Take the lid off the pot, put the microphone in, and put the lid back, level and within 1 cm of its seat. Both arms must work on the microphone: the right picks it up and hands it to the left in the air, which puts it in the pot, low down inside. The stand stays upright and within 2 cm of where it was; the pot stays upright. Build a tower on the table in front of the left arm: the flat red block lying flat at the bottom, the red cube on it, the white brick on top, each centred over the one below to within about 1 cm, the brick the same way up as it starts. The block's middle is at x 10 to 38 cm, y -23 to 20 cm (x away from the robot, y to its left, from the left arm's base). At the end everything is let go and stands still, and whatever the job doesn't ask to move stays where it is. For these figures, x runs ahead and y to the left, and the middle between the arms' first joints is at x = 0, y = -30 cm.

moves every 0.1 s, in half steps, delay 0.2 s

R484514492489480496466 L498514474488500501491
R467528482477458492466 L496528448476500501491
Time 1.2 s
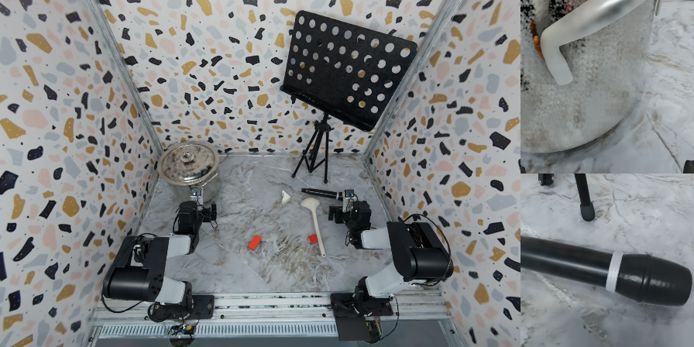C549 R596705383505550587600490500094 L444697380500543590600504498095

R468514491477444489482 L494508435473500500494
R479486506482440489500 L491484434476498501500
R486460521489438488500 L489454451479496498500
R486454521490436487500 L485438469479494498500
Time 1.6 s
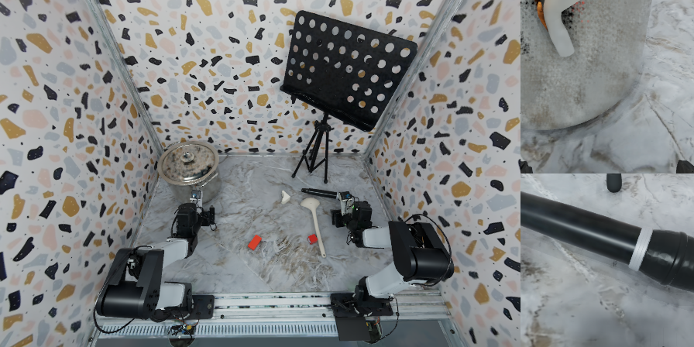C549 R594708382490560579597487522061 L444695372500550587600504498086

R484464515488434487500 L483414498478492497500
R484476505486432488500 L483404510478492497500
R484486502482430489500 L479402526475492496500
R485496496477430489500 L475408536474492495500
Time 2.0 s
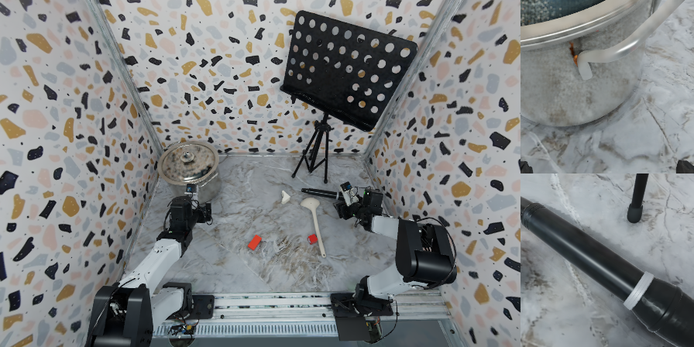C549 R595700388476563574587481545061 L442680373499553585600504499086

R484500495477430489500 L466432558465490493500
R483498490477430489500 L461448571461490494500
R484500489476428491500 L454458586462490493500
R488502487474428492500 L452460593467490492500
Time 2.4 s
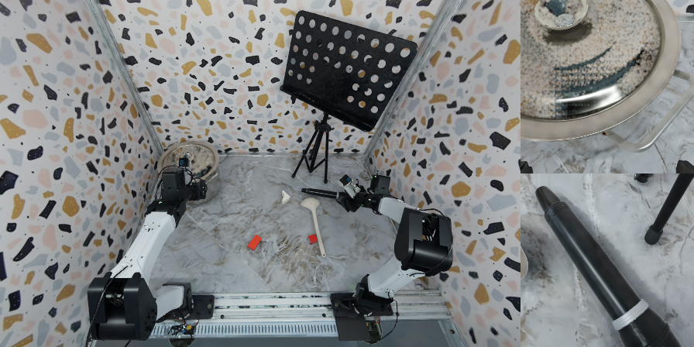C549 R596697393460572557565478573061 L436662388494563577600502505086

R492502493475432493500 L456464585475492493500
R494504495477436492500 L463466575484492495500
R492502503482446496500 L476478548489496496500
R493500508486456498500 L482484533493496498500
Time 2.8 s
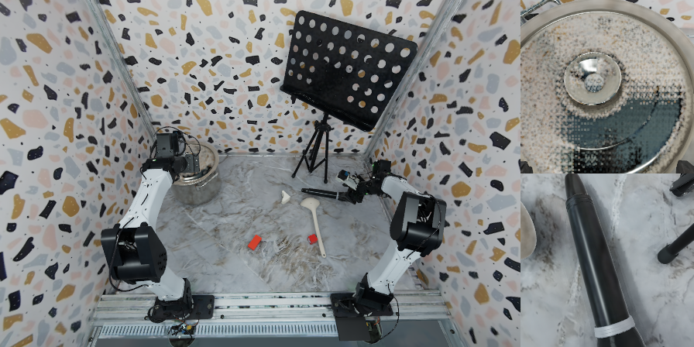C549 R597696398453579540541479589061 L429655404492569572600502510086

R491500504488468501500 L490494513493498498500
R491502502490478503500 L494498505
R491504492491486504500 L494500499
R489506486491492504500 L494500499
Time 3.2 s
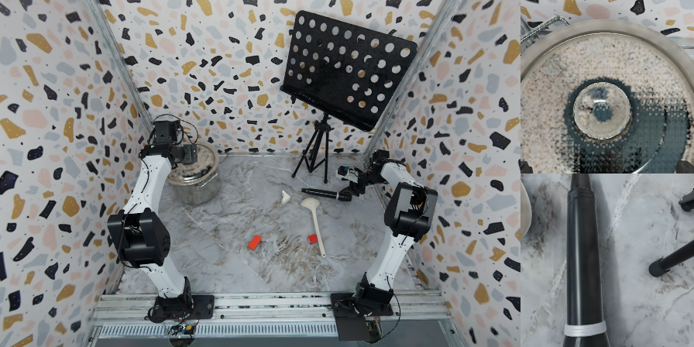C549 R599695404451581531524479595061 L428654408492571570599502510086

R488506484491496504500 L494498502
R489504486492496506500 L494496502
R490504487492496506500 L494496502
R490504487492496506500
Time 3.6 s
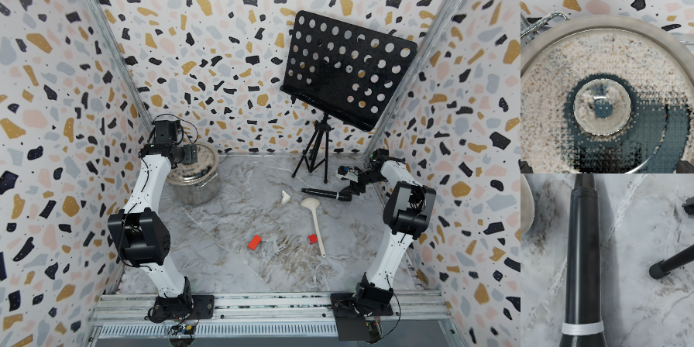C549 R599695404450581530522479595061 L428654408492572569599501511086

R490504490494498505500
R492502496496498505500
R493498498
R493498500
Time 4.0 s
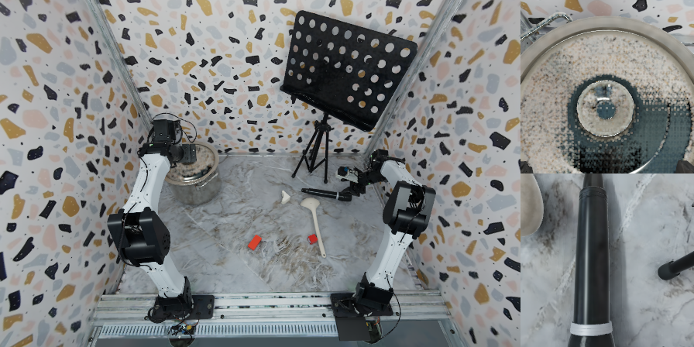C549 R598696402449582526522482596061 L427653408492572569599501511086

R496498501
R497498502
hold
hold
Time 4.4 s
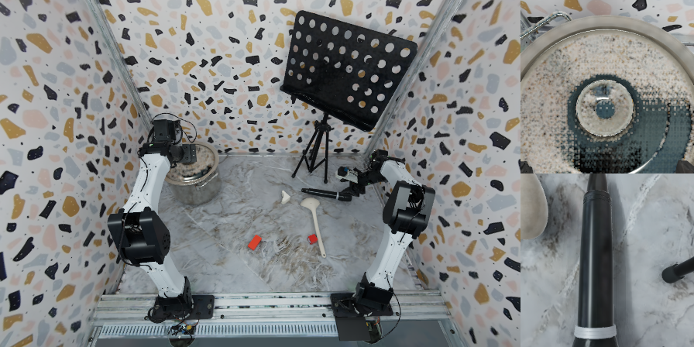C549 R598696402448581526521483596061 L427653408492572569599501511086

hold
hold
R497512502496502501500 L499506516
R495524504491504502500 L497514530
R488550504484504502500 L493536550497498500500
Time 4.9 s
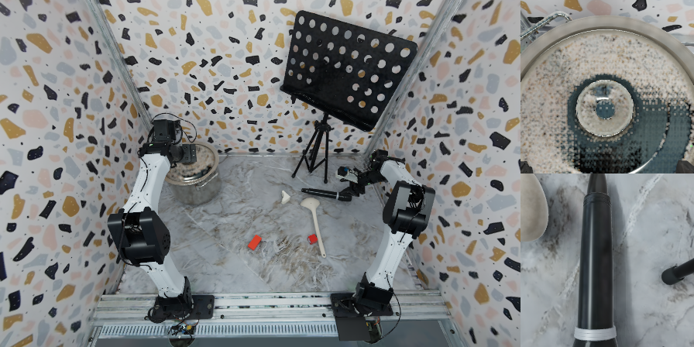C549 R598696402447581526521483596061 L427653408492572569599501511086

R484570502480504503500 L489556563494498499500
R484574502478504504500 L488562561494498499500
R488570504480504503500 L489558553494498499500
R494552505486504501500 L493544538496500498500
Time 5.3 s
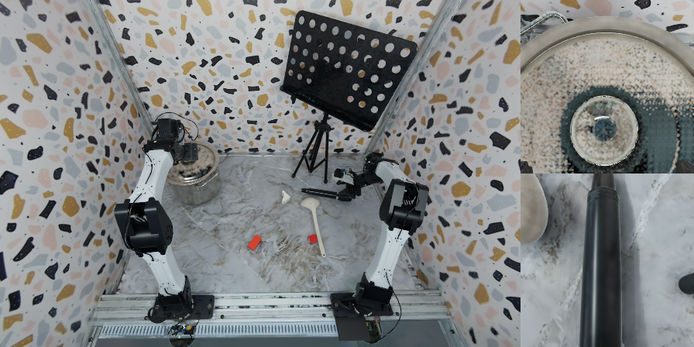C549 R594706402445582518521493598061 L426662416492575565599501511086

R496538505487504500500 L494528529499500498500
R498524501492504499500 L497516520
R501518502493504498500 L498512514501500502500
R502512496493504498500 L498504511
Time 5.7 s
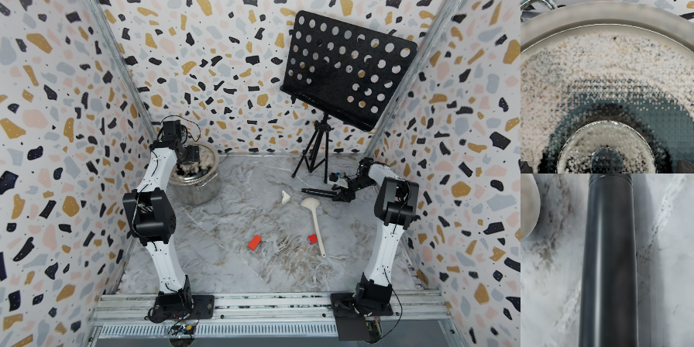C549 R593713403444582513521499598061 L425670420493578562599500512086

R503508498496504498500 L500502510
R503508498 L499500508
R503506498 L499498508
R503506498 L500498507
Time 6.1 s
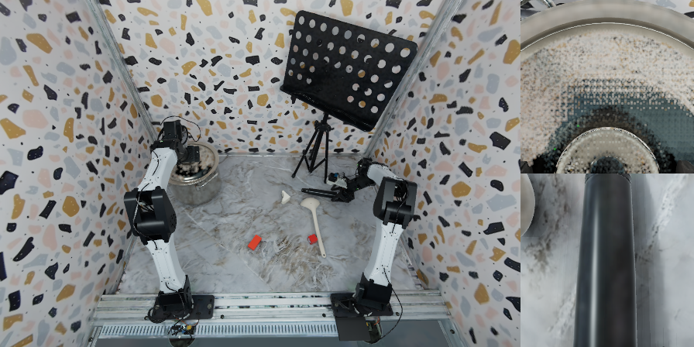C549 R593714403444582512521500598061 L425670421493578562599500512086

R505506496 L500498507
R504506495 L499500506
R504506495 L501502504
R504506495
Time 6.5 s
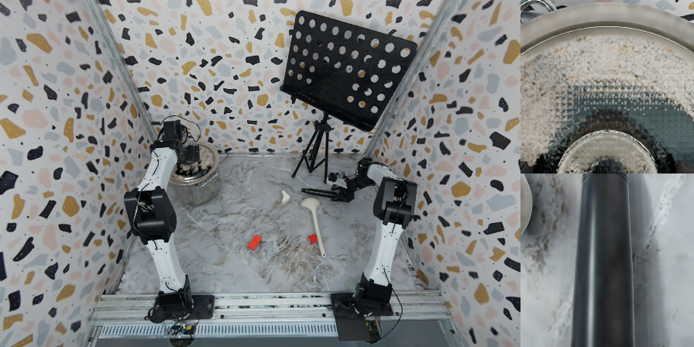C549 R593714404444582513522500598061 L425670421493578562599500512086

R504506495
R502504496
R502502496
hold
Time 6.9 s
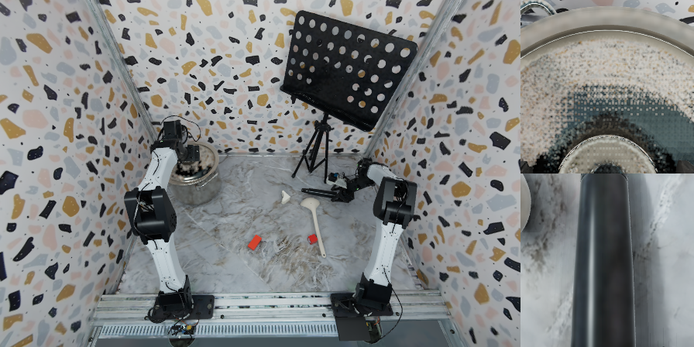C549 R593715403444582512523501597061 L425670422493577563599500512086

hold
hold
hold
hold
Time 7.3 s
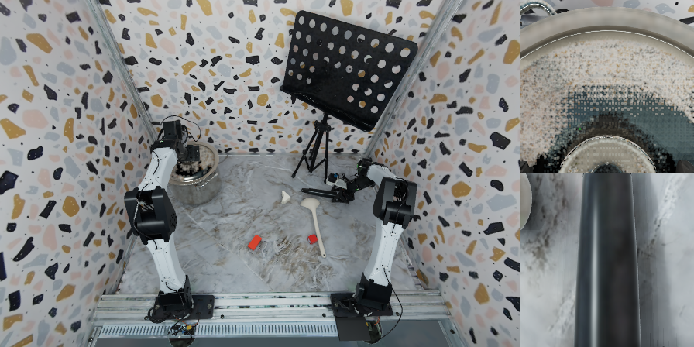C549 R593715403445582512523501597061 L425670422492577563599500512086

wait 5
R501498502500498500460 L499502498499500498460
R501498502500500500460 L499502498499500498460
R501498502500500500460 L502502499499500498460
R500498500500500500464 L502502499500500500460
R501498502500500500464 L502502499500500500460
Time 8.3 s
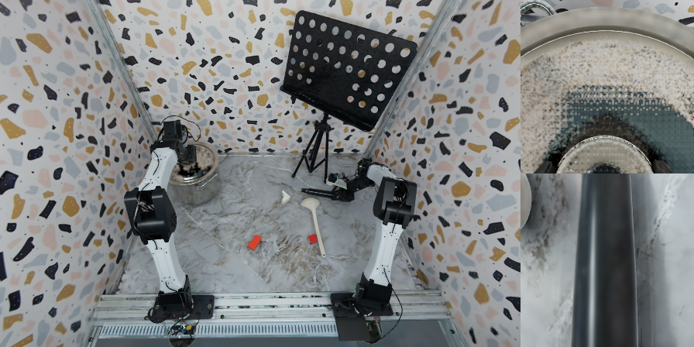C549 R593715403445583512523501597037 L425670422493577563599500512058

R500498500500500500464 L499502498500500500460
hold
hold
hold
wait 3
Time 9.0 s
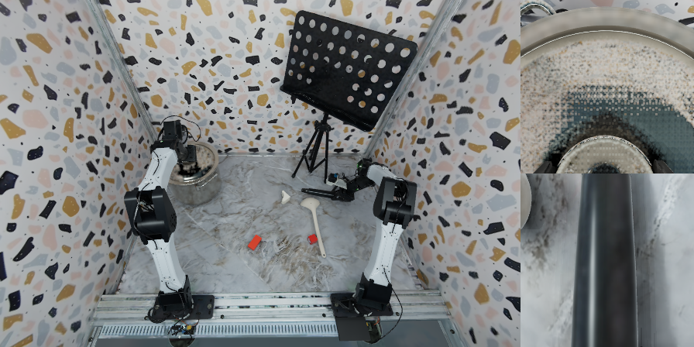C549 R593715403445583512523501597037 L425670422493577563599500512058

R497484502501500502490 L502488496500500500490
R494468502504502502490 L502474496503500500490
R474438499506506508490 L500446497511500502490
R457406499511510514490 L500418497517500502490
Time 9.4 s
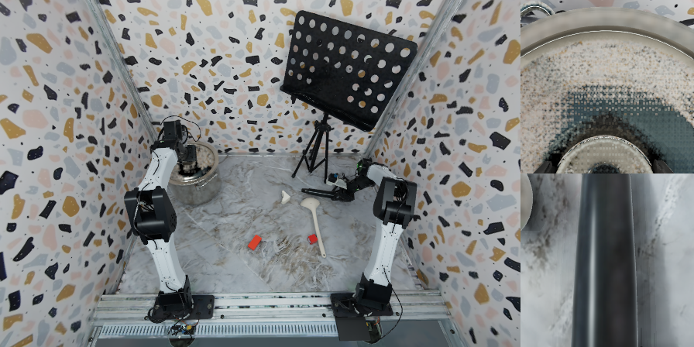C549 R593715402445583511523502597037 L425670422493577564599500512058

R420378492509512523490 L499398498522500503490
R388362491509512533490 L499376498530500503490
R359370488505512544490 L496364481532498503490
R346388485500510550490 L493352463538496504490
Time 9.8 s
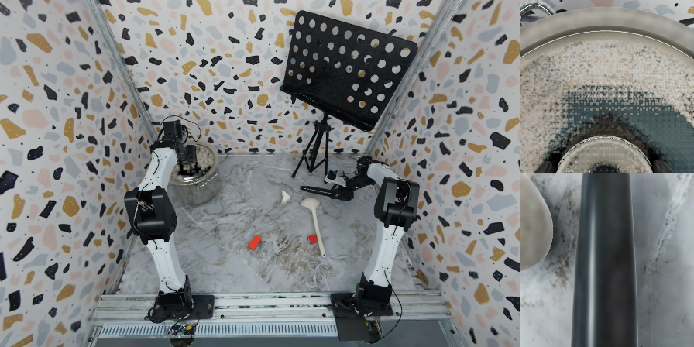C549 R586704401443581514527502596037 L425670422493577563599500512058

R342406485497512552490 L491366414534494502490
R343410487495512554490 L488388377528492501490
R344410488498512554490 L481414350521488502490
R344404491502510556490 L479430344518488501490
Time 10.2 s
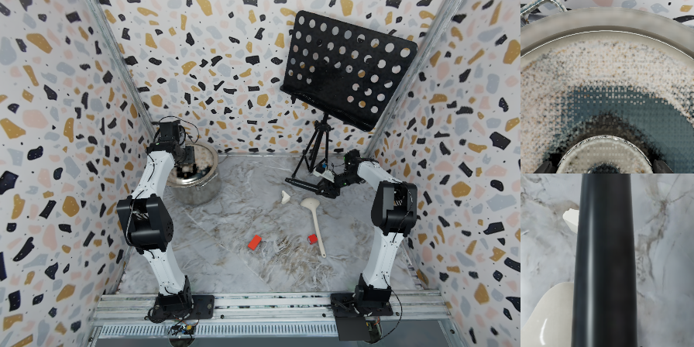C549 R563694395430570511530514595037 L426663408492576564599500512058

R350406492503510555490 L480444343517488500490
R355408493503508555490 L484458340513488500490
R365412493505506554490 L486466341512490499490
R374414491507506552490 L489470344512492499490
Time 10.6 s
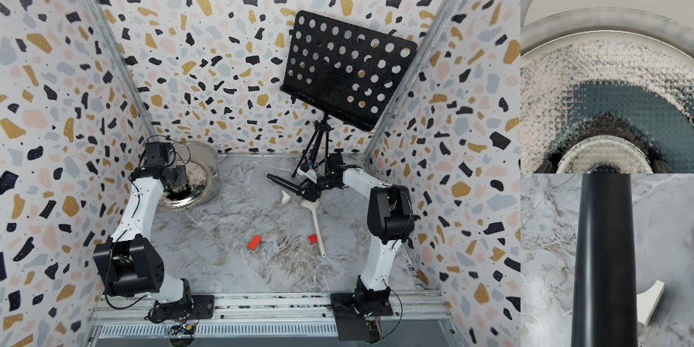C549 R540689390419558511531526591037 L423663380488577563598500519058

R381414491507504550490 L486480361514490502490
R384410491510504550490 L484490378515490504490
R385404493513504550490 L482512412516488505490
R387404489513504550490 L476528438518486507490
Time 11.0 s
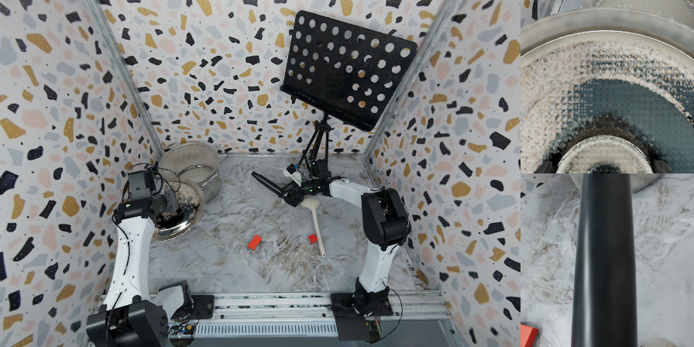C549 R522688386412545511531538587037 L420665354483577562596500527058

R387404489511506552490 L481554467515488506490
R387410492511508552490 L481566492519490508490
R382428488508510551490 L482564519524492509490
R378448486503510550490 L479556538528492511490
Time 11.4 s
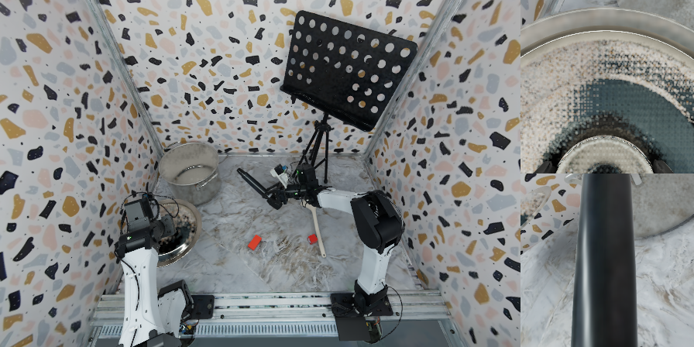C549 R504681381405529511524547585037 L418682341479580556594500534058

R383462480499510546490 L478542554531494512490
R390462480502508543490 L481532564531496512490
R409448488507508540490 L484524562528498511490
R423434497513506538490 L486520558527500510490
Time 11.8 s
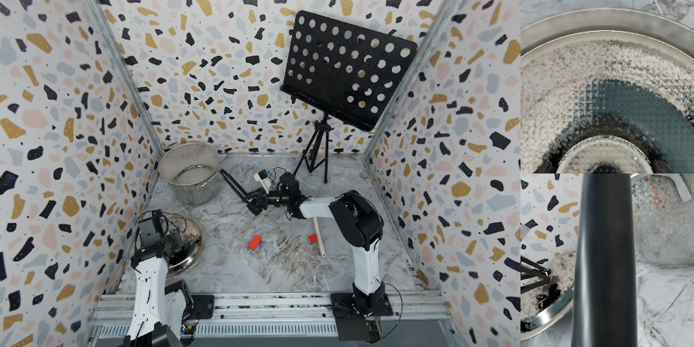C549 R484686374402518510519558579037 L419702340479582554593500536058

R446426505518506534490 L486508548526498508490
R460428507521506532490 L487502542522498506490
R479436508520506527490 L490498530515498504490
R487442510521506524490 L494502519508498501490
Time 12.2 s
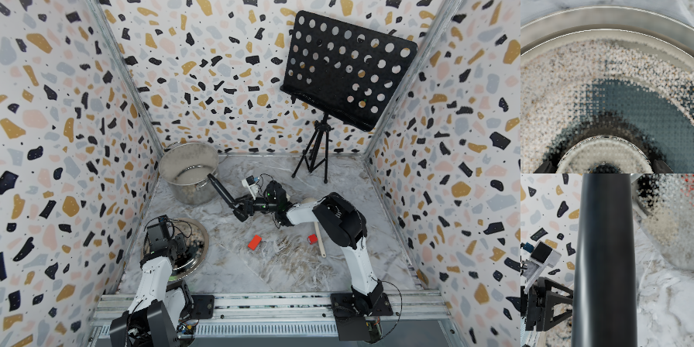C549 R473685372401511510515562577037 L419712343478579557593500536058

R493442510521504522490 L497498512
R496442511521504522490 L498496507
R496442511521504522490 L501496504
R494444509520504520490 L500496503
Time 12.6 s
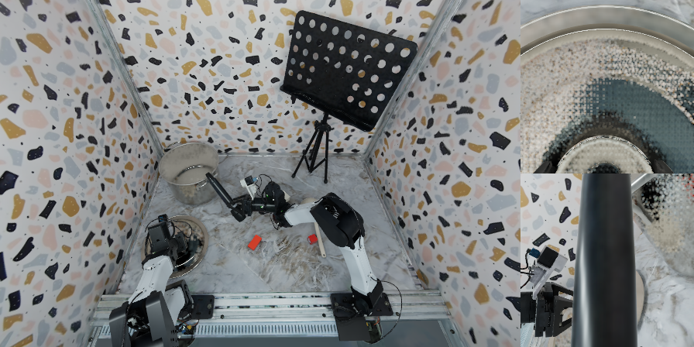C549 R473685372401511510515563577037 L418712344478578558593500536058

R496446508520504520490 L500496503
R496452505518502517490 L500496503
R498462501515500514490 L500496503
R498472501512500509490 L500496503
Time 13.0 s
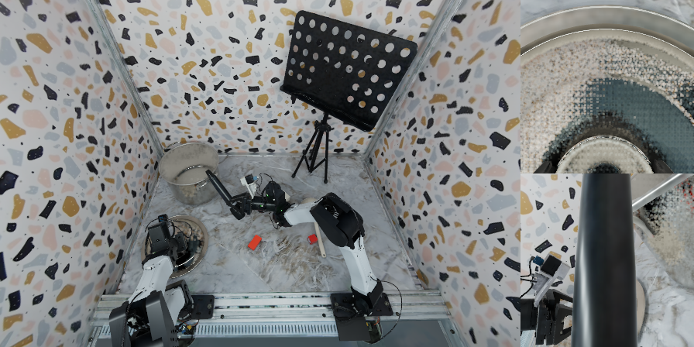C549 R472682373401506512513560579037 L418712344478578558593500536058

R499482498508500507490 L500496503
R499490498505500504490 L500496503
R500496500 L500496503
R500500500 L500496503
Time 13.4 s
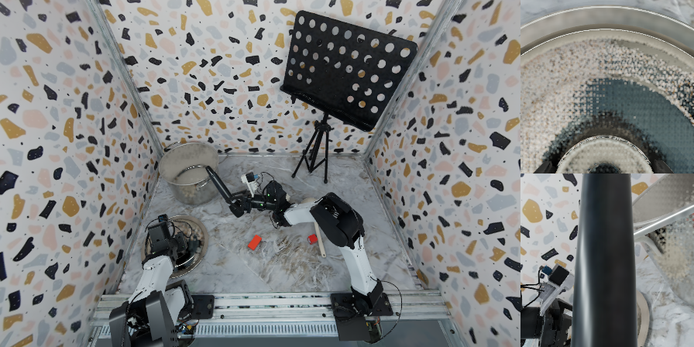C549 R472678373401501512511557582037 L418712344478578558593500536058

L500496503
L500496503
L500496503
L500496503
L500496503
hold
L500496503
L500496503
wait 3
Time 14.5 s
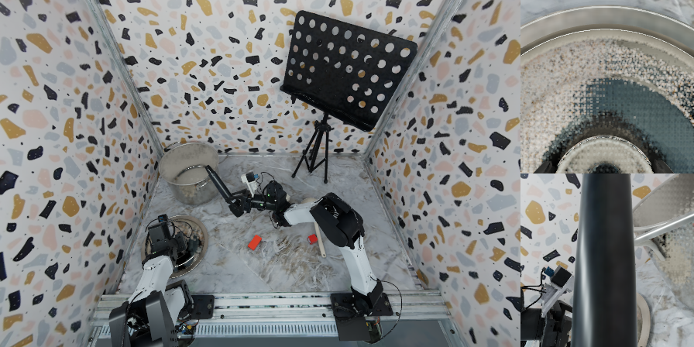C549 R472678373401500512510556582037 L418712344477578558593500537058

hold
hold
hold
hold
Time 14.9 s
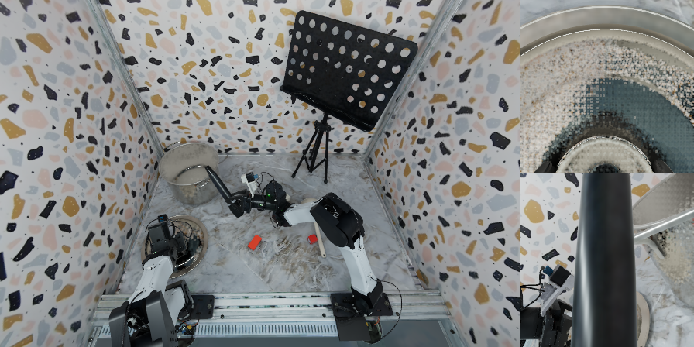C549 R472678373401501512511556582037 L418712344477578558593500537058

L500498503501500502518
L500498503501500502518
L500498503501500502516
hold
L500504497
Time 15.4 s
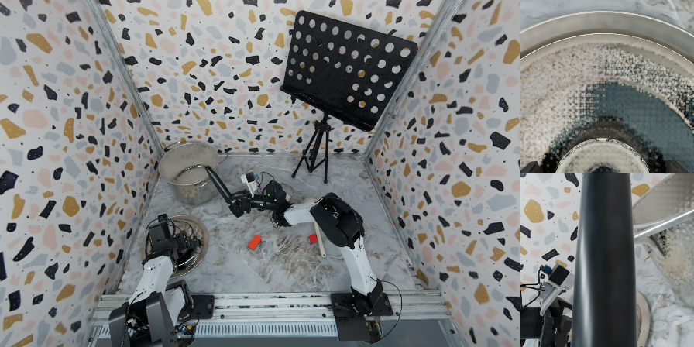C549 R472678373401501512511556582037 L418711345477577560593499537075

L499504496
L499506496
L499506496
L505500486
L509498476496498498500
L513466478509494498500
L517440480522492499500
L530424490527490493500
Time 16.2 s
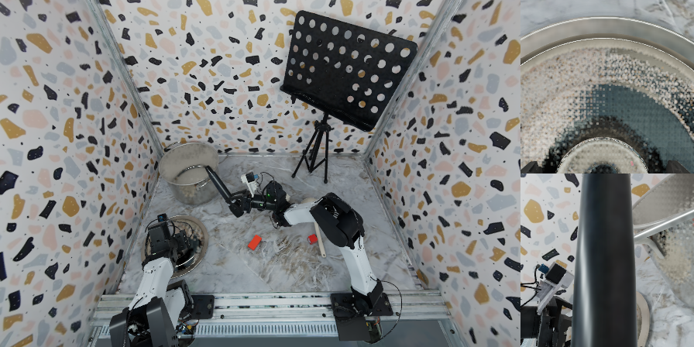C549 R472678373401501512511556582037 L418708344476575562593499537075

L540422500525488487500
L562424516518492474500
L577422527515492466500
L593412535516496461500
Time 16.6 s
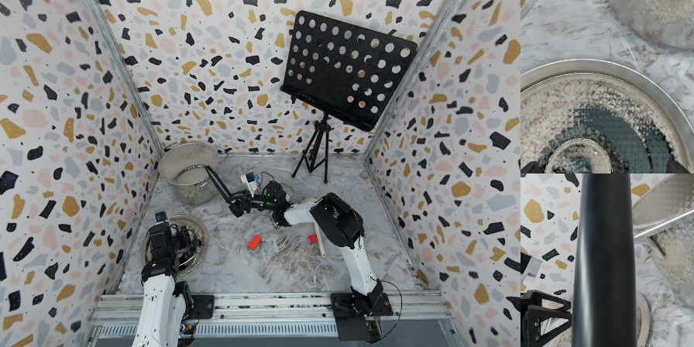C549 R472678373401501512511556582037 L426694346478563575593489536075

L603408541515498456500
L605408541515500456500
L605408541515502456500
L597416537513504460500
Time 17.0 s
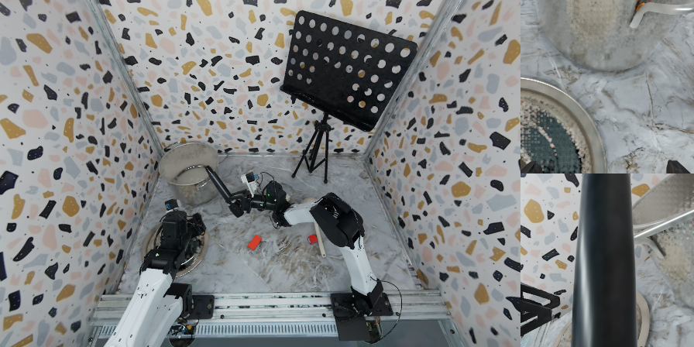C549 R472678373401501512511556582037 L445678353497558582591468526075

L588420534512504466500
L571432532510502473500
L559440526511502477500
L537458520508500484500
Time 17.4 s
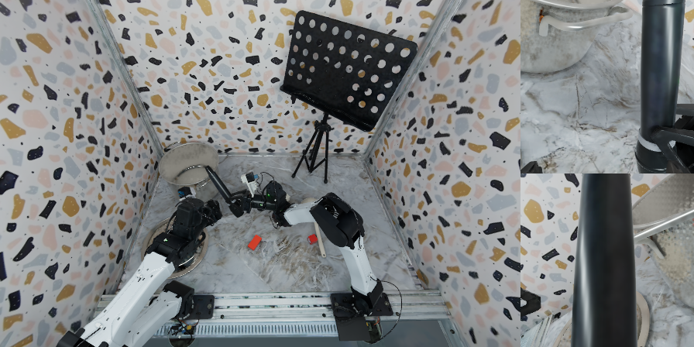C549 R472678373401501512511556582037 L462668359513554583586452518075

L524464515507500490500
L511472512506498495500
L504478509505498496500
L500484507506496498500
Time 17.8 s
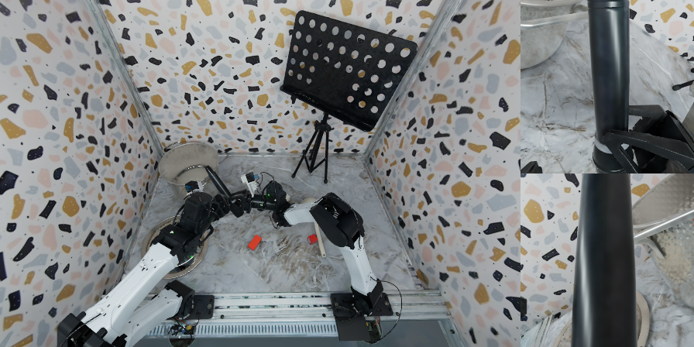C549 R472678373401501512511556582037 L467664361517553583583447516075

L499484506506496498500
L498484507506496498500
L498486507
L498488504
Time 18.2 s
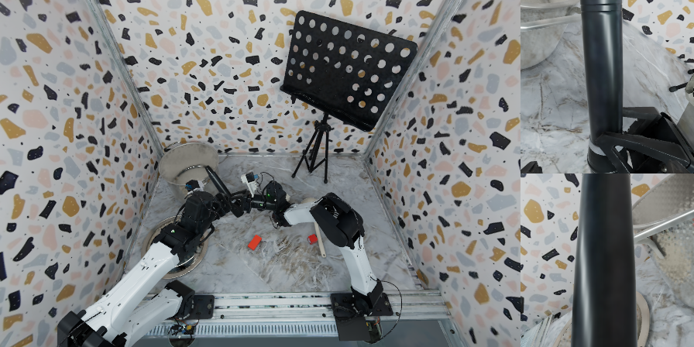C549 R472678373401501512511556582037 L468664361517552584583447516075

L498490504
L500492503
L500494500
hold
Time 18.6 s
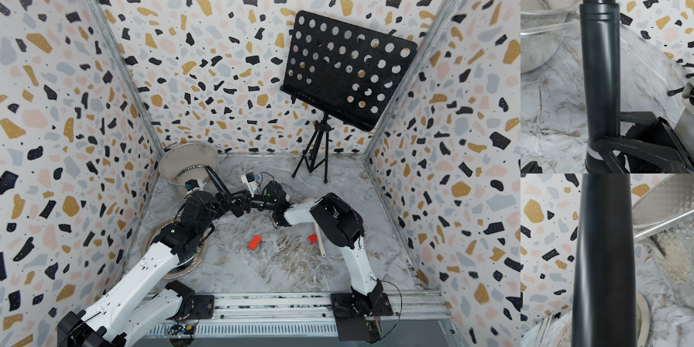C549 R472678373401501512511556582037 L467663361516550585582446517075

hold
hold
hold
L510494517503508498487
L519484536511512494488
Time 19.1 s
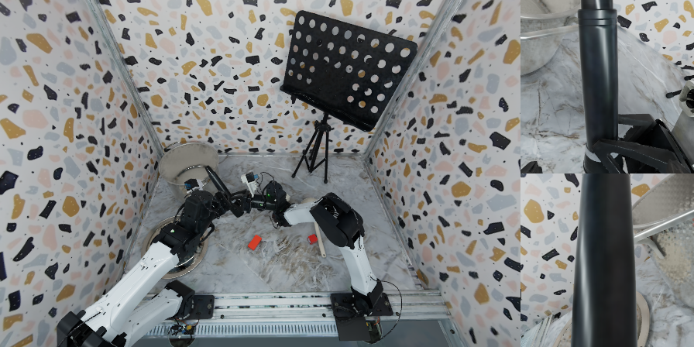C549 R472678373401501512511556582037 L467662362516550585582446516072

L515500564508510497493
L505518581504506499500
L501528582500504500500
L502528573500504500500
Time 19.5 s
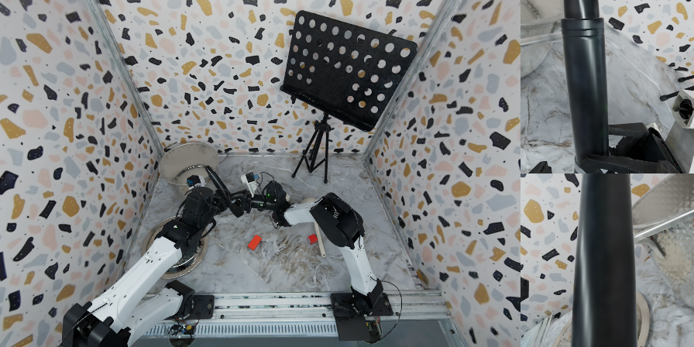C549 R472678373401501512511556582037 L468665371517550585582445516063

L507518557501506502500
L507514547503506500500
L507512532501504502500
L504512522
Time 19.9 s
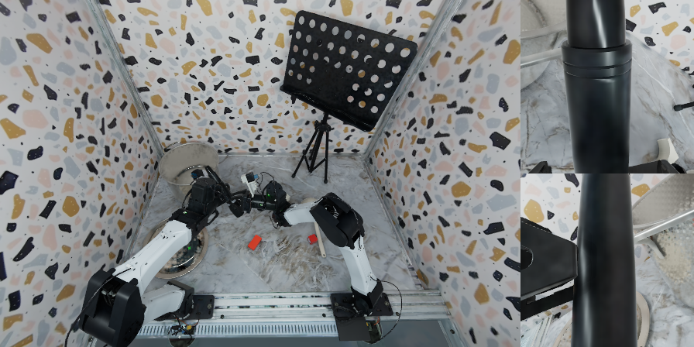C549 R472678373401501512511556582037 L468669378517552584582446517063

L502508513
L502502509
L499502506
L499504506
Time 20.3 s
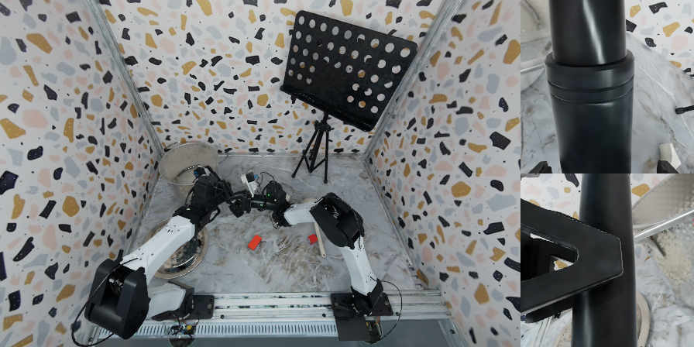C549 R472678373401501512511556582037 L469670381517551584582446517063

L498506504
L500506503
L500504503
L501504502
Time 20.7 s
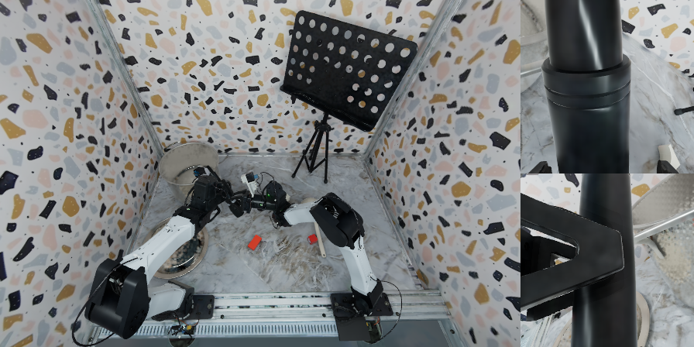C549 R472678373401501512511556582037 L468670381517551584582446516063

hold
hold
hold
hold
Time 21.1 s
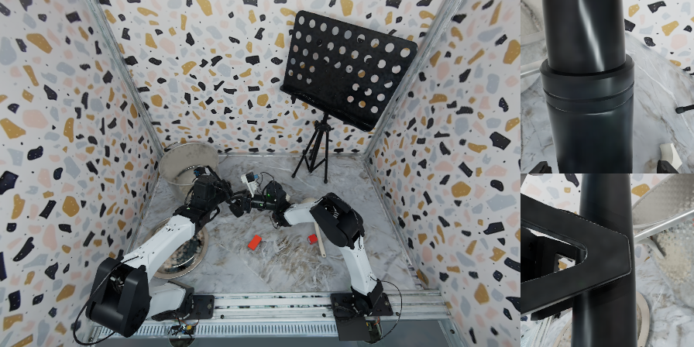C549 R472678373401501512511556582037 L469671381518552584583446516063

L500500500499500498460
L500500500499500498460
L500500500500500500460
L502498499500500500469
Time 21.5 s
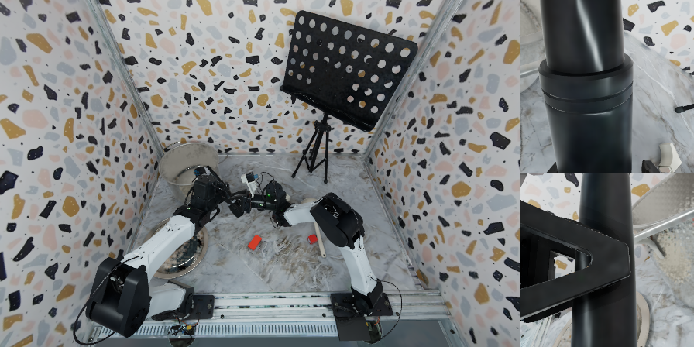C549 R472678373401501513511556582037 L468671381517552584583447516032

L502498499499500498469
L502498499499500498469
hold
hold
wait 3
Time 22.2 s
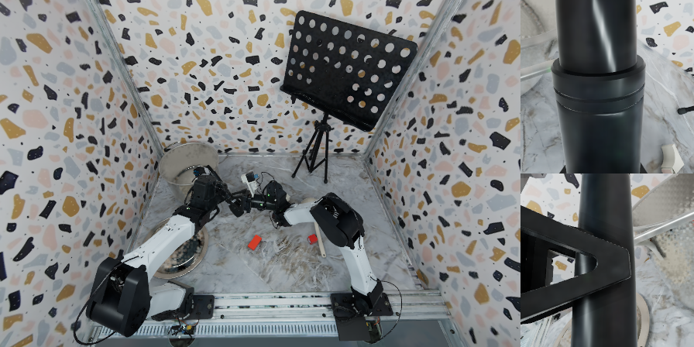C549 R472678373401501513511556582037 L468671381517552584583447516032

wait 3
R502502499500500500540
R502502499500500500540
R502504499500500500540
R500506500499500498511 L500494503
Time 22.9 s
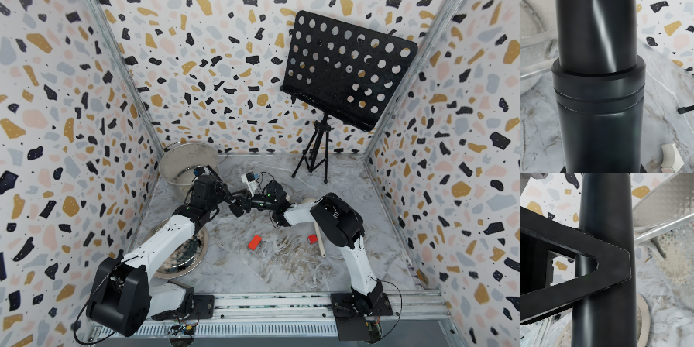C549 R472677373401500513510556582074 L468672381518553583583446517032

R500508500498500497506 L499492506
R499510498 L499492506
R500508500 L499492506
R500508500 L496492505
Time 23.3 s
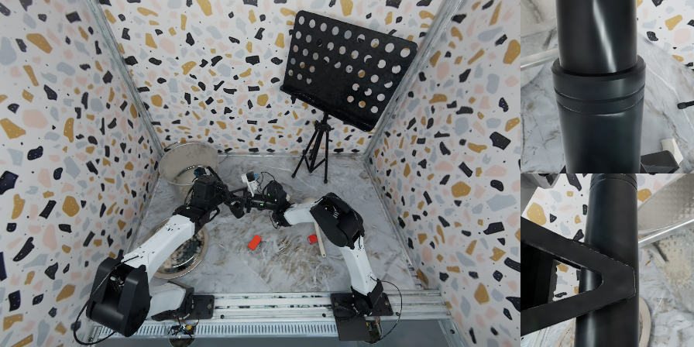C549 R472677373401499513510555583084 L469672381518554582583446517032

R500508500 L496492505
R500508500 L496494505
R500506500 L500494503
R514498492501496502500 L500496503
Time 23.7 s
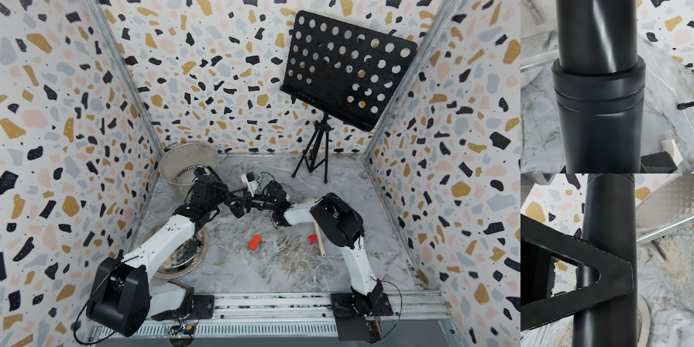C549 R472678373401500513511556582084 L469672381518553583583446517032

R528490487504494505500
R552494483502496503500 L492504496493506510490
R575492487 L486512491484512519490
R575498494502502496500 L468484507479516528490
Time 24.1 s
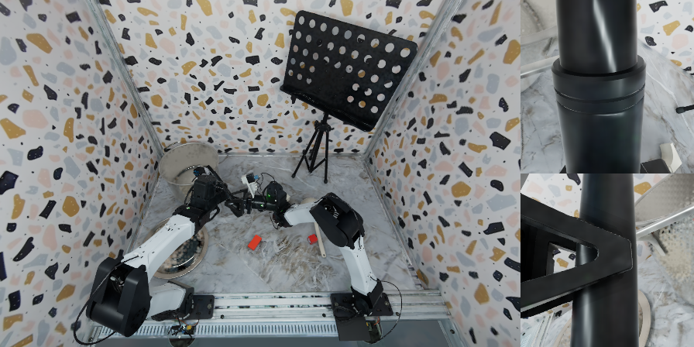C549 R474681371401502511510557582084 L468671381518552583583446516032

R563508498503504490500 L448464521475516536490
R553528481503504473500 L431438541474516539490
R554552465499504458500 L424426549475516541490
R557558453496506448500 L417430559478516544490
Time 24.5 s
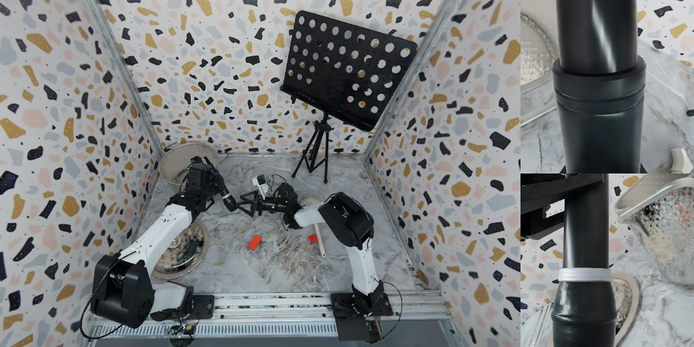C549 R485682371401507514515556581084 L461660389512557582589458516032

R560556450498508444500 L416438565478518544490
R562560449499510438500 L414466572479516543490
R563568448498512434500 L411486578483516540490
R563576441496512428500 L416518575483514538490
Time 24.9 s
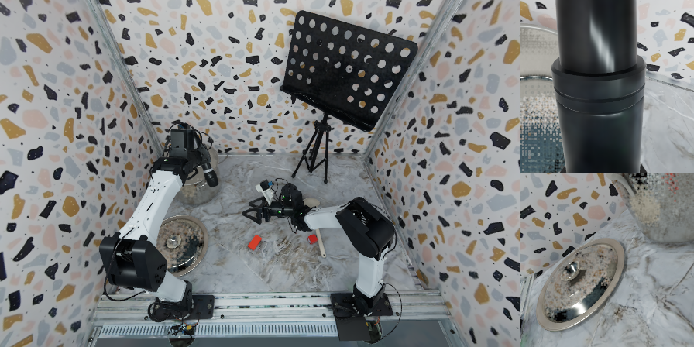C549 R493686365406529516530551581084 L446640405502557582596476515032

R567580436494512425500 L419538572482512533490
R576582434495514419500 L434558562483510528490
R583580434496516418500 L445568556484510522490
R580570433499514418500 L463592537481508514490
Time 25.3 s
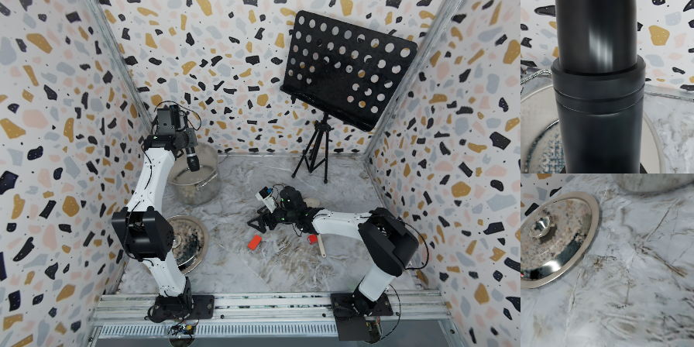C549 R500692356420557521547538580084 L431640420493559581599493514032

R574554435502514422500 L474606529480506507490
R559538441503510430500 L488636511474506502490
R546526448505510439500 L496666495466506498490
R535520459504508455500 L500684487458504497490
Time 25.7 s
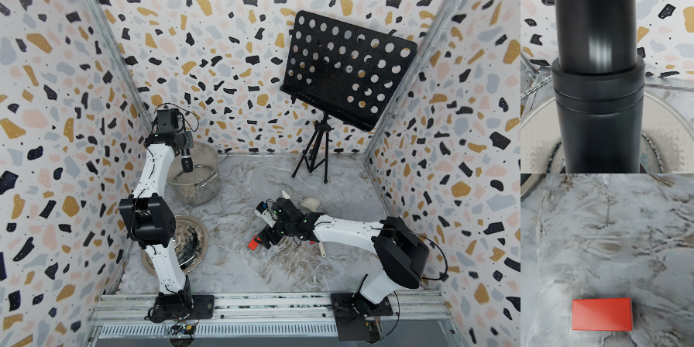C549 R507700344446582522559518579084 L425652425490564576599500513032

R526516468504508465500 L502684483455504493490
R520516480501506474500 L503668480455504493490
R512514486501506482500 L503654473455504493490
R510512493500506487500 L504644465452504493490
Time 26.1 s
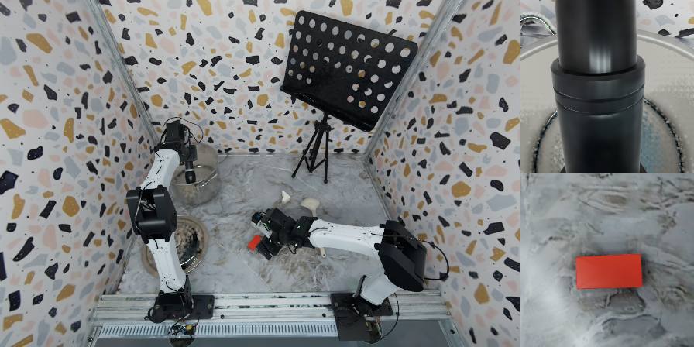C549 R510701337462589524560504580084 L425677425491577563599501512032

R509514496500506490500 L505638456447504492490
R507514500498506491500 L503618458447504492490
R506512501498506494500 L504596462448502491490
R504512502498506494500 L503578463454502492490
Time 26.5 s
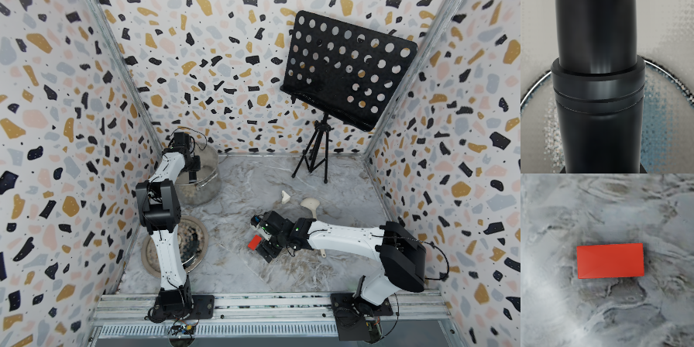C549 R510701336464590525560502580084 L426695424493587548599501512032

R504512502498506494500 L503568460457502492490
R503510500499504496500 L503564460460502493490
R503506500 L503558463462502493490
L503550463470502493490
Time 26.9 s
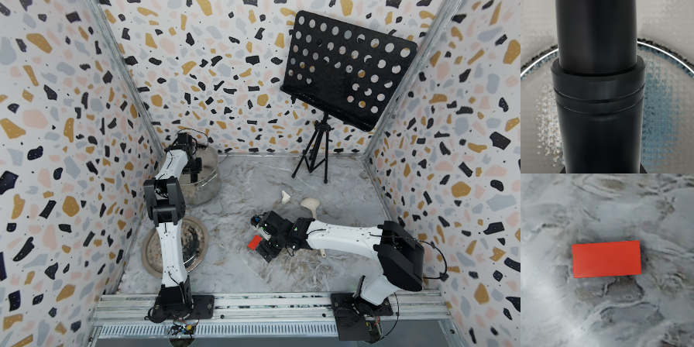C549 R511702336467591525562501579084 L425702426494592538599502512032

L504544465474502495490
L504536465478502494490
L502532466478502494490
L504532465481502494490
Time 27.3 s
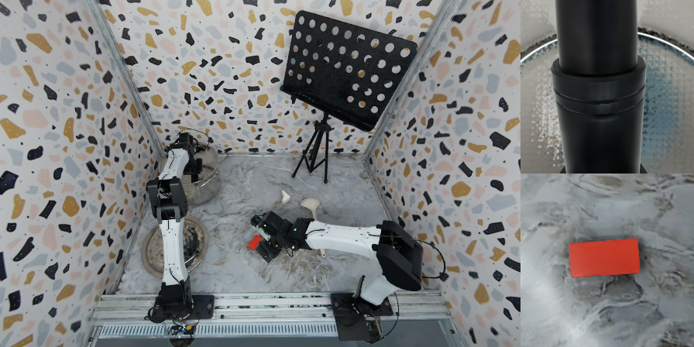C549 R511702336467591526562500578084 L425704427495594533599502512032

L504532465481502494490
L502532466481502494490
L504532465481502494490
L503530468484502495490
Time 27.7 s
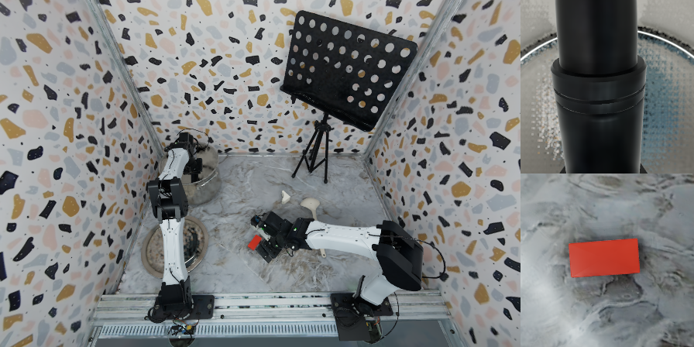C549 R511702336467591526562500578084 L425704427495594533599502511032

L504524472486502495490
L504518479490500497490
L504514482492500499490
L502512486493500500490
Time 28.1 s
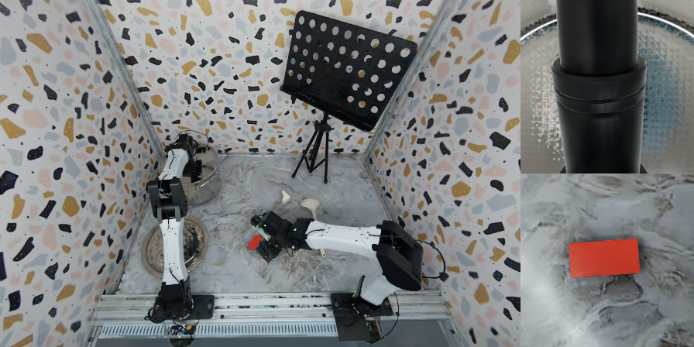C549 R511702336467591526562500578084 L425707424497596528599500511032

L501508492
L501504494
L501504494
L500504497
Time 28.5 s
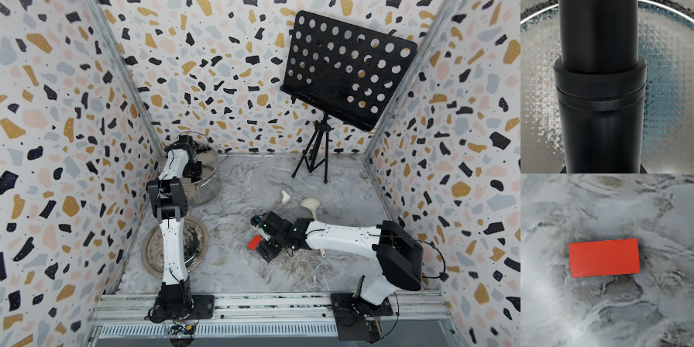C549 R511702336467591526562500578084 L425707423497596527599500511032

L500504497
L500504497
L500504497
L503504498
L503504498
L500504497
L499504498
L500504497
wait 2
R488508504499496498500 L499504498499500498540
R476512511499490498500 L499502498499500498540
R458528524496488495500 L500502500499500498538
R440532540496486495500 L500492510506500501507
R438534541498488497500 L497466527518500501500
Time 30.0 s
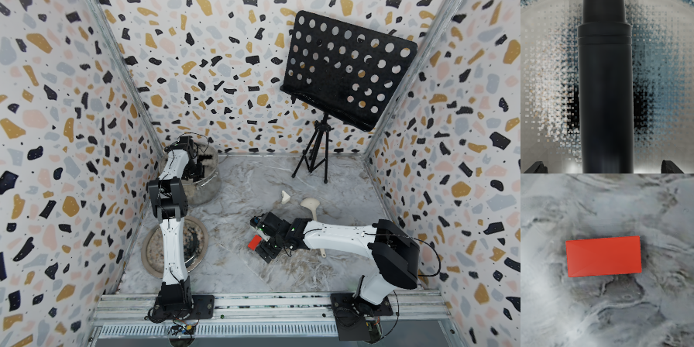C549 R510706337470593523561499580084 L426710420498598522599500511072

R449536538498492497500 L496446538530500503500
R466532528496494498500 L495410531537500503500
R469526523496496498500 L496364521544500505500
R478516517 L495306524554500505500
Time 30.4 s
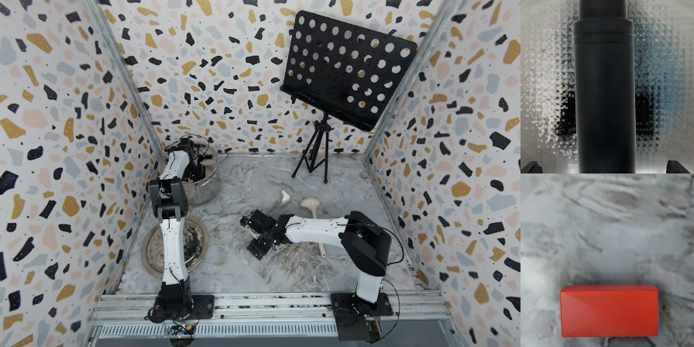C549 R502714342474594520557498582084 L426712421498597523599500511075

R482508513 L495274526560500507500
R487500510 L496278528560500507500
R487494510 L496302521555500507500
R489494508 L495338514549498506500
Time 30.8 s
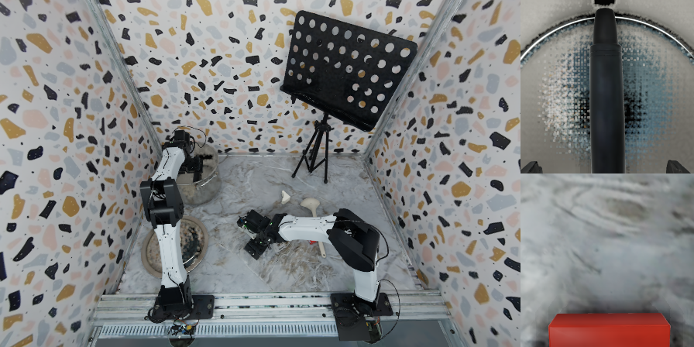C549 R501717343475595519557498582084 L425687422495590543599500511075

R489494508 L493356508546498505500
R489494508 L494376479545494507500
R489494508 L491382454546492505500
R490494507 L492406406541488505500
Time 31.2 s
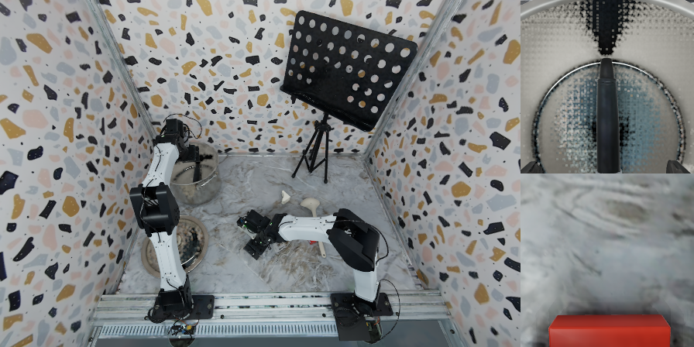C549 R501717343475595519557499582084 L425672421494582556599500511075

R494496505 L491420380539486506500
R497498502 L487444362536484505500
L483462360536482505500
L480486366536482505500
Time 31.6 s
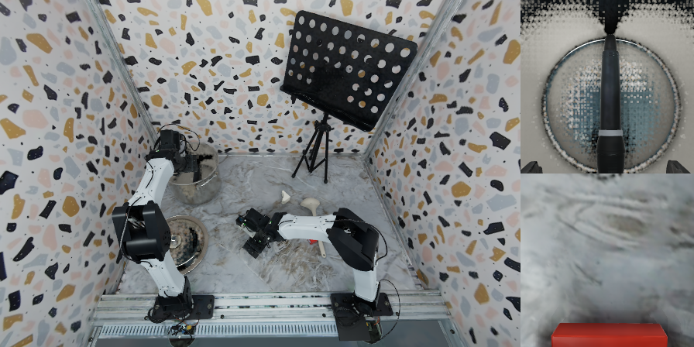C549 R500716344473595519556499583084 L427669398491579561599500515075

L479506368534482505500
L482524372531482505500
L483536373529482506500
L486550374525484507500
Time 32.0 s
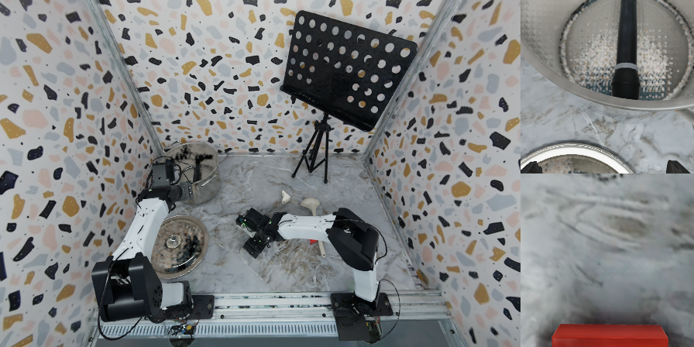C549 R499716344473595519556500583084 L426676371485575564598501522075

L487560372521486504500
L490560386518488504500
L492558396517490502500
L494542422518492504500
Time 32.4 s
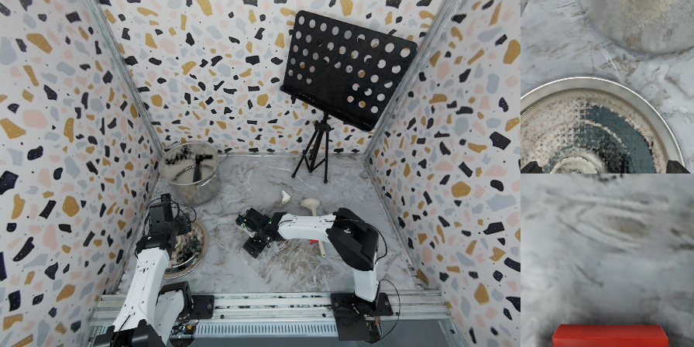C549 R499716344473595519556500583084 L424690347479572566596501529075

L493530440516494505500
L492512466516496505500
L493506480514498505500
L496498495511500504500
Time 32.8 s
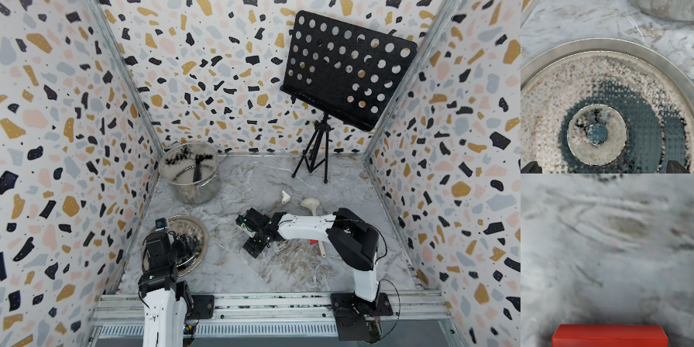C549 R499716344473595519556500583084 L423697335473566570593500536075

L500492503510502503500
L500488507510504503500
L499486508511504504500
L498484511511502504500
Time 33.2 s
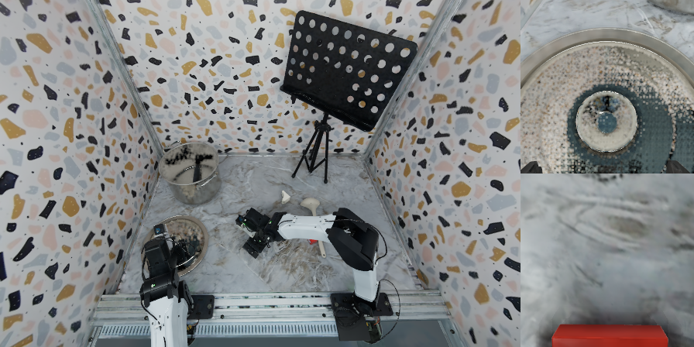C549 R499716344473595519556500583084 L422698333472566570593500537075

L498484511511502504500
L498486511510502503500
L497486510510500503500
L499488508507502502500
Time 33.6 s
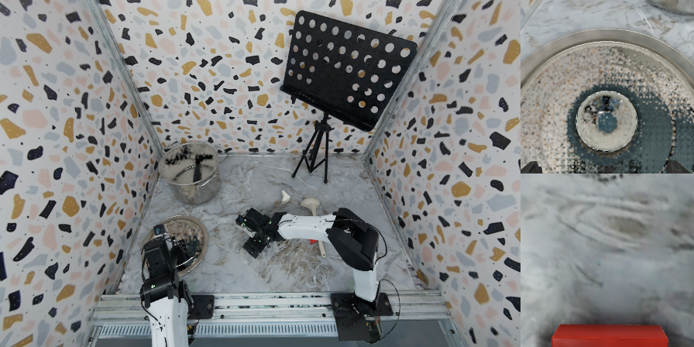C549 R499716344473595519556500583084 L422698333472564571593500536075

L499492506
L500496503
hold
hold
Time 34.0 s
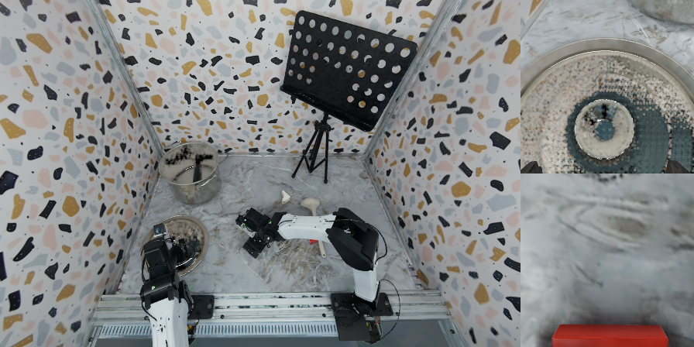C549 R499716344473595519556500583084 L422696334472562573593500536075

hold
hold
R500500500499500498460 L487488527511498504510
R500500500499500498460 L475474553523498511510
R502502499499500498460 L473504560511498504506
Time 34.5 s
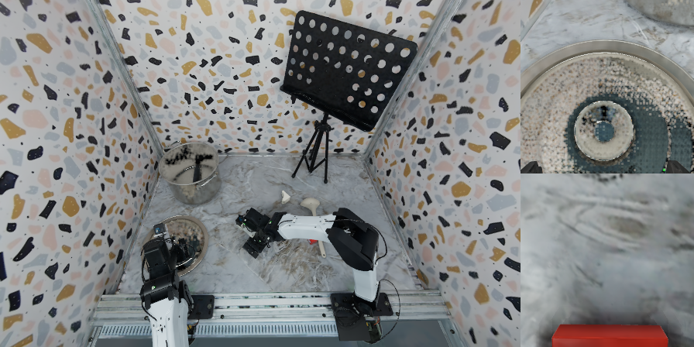C549 R499716344473595519556500583066 L422696335472561574594500535079

R503504498499500498460 L473534557497496500500
R505504496499500498460 L480556540482498493500
R503504498499500498460 L484564529476498491500
R503504498 L488546521480498493500
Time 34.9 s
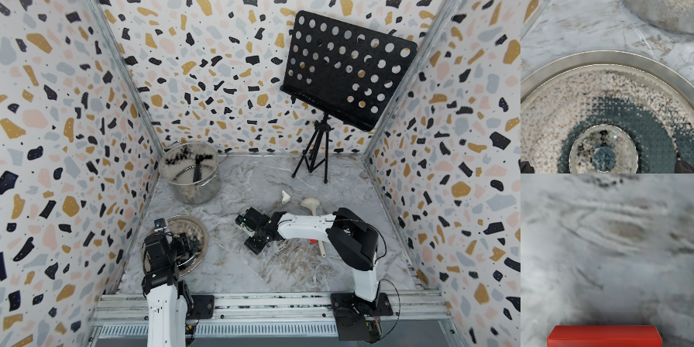C549 R499716344473595519556500583058 L420703341474566570593500536084

R503504498 L490534517482498496500
R505488496501502502490 L489510516492498499500
R506472495504504505490 L490496517496498501500
R498450481504506509490 L494496509
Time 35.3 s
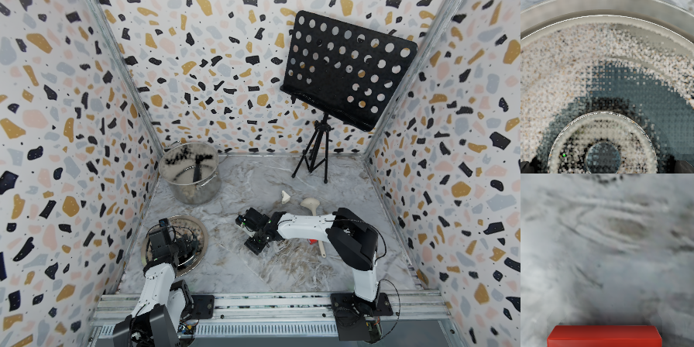C549 R499716344474595518556500583058 L419713342477577560593500536084

R492428466508508514490 L495496506
R467424445508506514490 L497496502
R442432426508502514490 L498496504
R432458421504500509490 L500496503
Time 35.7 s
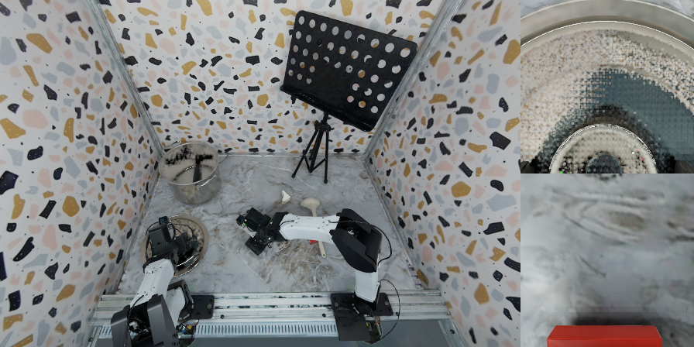C549 R499711341471594520558500581058 L418713343477577559593500536084

R429472428502500506490 L500496503
R437486449502500503490 L498496501
R447504459502500499490 L497496500
R471526474501502494490
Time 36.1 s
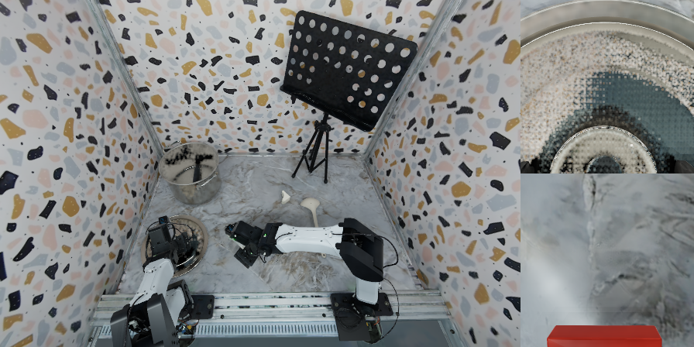C549 R487706328466592519554502584058 L418713343477577559593500536084

R485536486501502492490
R494538495501502492490
R494536499501502492490
R493524500
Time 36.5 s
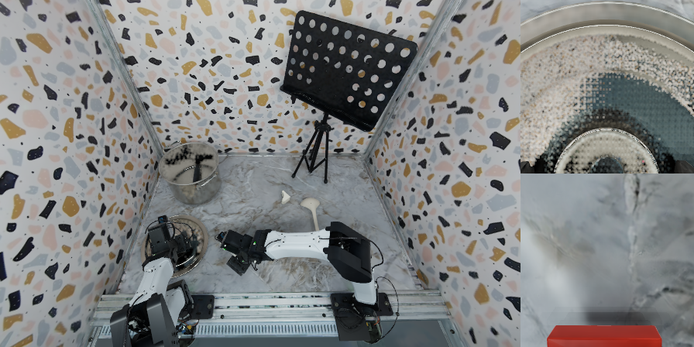C549 R485713324471594517554501584058 L418713343476578558593500537084

R490512500503502498490
R490502500
R490502500
R493502498
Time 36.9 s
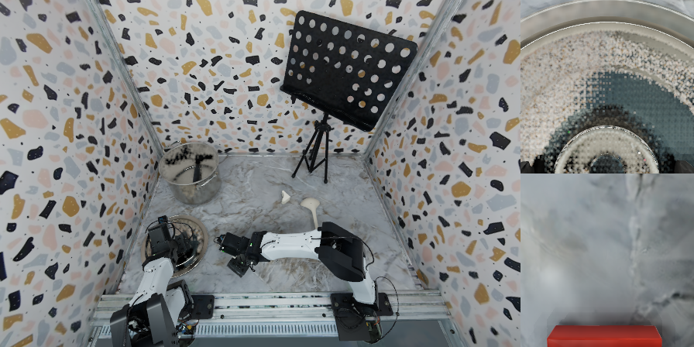C549 R484716325474595517554500584058 L418713343477578558593500537084

R496502498
R496502498
R496502498
R496502498
R496502498
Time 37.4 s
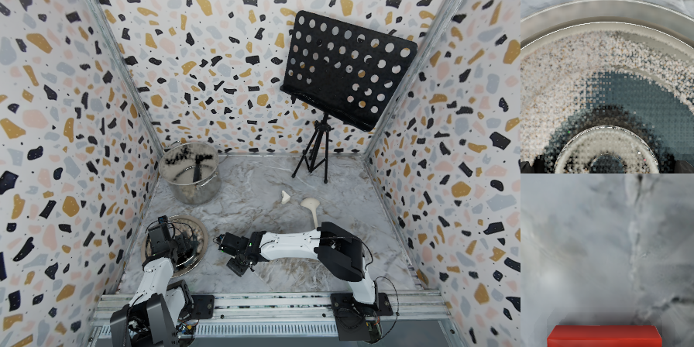C549 R484716325474595517555500584058 L418713343477578558593500537084

hold
hold
hold
hold
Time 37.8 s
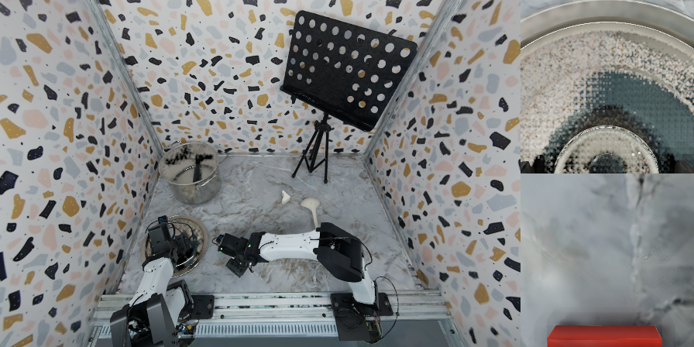C549 R484716325474595518555499583058 L418713343477578558593500537084

R499500498500500500522 L500500503502500499460
R499500498500500500522 L498500501502500499460
R500500500500500500519 L500500503502500499460
R498496501 L498500501501500502460
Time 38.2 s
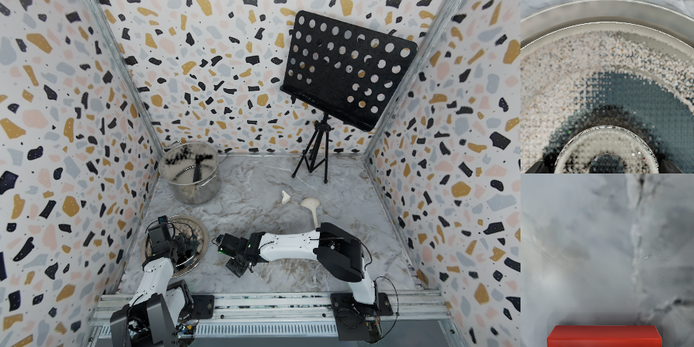C549 R484717324475595518555499584078 L418713343477578558593500537058

R500490503 L501500502501500502460
R498490501 L498500501501500502460
R500490503
R498490501
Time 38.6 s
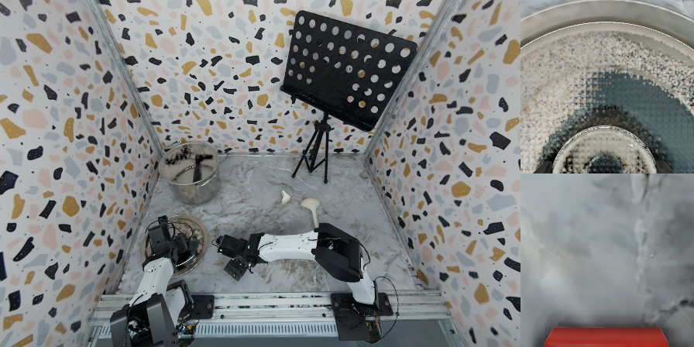C549 R484718324475595518555499584079 L418713343477578558593500537058

R498476501502500506500
R498462501502500509500
R500438500504500515500
R502416499504500519500
R506420498506492518500 L505500486492500496490
R509436498506484515500 L511502472485500494490
R544464505508470504500 L513476468482502493490
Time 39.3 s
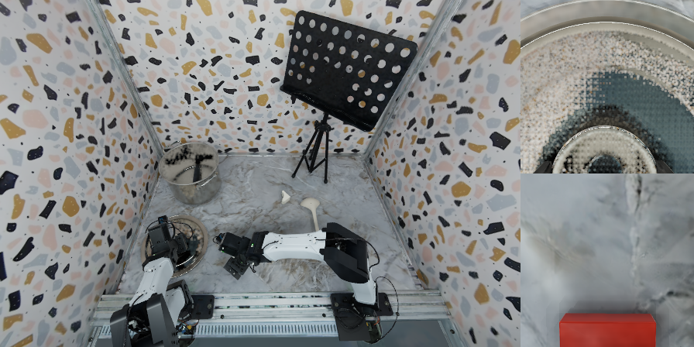C549 R483708324468593520555501584079 L418713343477578558593500537058

R572482509509458496500 L516452468481502492490
R612486524508450491500 L513414478485504494490
R633480535510446490500 L510382490494506495490
R646482536510442490500 L507354502503508498490
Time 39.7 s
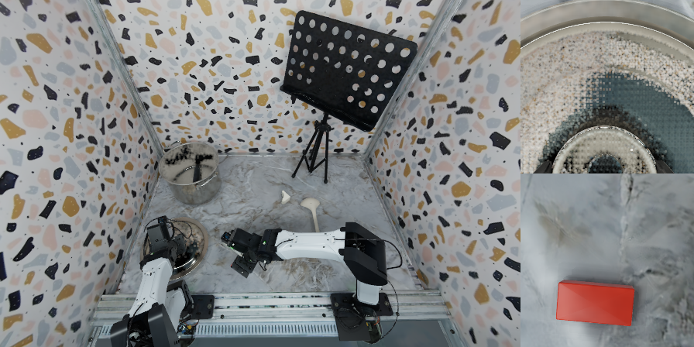C549 R493705326467593519543497590079 L419708340479582553593500537058

R647486530509438488500 L506344505507510500490
R648496525508434487500 L504346512510510500490
R650500521508432484500 L499350516513508500490
R650504518507430482500 L497366537514506502490
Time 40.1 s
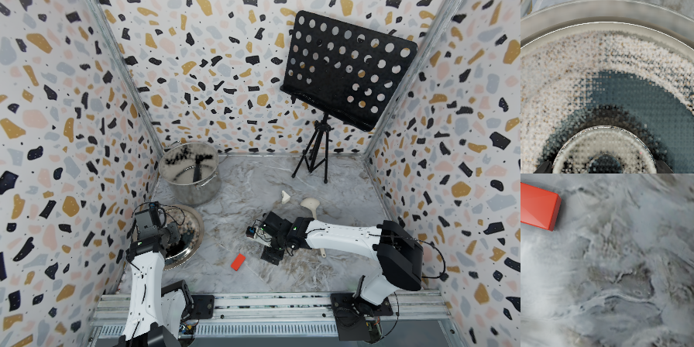C549 R518702335469593518523489597079 L418683344479578559594500534058

R648504515505430484500 L496378555515506504490
R644504515505432486500 L506400585515510504490
R642506514505434486500 L510412607515512504490
R630506511503444488500 L517428630514514502490
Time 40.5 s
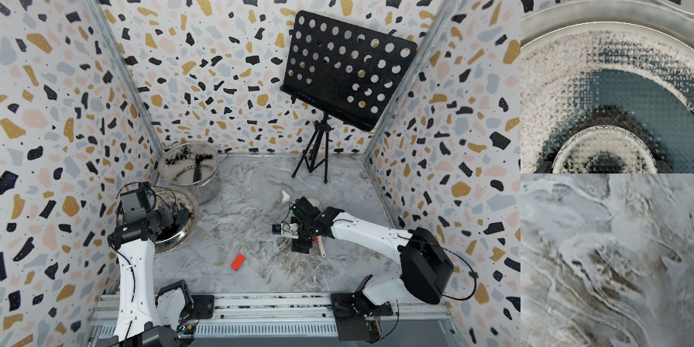C549 R542702344474595517500482598079 L417665352479574564595500531058

R617506510501450492500 L517432647515512504490
R588506502499462496500 L516438652517512502490
R568506497496470498500 L517442650518510504490
R541506492496478501500 L513444638517508502490
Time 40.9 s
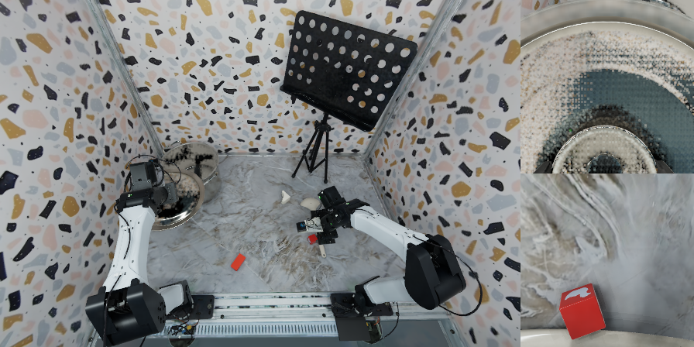C549 R564702351478596517483479596079 L421661373486576564598500521058

R528504491492484503500 L512446630517508502490
R514504489494488505500 L512448623517508502490
R502504486492490506500 L511450616517508502490
R494502485493492508500 L513454608514508502490
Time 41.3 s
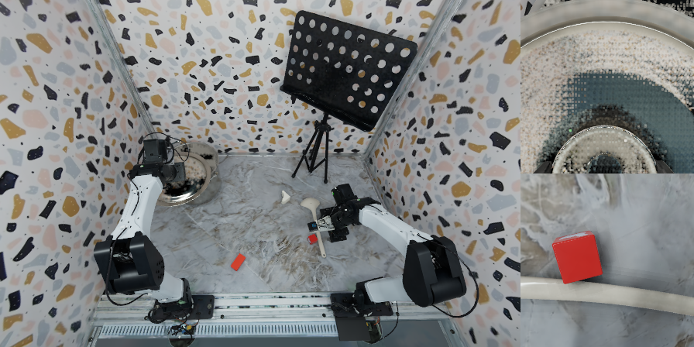C549 R572702352480596517477479595079 L423660394490575565599500516058

R491502484492494509500 L512456600514506502490
R491502484492494509500 L511464592511506502490
R491502484490496507500 L510474580508504501490
R493502488492496506500 L508494564506504501490
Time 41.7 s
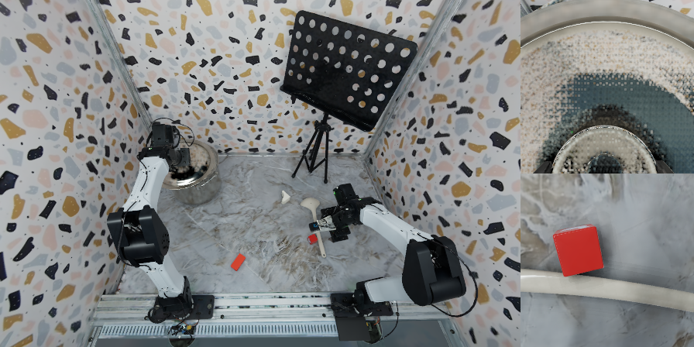C549 R571702352479596517475478594079 L424658411491573568599500513058

R496500491495498504500 L508510551500502500490
R498498497 L508522534497502500490
L506522525497502500490
L505516514497502500490
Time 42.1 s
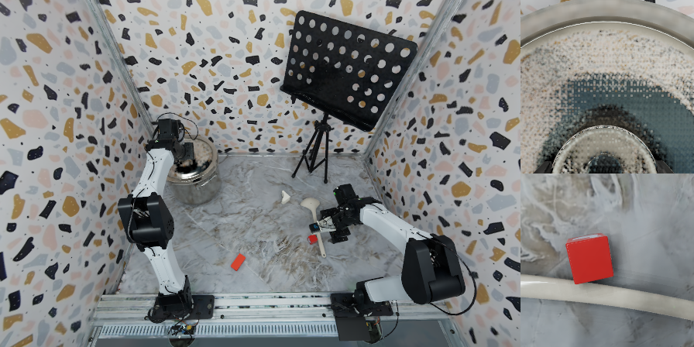C549 R571702351476596513474481595079 L425664420493575566599500511058

L503510508497500500490
L503508508
L504508505497500500490
L504502505
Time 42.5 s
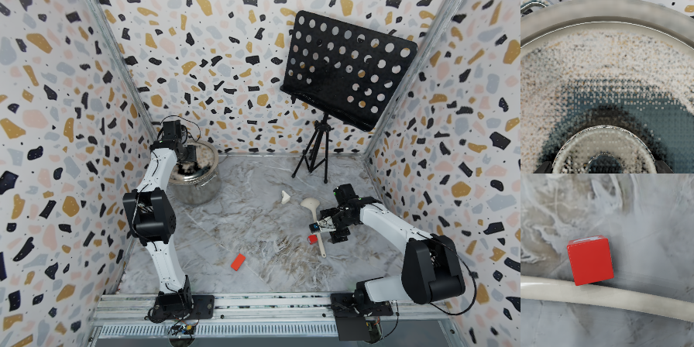C549 R570702351476596513474481595079 L425670421493577563599500511058

L502500503
L502496503
L504496502
L502496503
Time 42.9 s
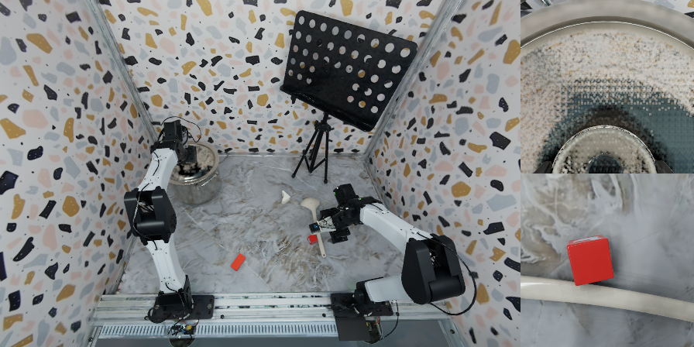C549 R570702351476596513474481595079 L425671421493578562599500511058

L504496502
L502496503
L502496503
L502496503
L502496503
L502496503
L502496503
L503496500
L502496499
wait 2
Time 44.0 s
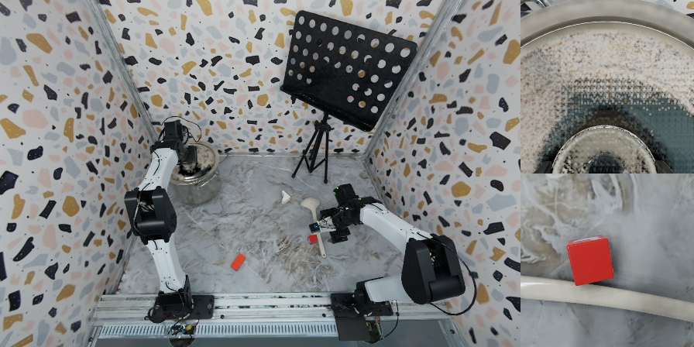C549 R571702351476596513474481595079 L426671421493578562599500511058

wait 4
R488506501497508500476 L499498498500500500527
R478512501496516498476 L499498498500500500527
R456530491489512496487 L499498498500500500525
R437548479481504494500 L499506496
R442562476475500493500 L500494490500500500500
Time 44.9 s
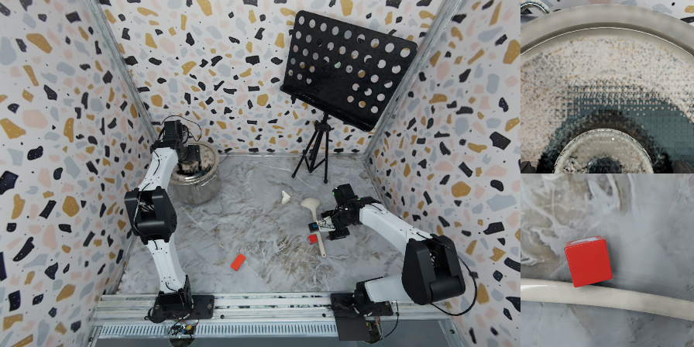C549 R568702351478597513477481596055 L426669422493577564599500511084

R457566479473502490500 L500476487504500499500
R476554491478504491500 L503448458508500501500
R484544495484502492500 L508422430513500500500
R490534497488502494500 L509418408513500500500
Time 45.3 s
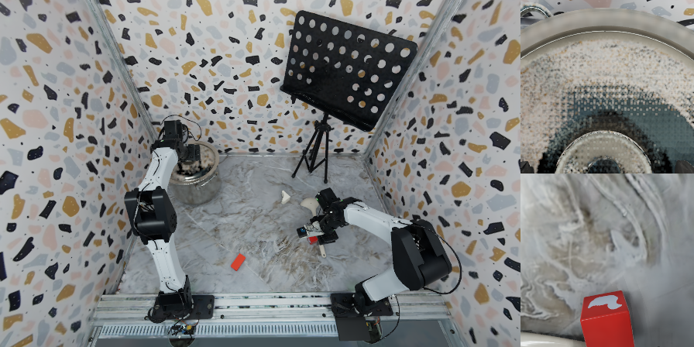C549 R561711347482598500475495597055 L426668421493576564599500511085

R494528495489500496500 L510428406511500502500
R495520496492500496500 L508464427
R496516495493500498500 L506496448
R495512494 L501516472
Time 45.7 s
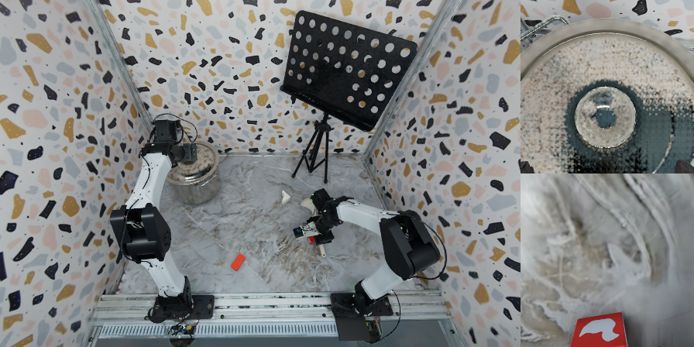C549 R560714348484599497476499597055 L427652407492570571599500511085

R497514492 L501524482492500499500
R497514492 L501520484494500499500
R497514492 L499518486
R497512492 L499516486
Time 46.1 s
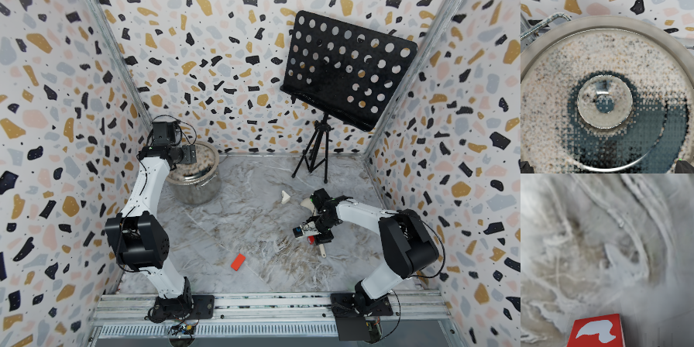C549 R560715348484599497476499597055 L428653406492570571599500511085

R496506495 L500510487
L500504490
L498500494
hold
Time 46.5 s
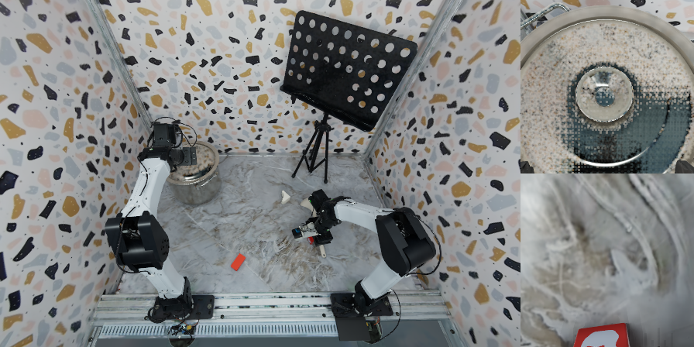C549 R559716347485599495476501597055 L428655405492572569599500511085

hold
hold
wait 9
R500500500500500500460
R500500500500500500460
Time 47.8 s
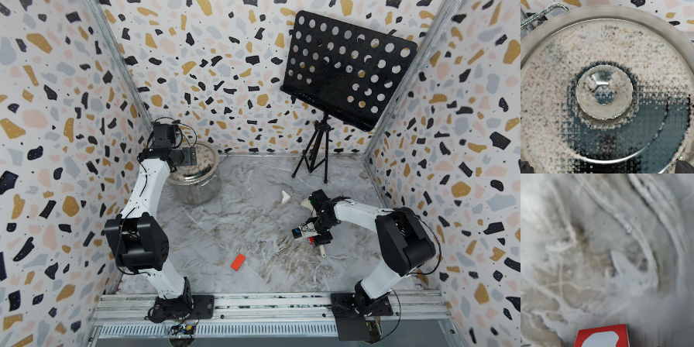C549 R559716347485599495476501597055 L428654404492571570599500511085

R500500500500500500464
R500500500500500500473
R500500500500500500473
R502500499500500500473
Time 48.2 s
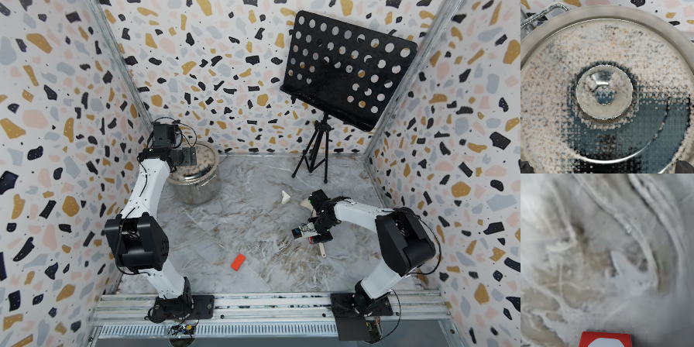C549 R559716347485599495476501597028 L428654404492571570599500511085

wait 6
R500488500505502504490
R501476502511504504490
R496458501518514507490
R490440503524522509490
R464440499523536511490
R446448495519546508490
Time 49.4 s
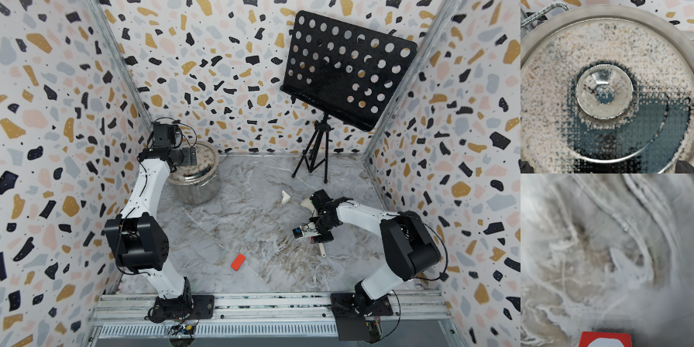C549 R559711347482598502480494598028 L428654404492571570599500511085

R413468477506552505490
R392482468498558504490
R372486465495560504490
R364486474495566504490
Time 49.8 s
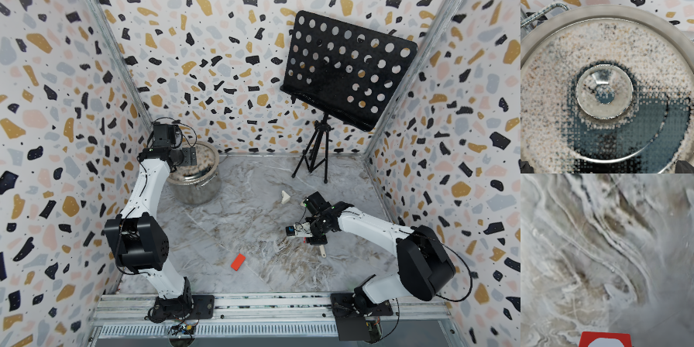C549 R546706341480598509495490599028 L428654404492571570599500511085

R364488474494570502490
R370488472491572502490
R373488470493570500490
R375488469493568500490
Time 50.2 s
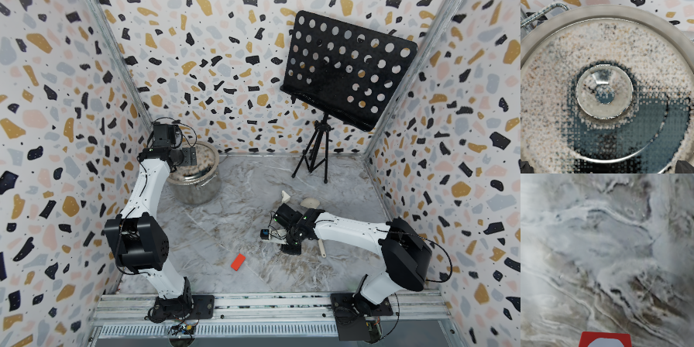C549 R520705332482598508522496598028 L428654404492571570599500511085

R383488470494560499490
R391488474496554501490
R410490482498542501490
R424490489500534503490
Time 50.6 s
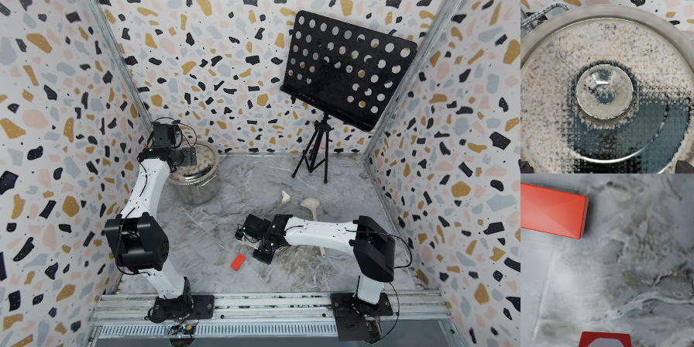C549 R499704325484598507543500590028 L428654404492571570599500511085

R448494497501524502490
R462494503503516500490
R480496507504512499490
R490496510506508501490
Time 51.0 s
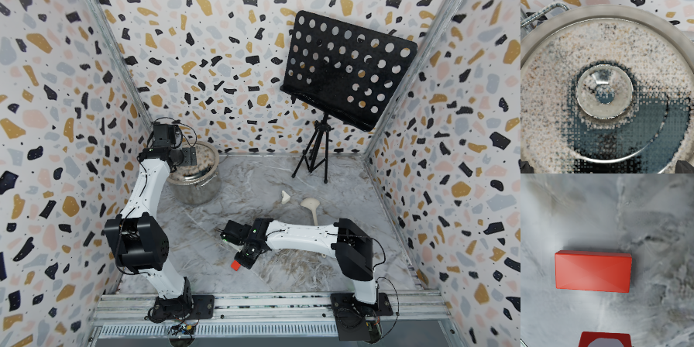C549 R491703323483598507552503586028 L428654404492571570599500511085

R496496511507506500490
R496496511507504500490
R496496511507502500490
R493496510507502500490
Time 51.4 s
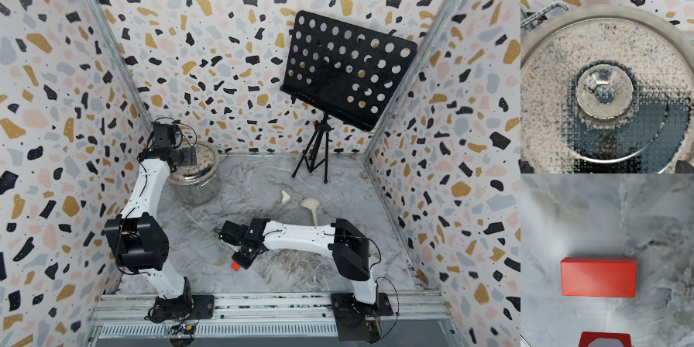C549 R490703323484598507554503584028 L428654404492571570599500511085

R492496509506502501490
R493498508
R498500504
hold
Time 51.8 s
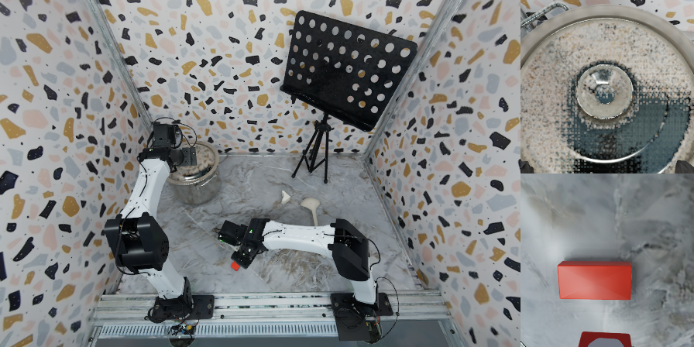C549 R490703324484598510555500584028 L428654404492571570599500511085

hold
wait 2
R487506502
R478510504
R468522507
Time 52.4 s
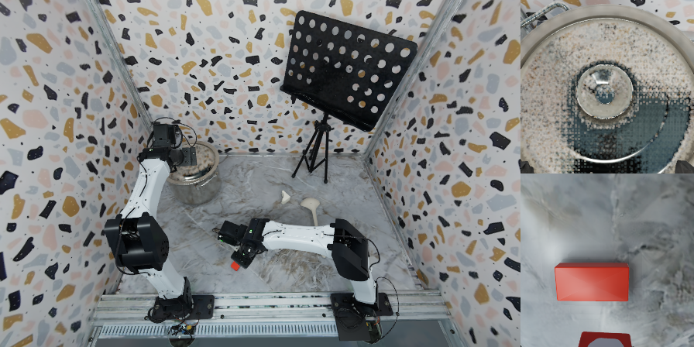C549 R489703324484598510555500584028 L428654404492571570599500511085

R464530505499500498490
R468532504
R474532502499500496490
R487526500
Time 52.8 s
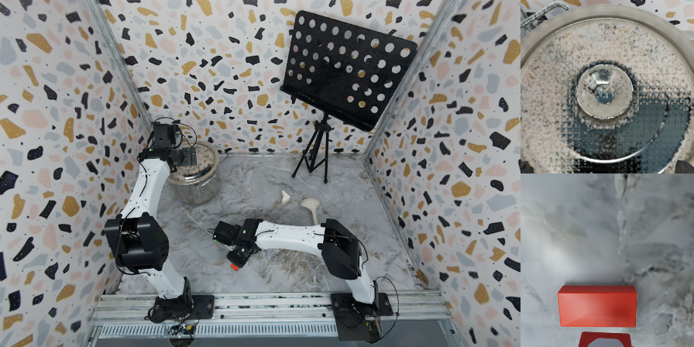C549 R484707325485598510555500584028 L428654404492571570599500511085

R493520500499500496490
R500514500
R500510500
R502504499
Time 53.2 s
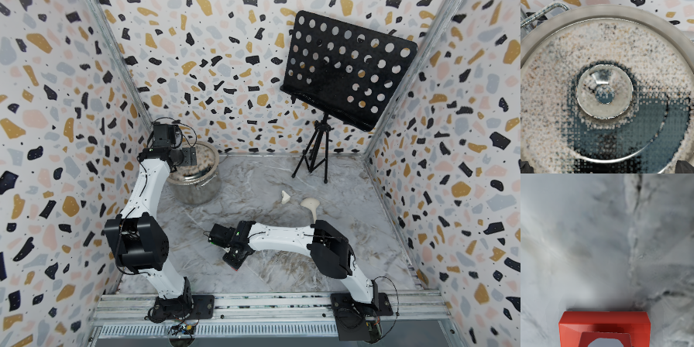C549 R482711326487599509555499584028 L428654404492571570599500511085

hold
hold
hold
R502502499499500498540
R502502499499500498540
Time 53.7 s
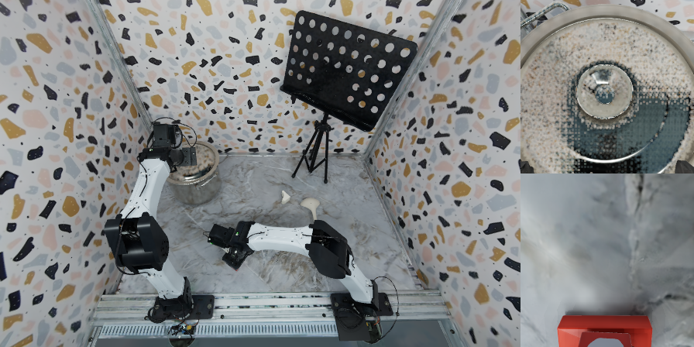C549 R482712326487599509555499584028 L428654404492571570599500511085

R502502499499500498533
hold
hold
hold
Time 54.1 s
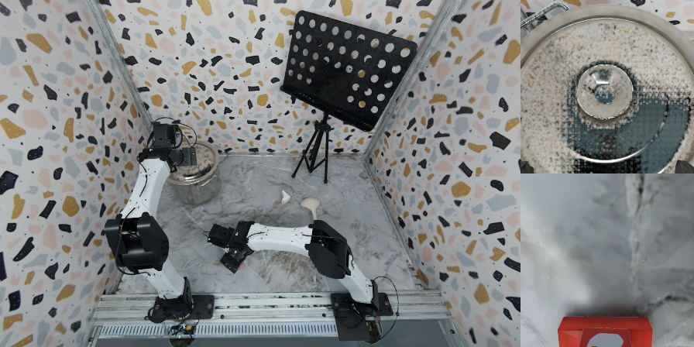C549 R482712326487599509555499584067 L428654404492571570599500511085

hold
hold
hold
R500486500501500504500
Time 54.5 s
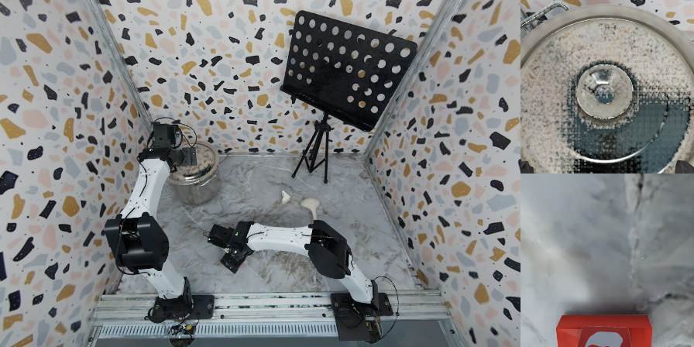C549 R483712326488599509555499584067 L428654404492571570599500511085

R500470500503500508500
R499444498505500514500
R499418498507500520500
R499406506508498524500
R497404512510496527500
R523426541511498524500
R549450563510498520500
R587470597511504514500
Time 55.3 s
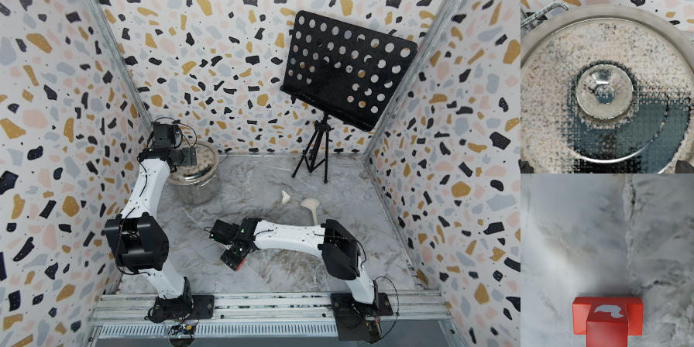C549 R484701327478597513555501584067 L428654404492571570599500511085

R605474618511508514500
R612476624511508514500
R608478622514506515500
R605480618514504515500
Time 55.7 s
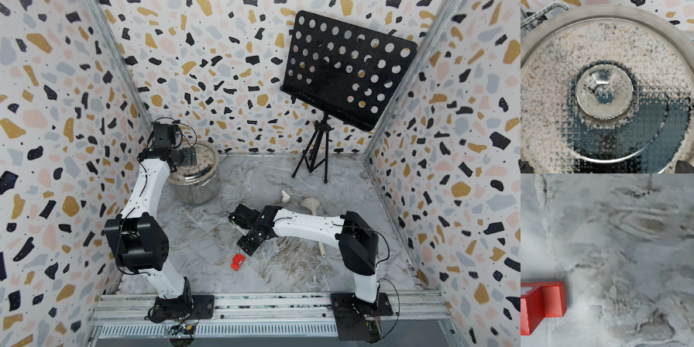C549 R503701346480596517563499578067 L428654404492571570599500511085

R606484616512502513500
R607486614512504513500
R609486616512506513500
R600486605514506512500
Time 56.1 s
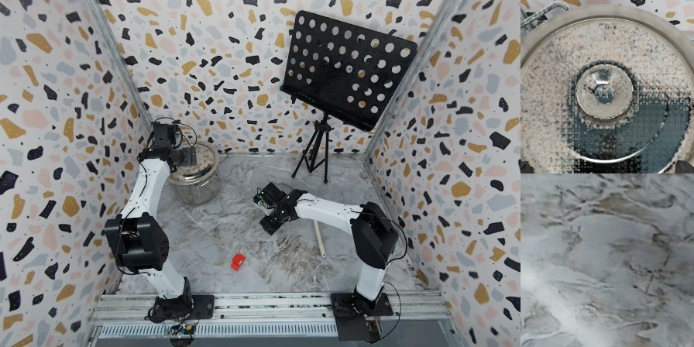C549 R521702363480596521569498572067 L428654404492571570599500511085

R590484595513506510500
R570488575510502510500
R558492561509502508500
R535494547506500508500
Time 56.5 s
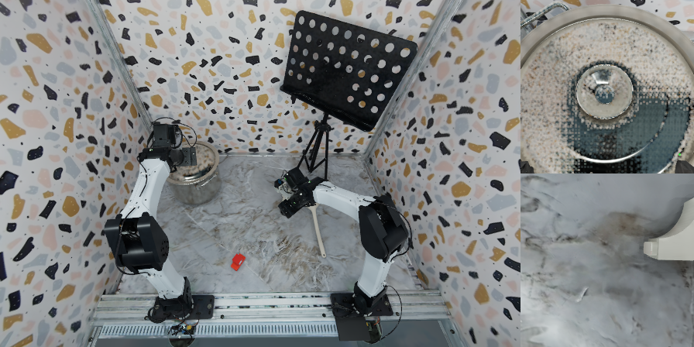C549 R539702379480594527576498565067 L428654404492571570599500511085

R519494538506498508500
R502490523506496508500
R495488516506494508500
R494488512508494507500
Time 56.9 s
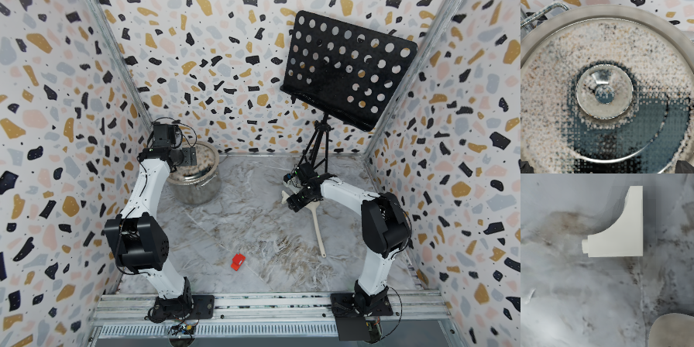C549 R545703384481594527578498563067 L428654404492571570599500511085

R494488512508496507500
R494490512506496505500
R494490509505496506500
R496490508505496506500
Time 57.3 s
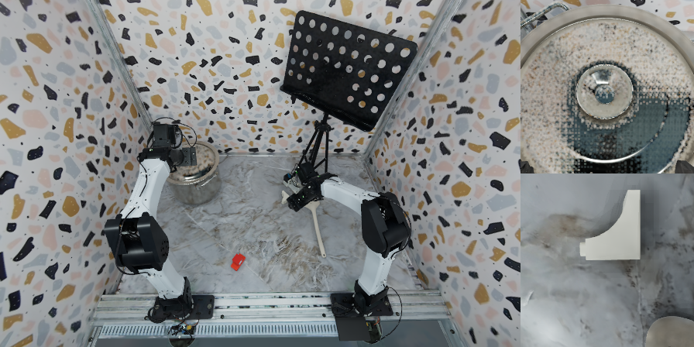C549 R544703385480594528577498564067 L428654404492571570599500511085

R498492507504498505500
R498494504
R500496500
R499496498
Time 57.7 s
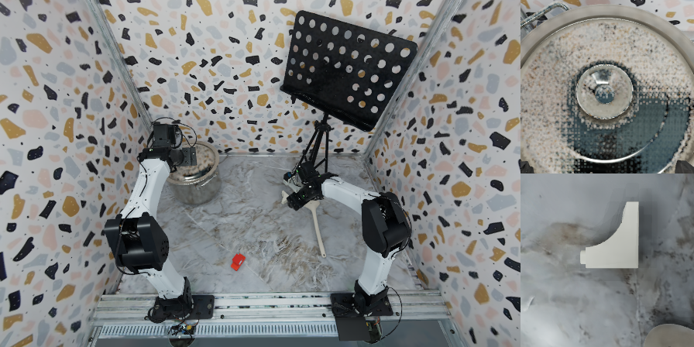C549 R544702386477593529577498564067 L428654404492571570599500511085

R500496497
R500498497
R500498497
R500498497
R500498497
R500498497
R500498497
R500498497
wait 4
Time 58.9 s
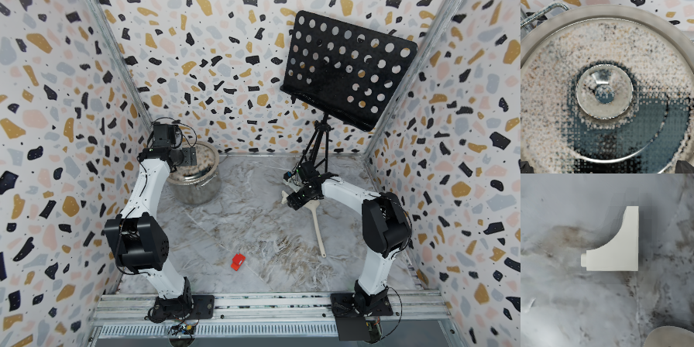C549 R543702386477593530576498565067 L428654404492572570599500511085

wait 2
R494506509
R488512521499502498500
R474528539
R462546556495502496500
R461566554491502494500
R463574545490500493500
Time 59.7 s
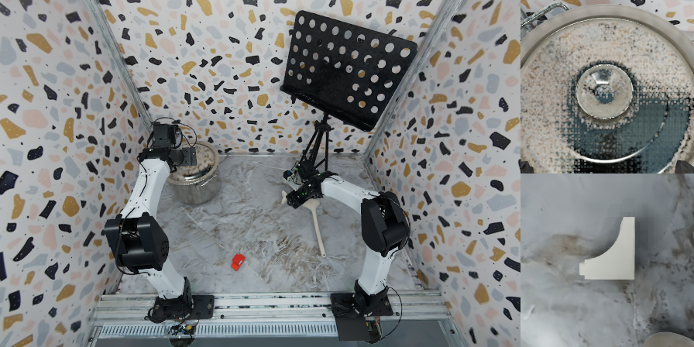C549 R541702390476592530577499564067 L428654404492572570599500511085

R477566527490502493500
R483556520492502493500
R490544513494502495500
R493538510494502495500
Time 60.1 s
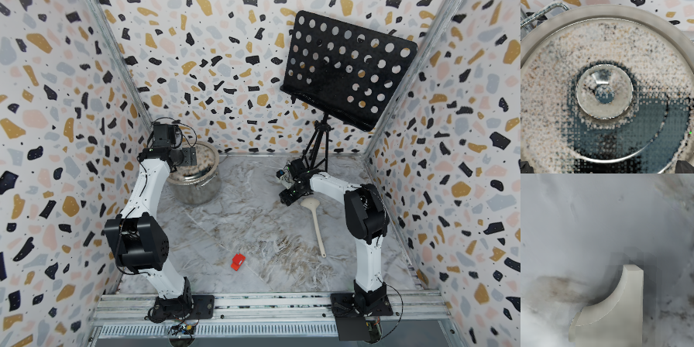C549 R537711395478594526576500565067 L428654404492572570599500511085

R494532509495502496500
R495526506
R496524505
R496524505
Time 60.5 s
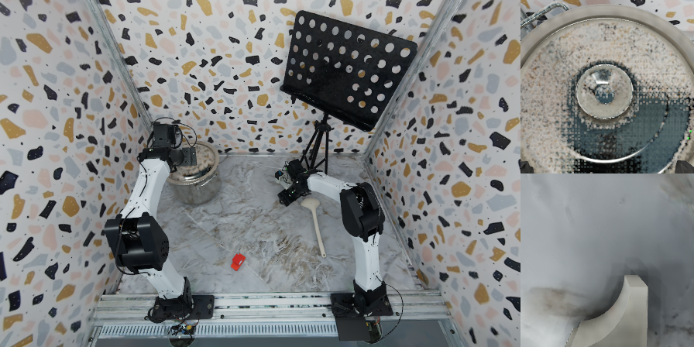C549 R536712396478594526576500564067 L428654404492572570599500511085

R496524505
R496524505
R498522501
R499514498
R500504500
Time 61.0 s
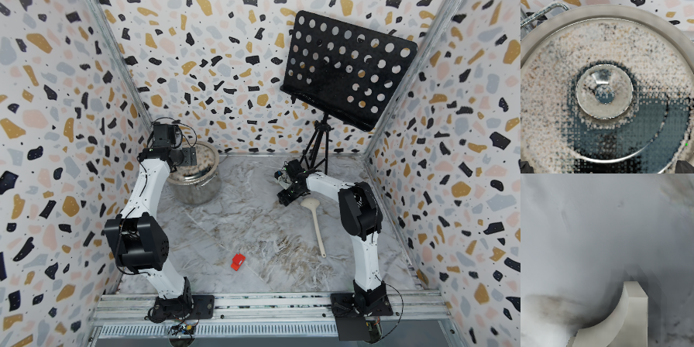C549 R536715397479595525577500564067 L428654404492572569599500511085

hold
hold
hold
hold
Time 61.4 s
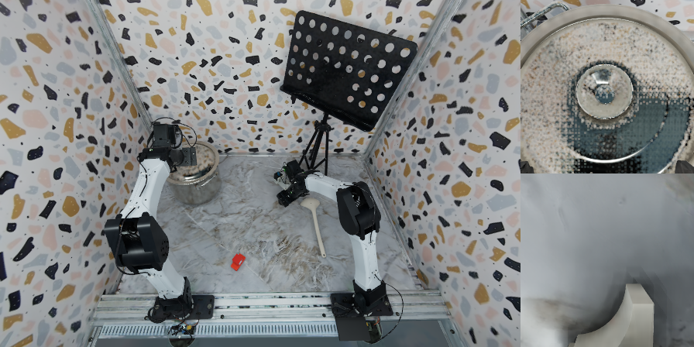C549 R535715397479595524577500564067 L428654404492572569599500511085

R502502499500498500460
R502502499500500500460
R502502499500500500460
R502502499500498500460
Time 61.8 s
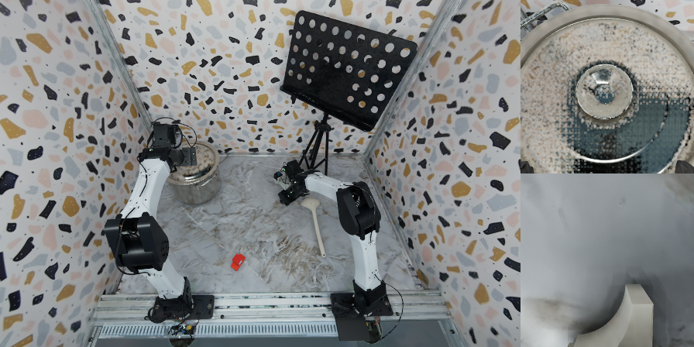C549 R535715397480595524577500564042 L428654404492572569599500511085

R502502499500498500460
R502502499500500500460
hold
hold
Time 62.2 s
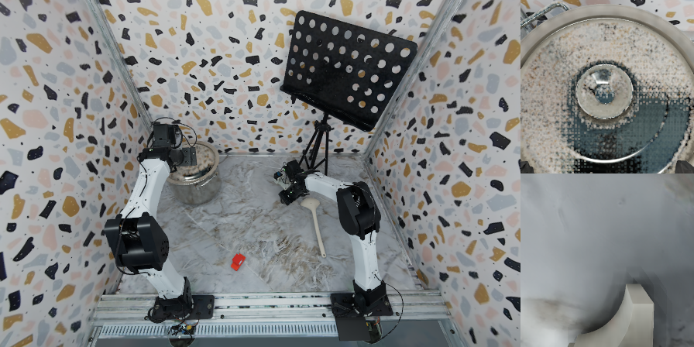C549 R535715397479595525577500564042 L428654404492572569599500511085

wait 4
R498488494503500500490
R494476489505502504490
R478458454505500504490
R462440419506498505490
R438428379505494504490
R419418368508490507490
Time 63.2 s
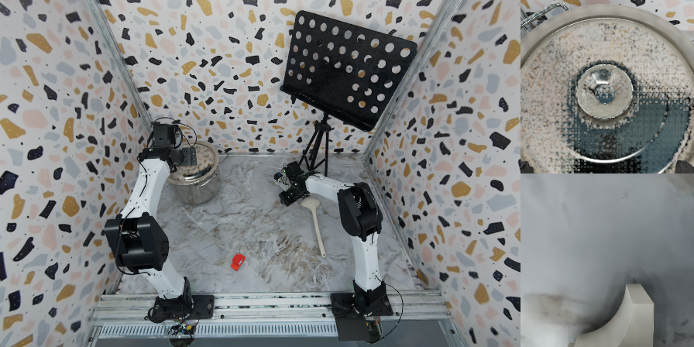C549 R535715391480595524577500564042 L428654404492572569599500511085

R412418368510490510490
R417430368509492508490
R421442367505494506490
R421448367504494505490
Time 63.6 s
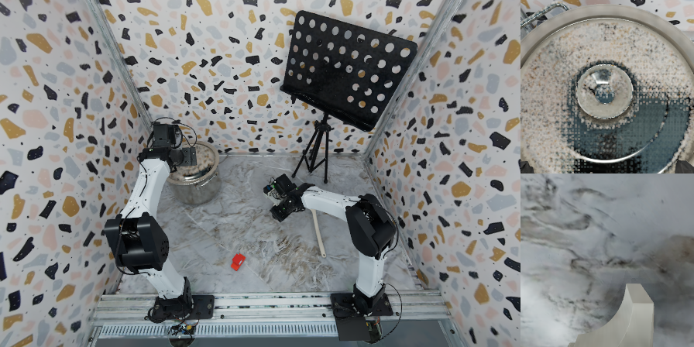C549 R521706367476594523569500572042 L428654404492572569599500511085

R421452364504494505490
R425454362502494503490
R430458372501494504490
R435458386501494504490
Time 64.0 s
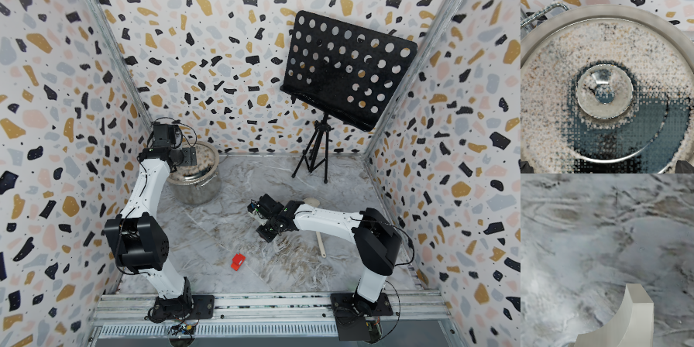C549 R506702343473594521562500579042 L428654404492572569599500511085

R443454413503494508490
R444450435504496509490
R456458458506498508490
R468466474505500506490
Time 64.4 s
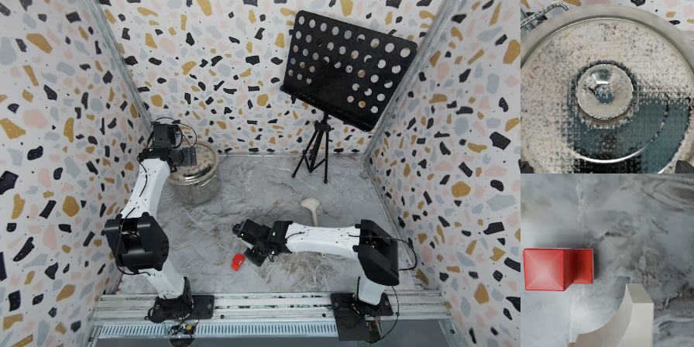C549 R496700325471594518555501584042 L428654404492572569599500511085

R483476490
R491482502
R494482505
R492482506
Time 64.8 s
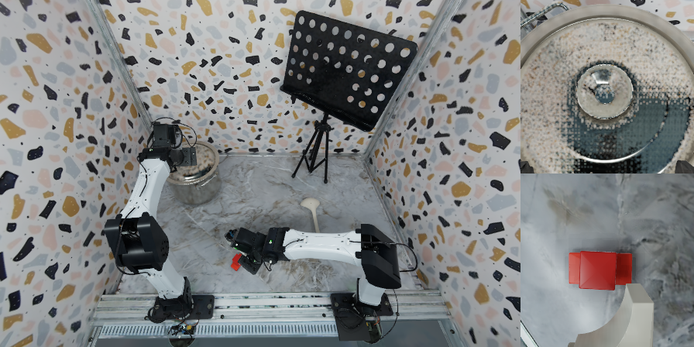C549 R493698321469593518554501584042 L428654404492572569599500511085

R491482504
R491482504
R492484503
R496490501
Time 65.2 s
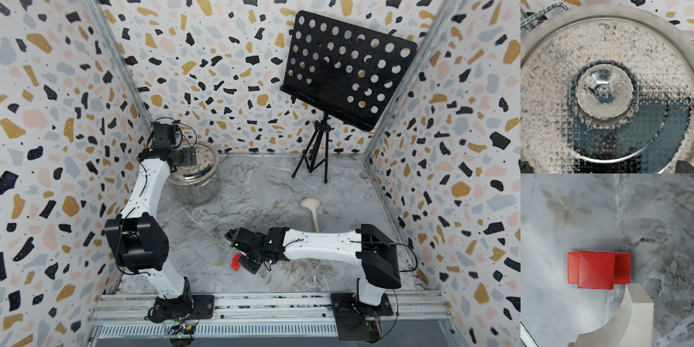C549 R493697321469593519554501584042 L428654404492572569599500511085

hold
hold
hold
hold
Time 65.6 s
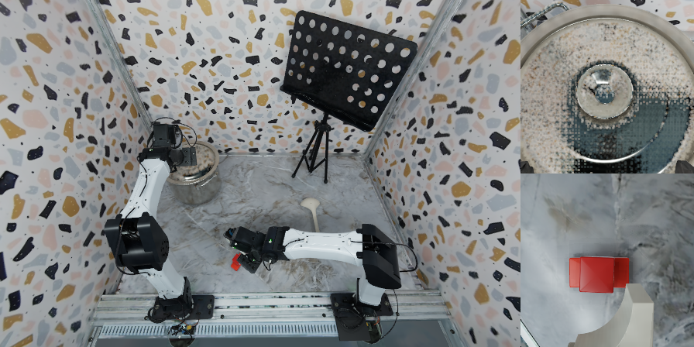C549 R493696321469593520555500584042 L428654404492572569599500511085

R488504501
R477510502
R467522502499500498490
R464534502498500494490
R471538501498500494490
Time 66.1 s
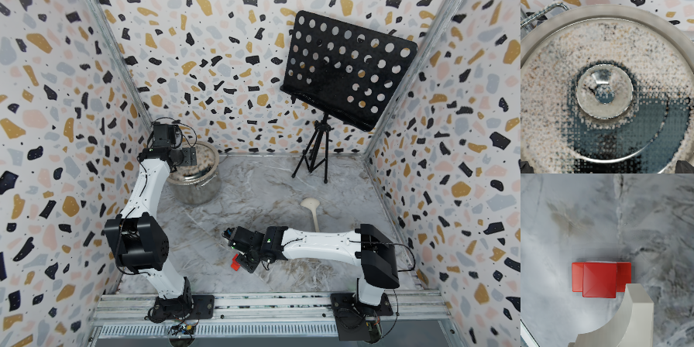C549 R490697322469593520555501584042 L428654404492572569599500511085

R480536500498500494490
R493530500498500494490
R494524502
R496518501499500496490
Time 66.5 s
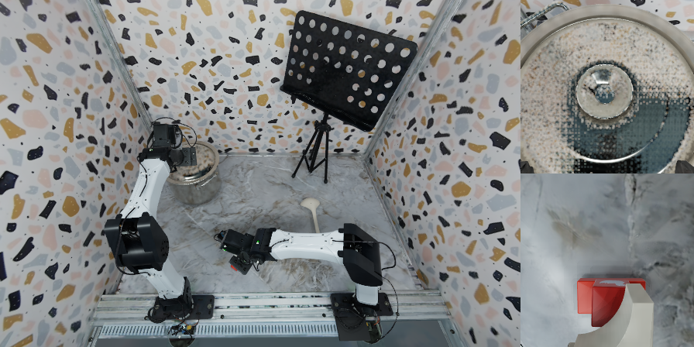C549 R486702322472594519554499584042 L428654404492572569599500511085

R496514501
R496510501
R500508500
R503508500
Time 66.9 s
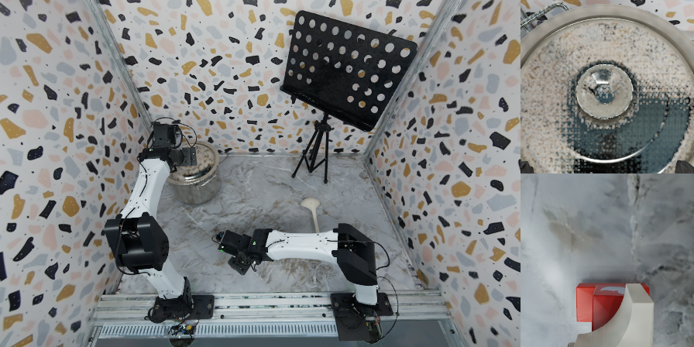C549 R485704322473595519554499584042 L428654404492572569599500511085

R503508500
R503508500
R503508500
R502506499
hold
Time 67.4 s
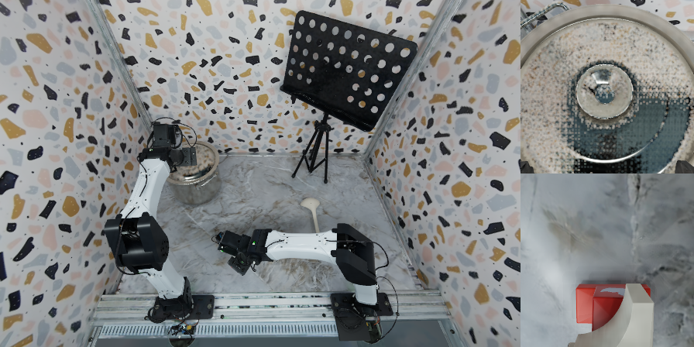C549 R485705322474595518554499584042 L428654404492572569599500511085

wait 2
R500502500500500500530
R502502499500500500530
R502502499500500500527
hold
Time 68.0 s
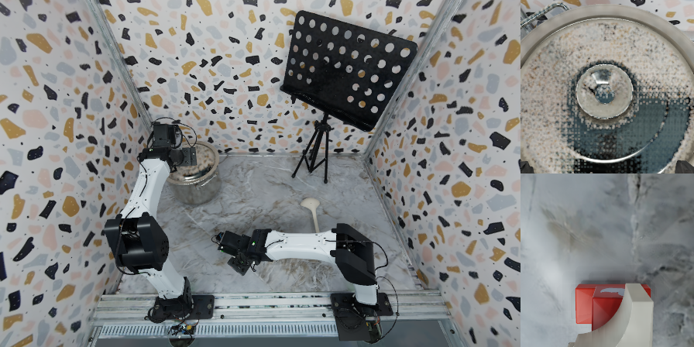C549 R485705322474595518555499584070 L428654404492572569599500511085

hold
hold
hold
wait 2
R500486500500500503500
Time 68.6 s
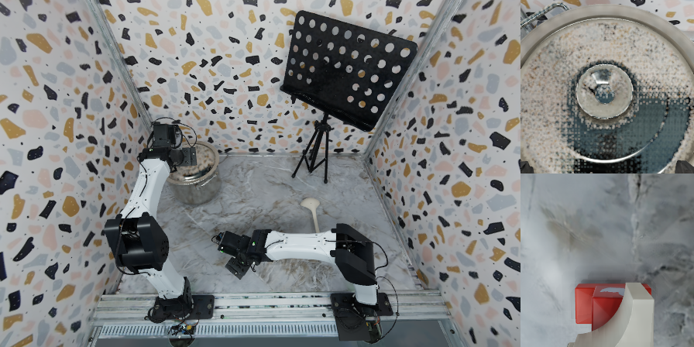C549 R486705322474595518554499584070 L428654404492572569599500511085

R501472502502500506500
R502446499502500513500
R502420499504500519500
R502406499505502524500
R503402498506502525500
R530422480504502519500
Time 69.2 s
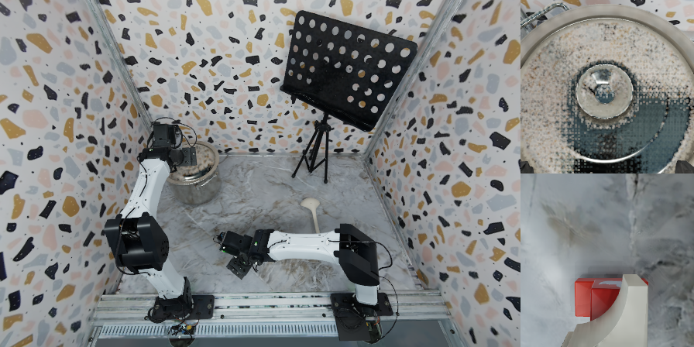C549 R486700321470593519555500584070 L428654404492572569599500511085

R558438464504502512500
R567450456502500509500
R563452458502500509500
R546460471502500509500
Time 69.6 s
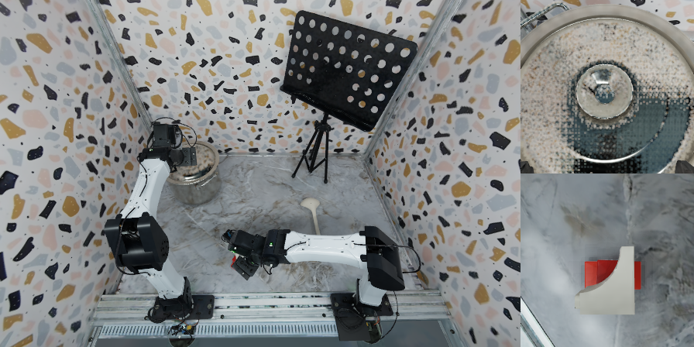C549 R493692317465591521555502584070 L428654404492572569599500511085

R536472481
R518480491
R510484497
R507482500
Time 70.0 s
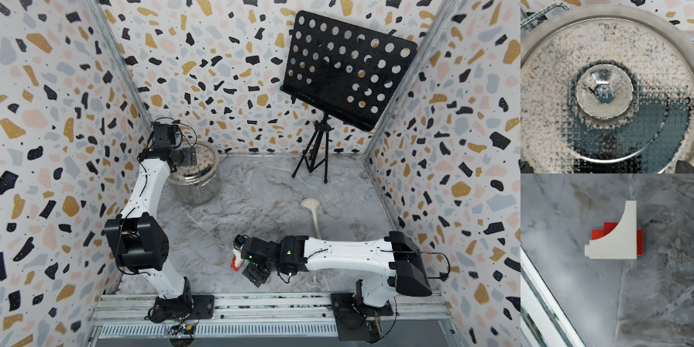C549 R499689312463590521554503584070 L428654404492572569599500511085

R506482501
R506482501
R506482501
R506484501
R504488499
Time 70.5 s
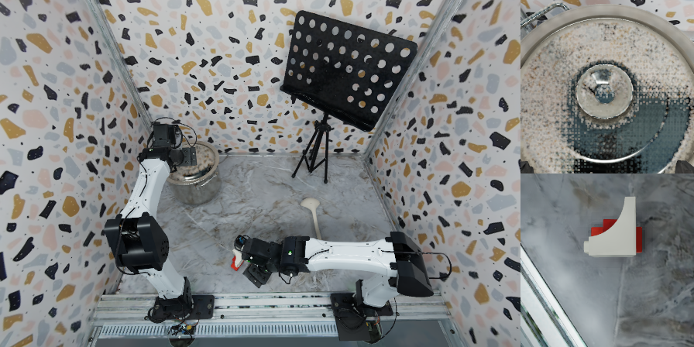C549 R499688312462590521554503584070 L428654404492572569599500511085

R503494500
hold
hold
hold
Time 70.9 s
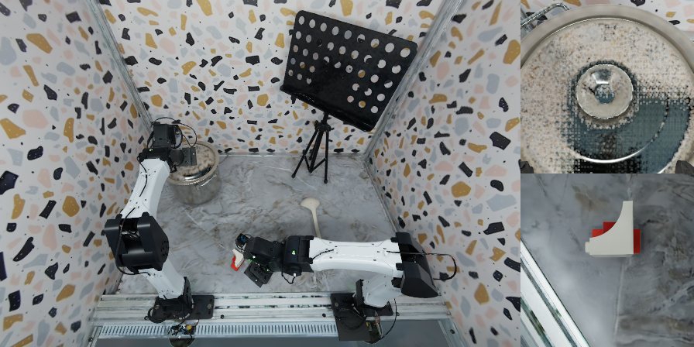C549 R500687312461590522555503584070 L428654404492572569599500511085

hold
hold
hold
hold
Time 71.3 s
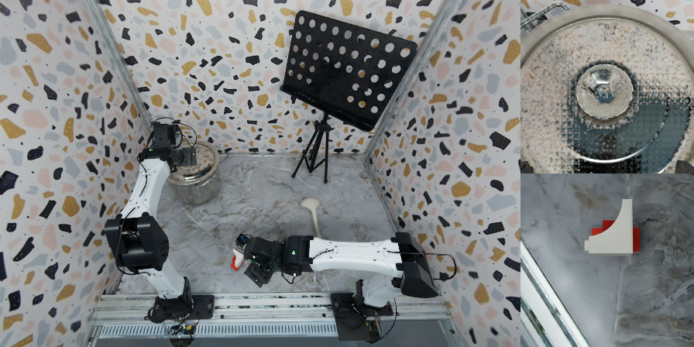C549 R500687312461590522555503584070 L428654404492572569599500511085

hold
hold
hold
hold
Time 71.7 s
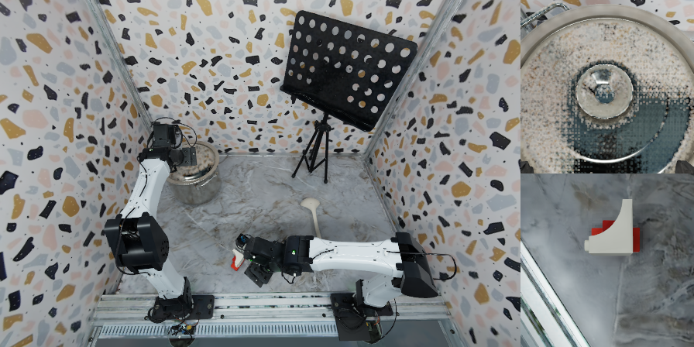C549 R500687312461590522555503584070 L428654404492572569599500511085

hold
hold
hold
hold
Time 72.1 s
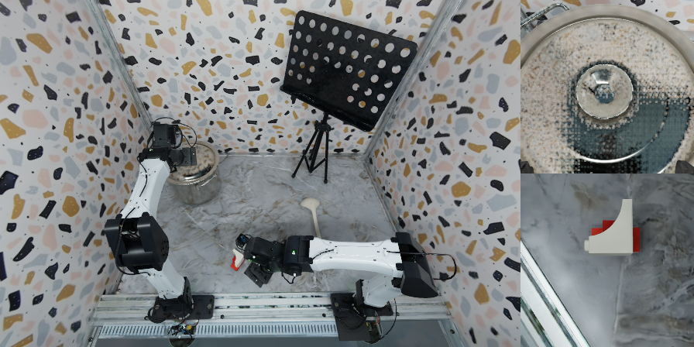C549 R500687312461590522555503584070 L428654404492572569599500511085

done
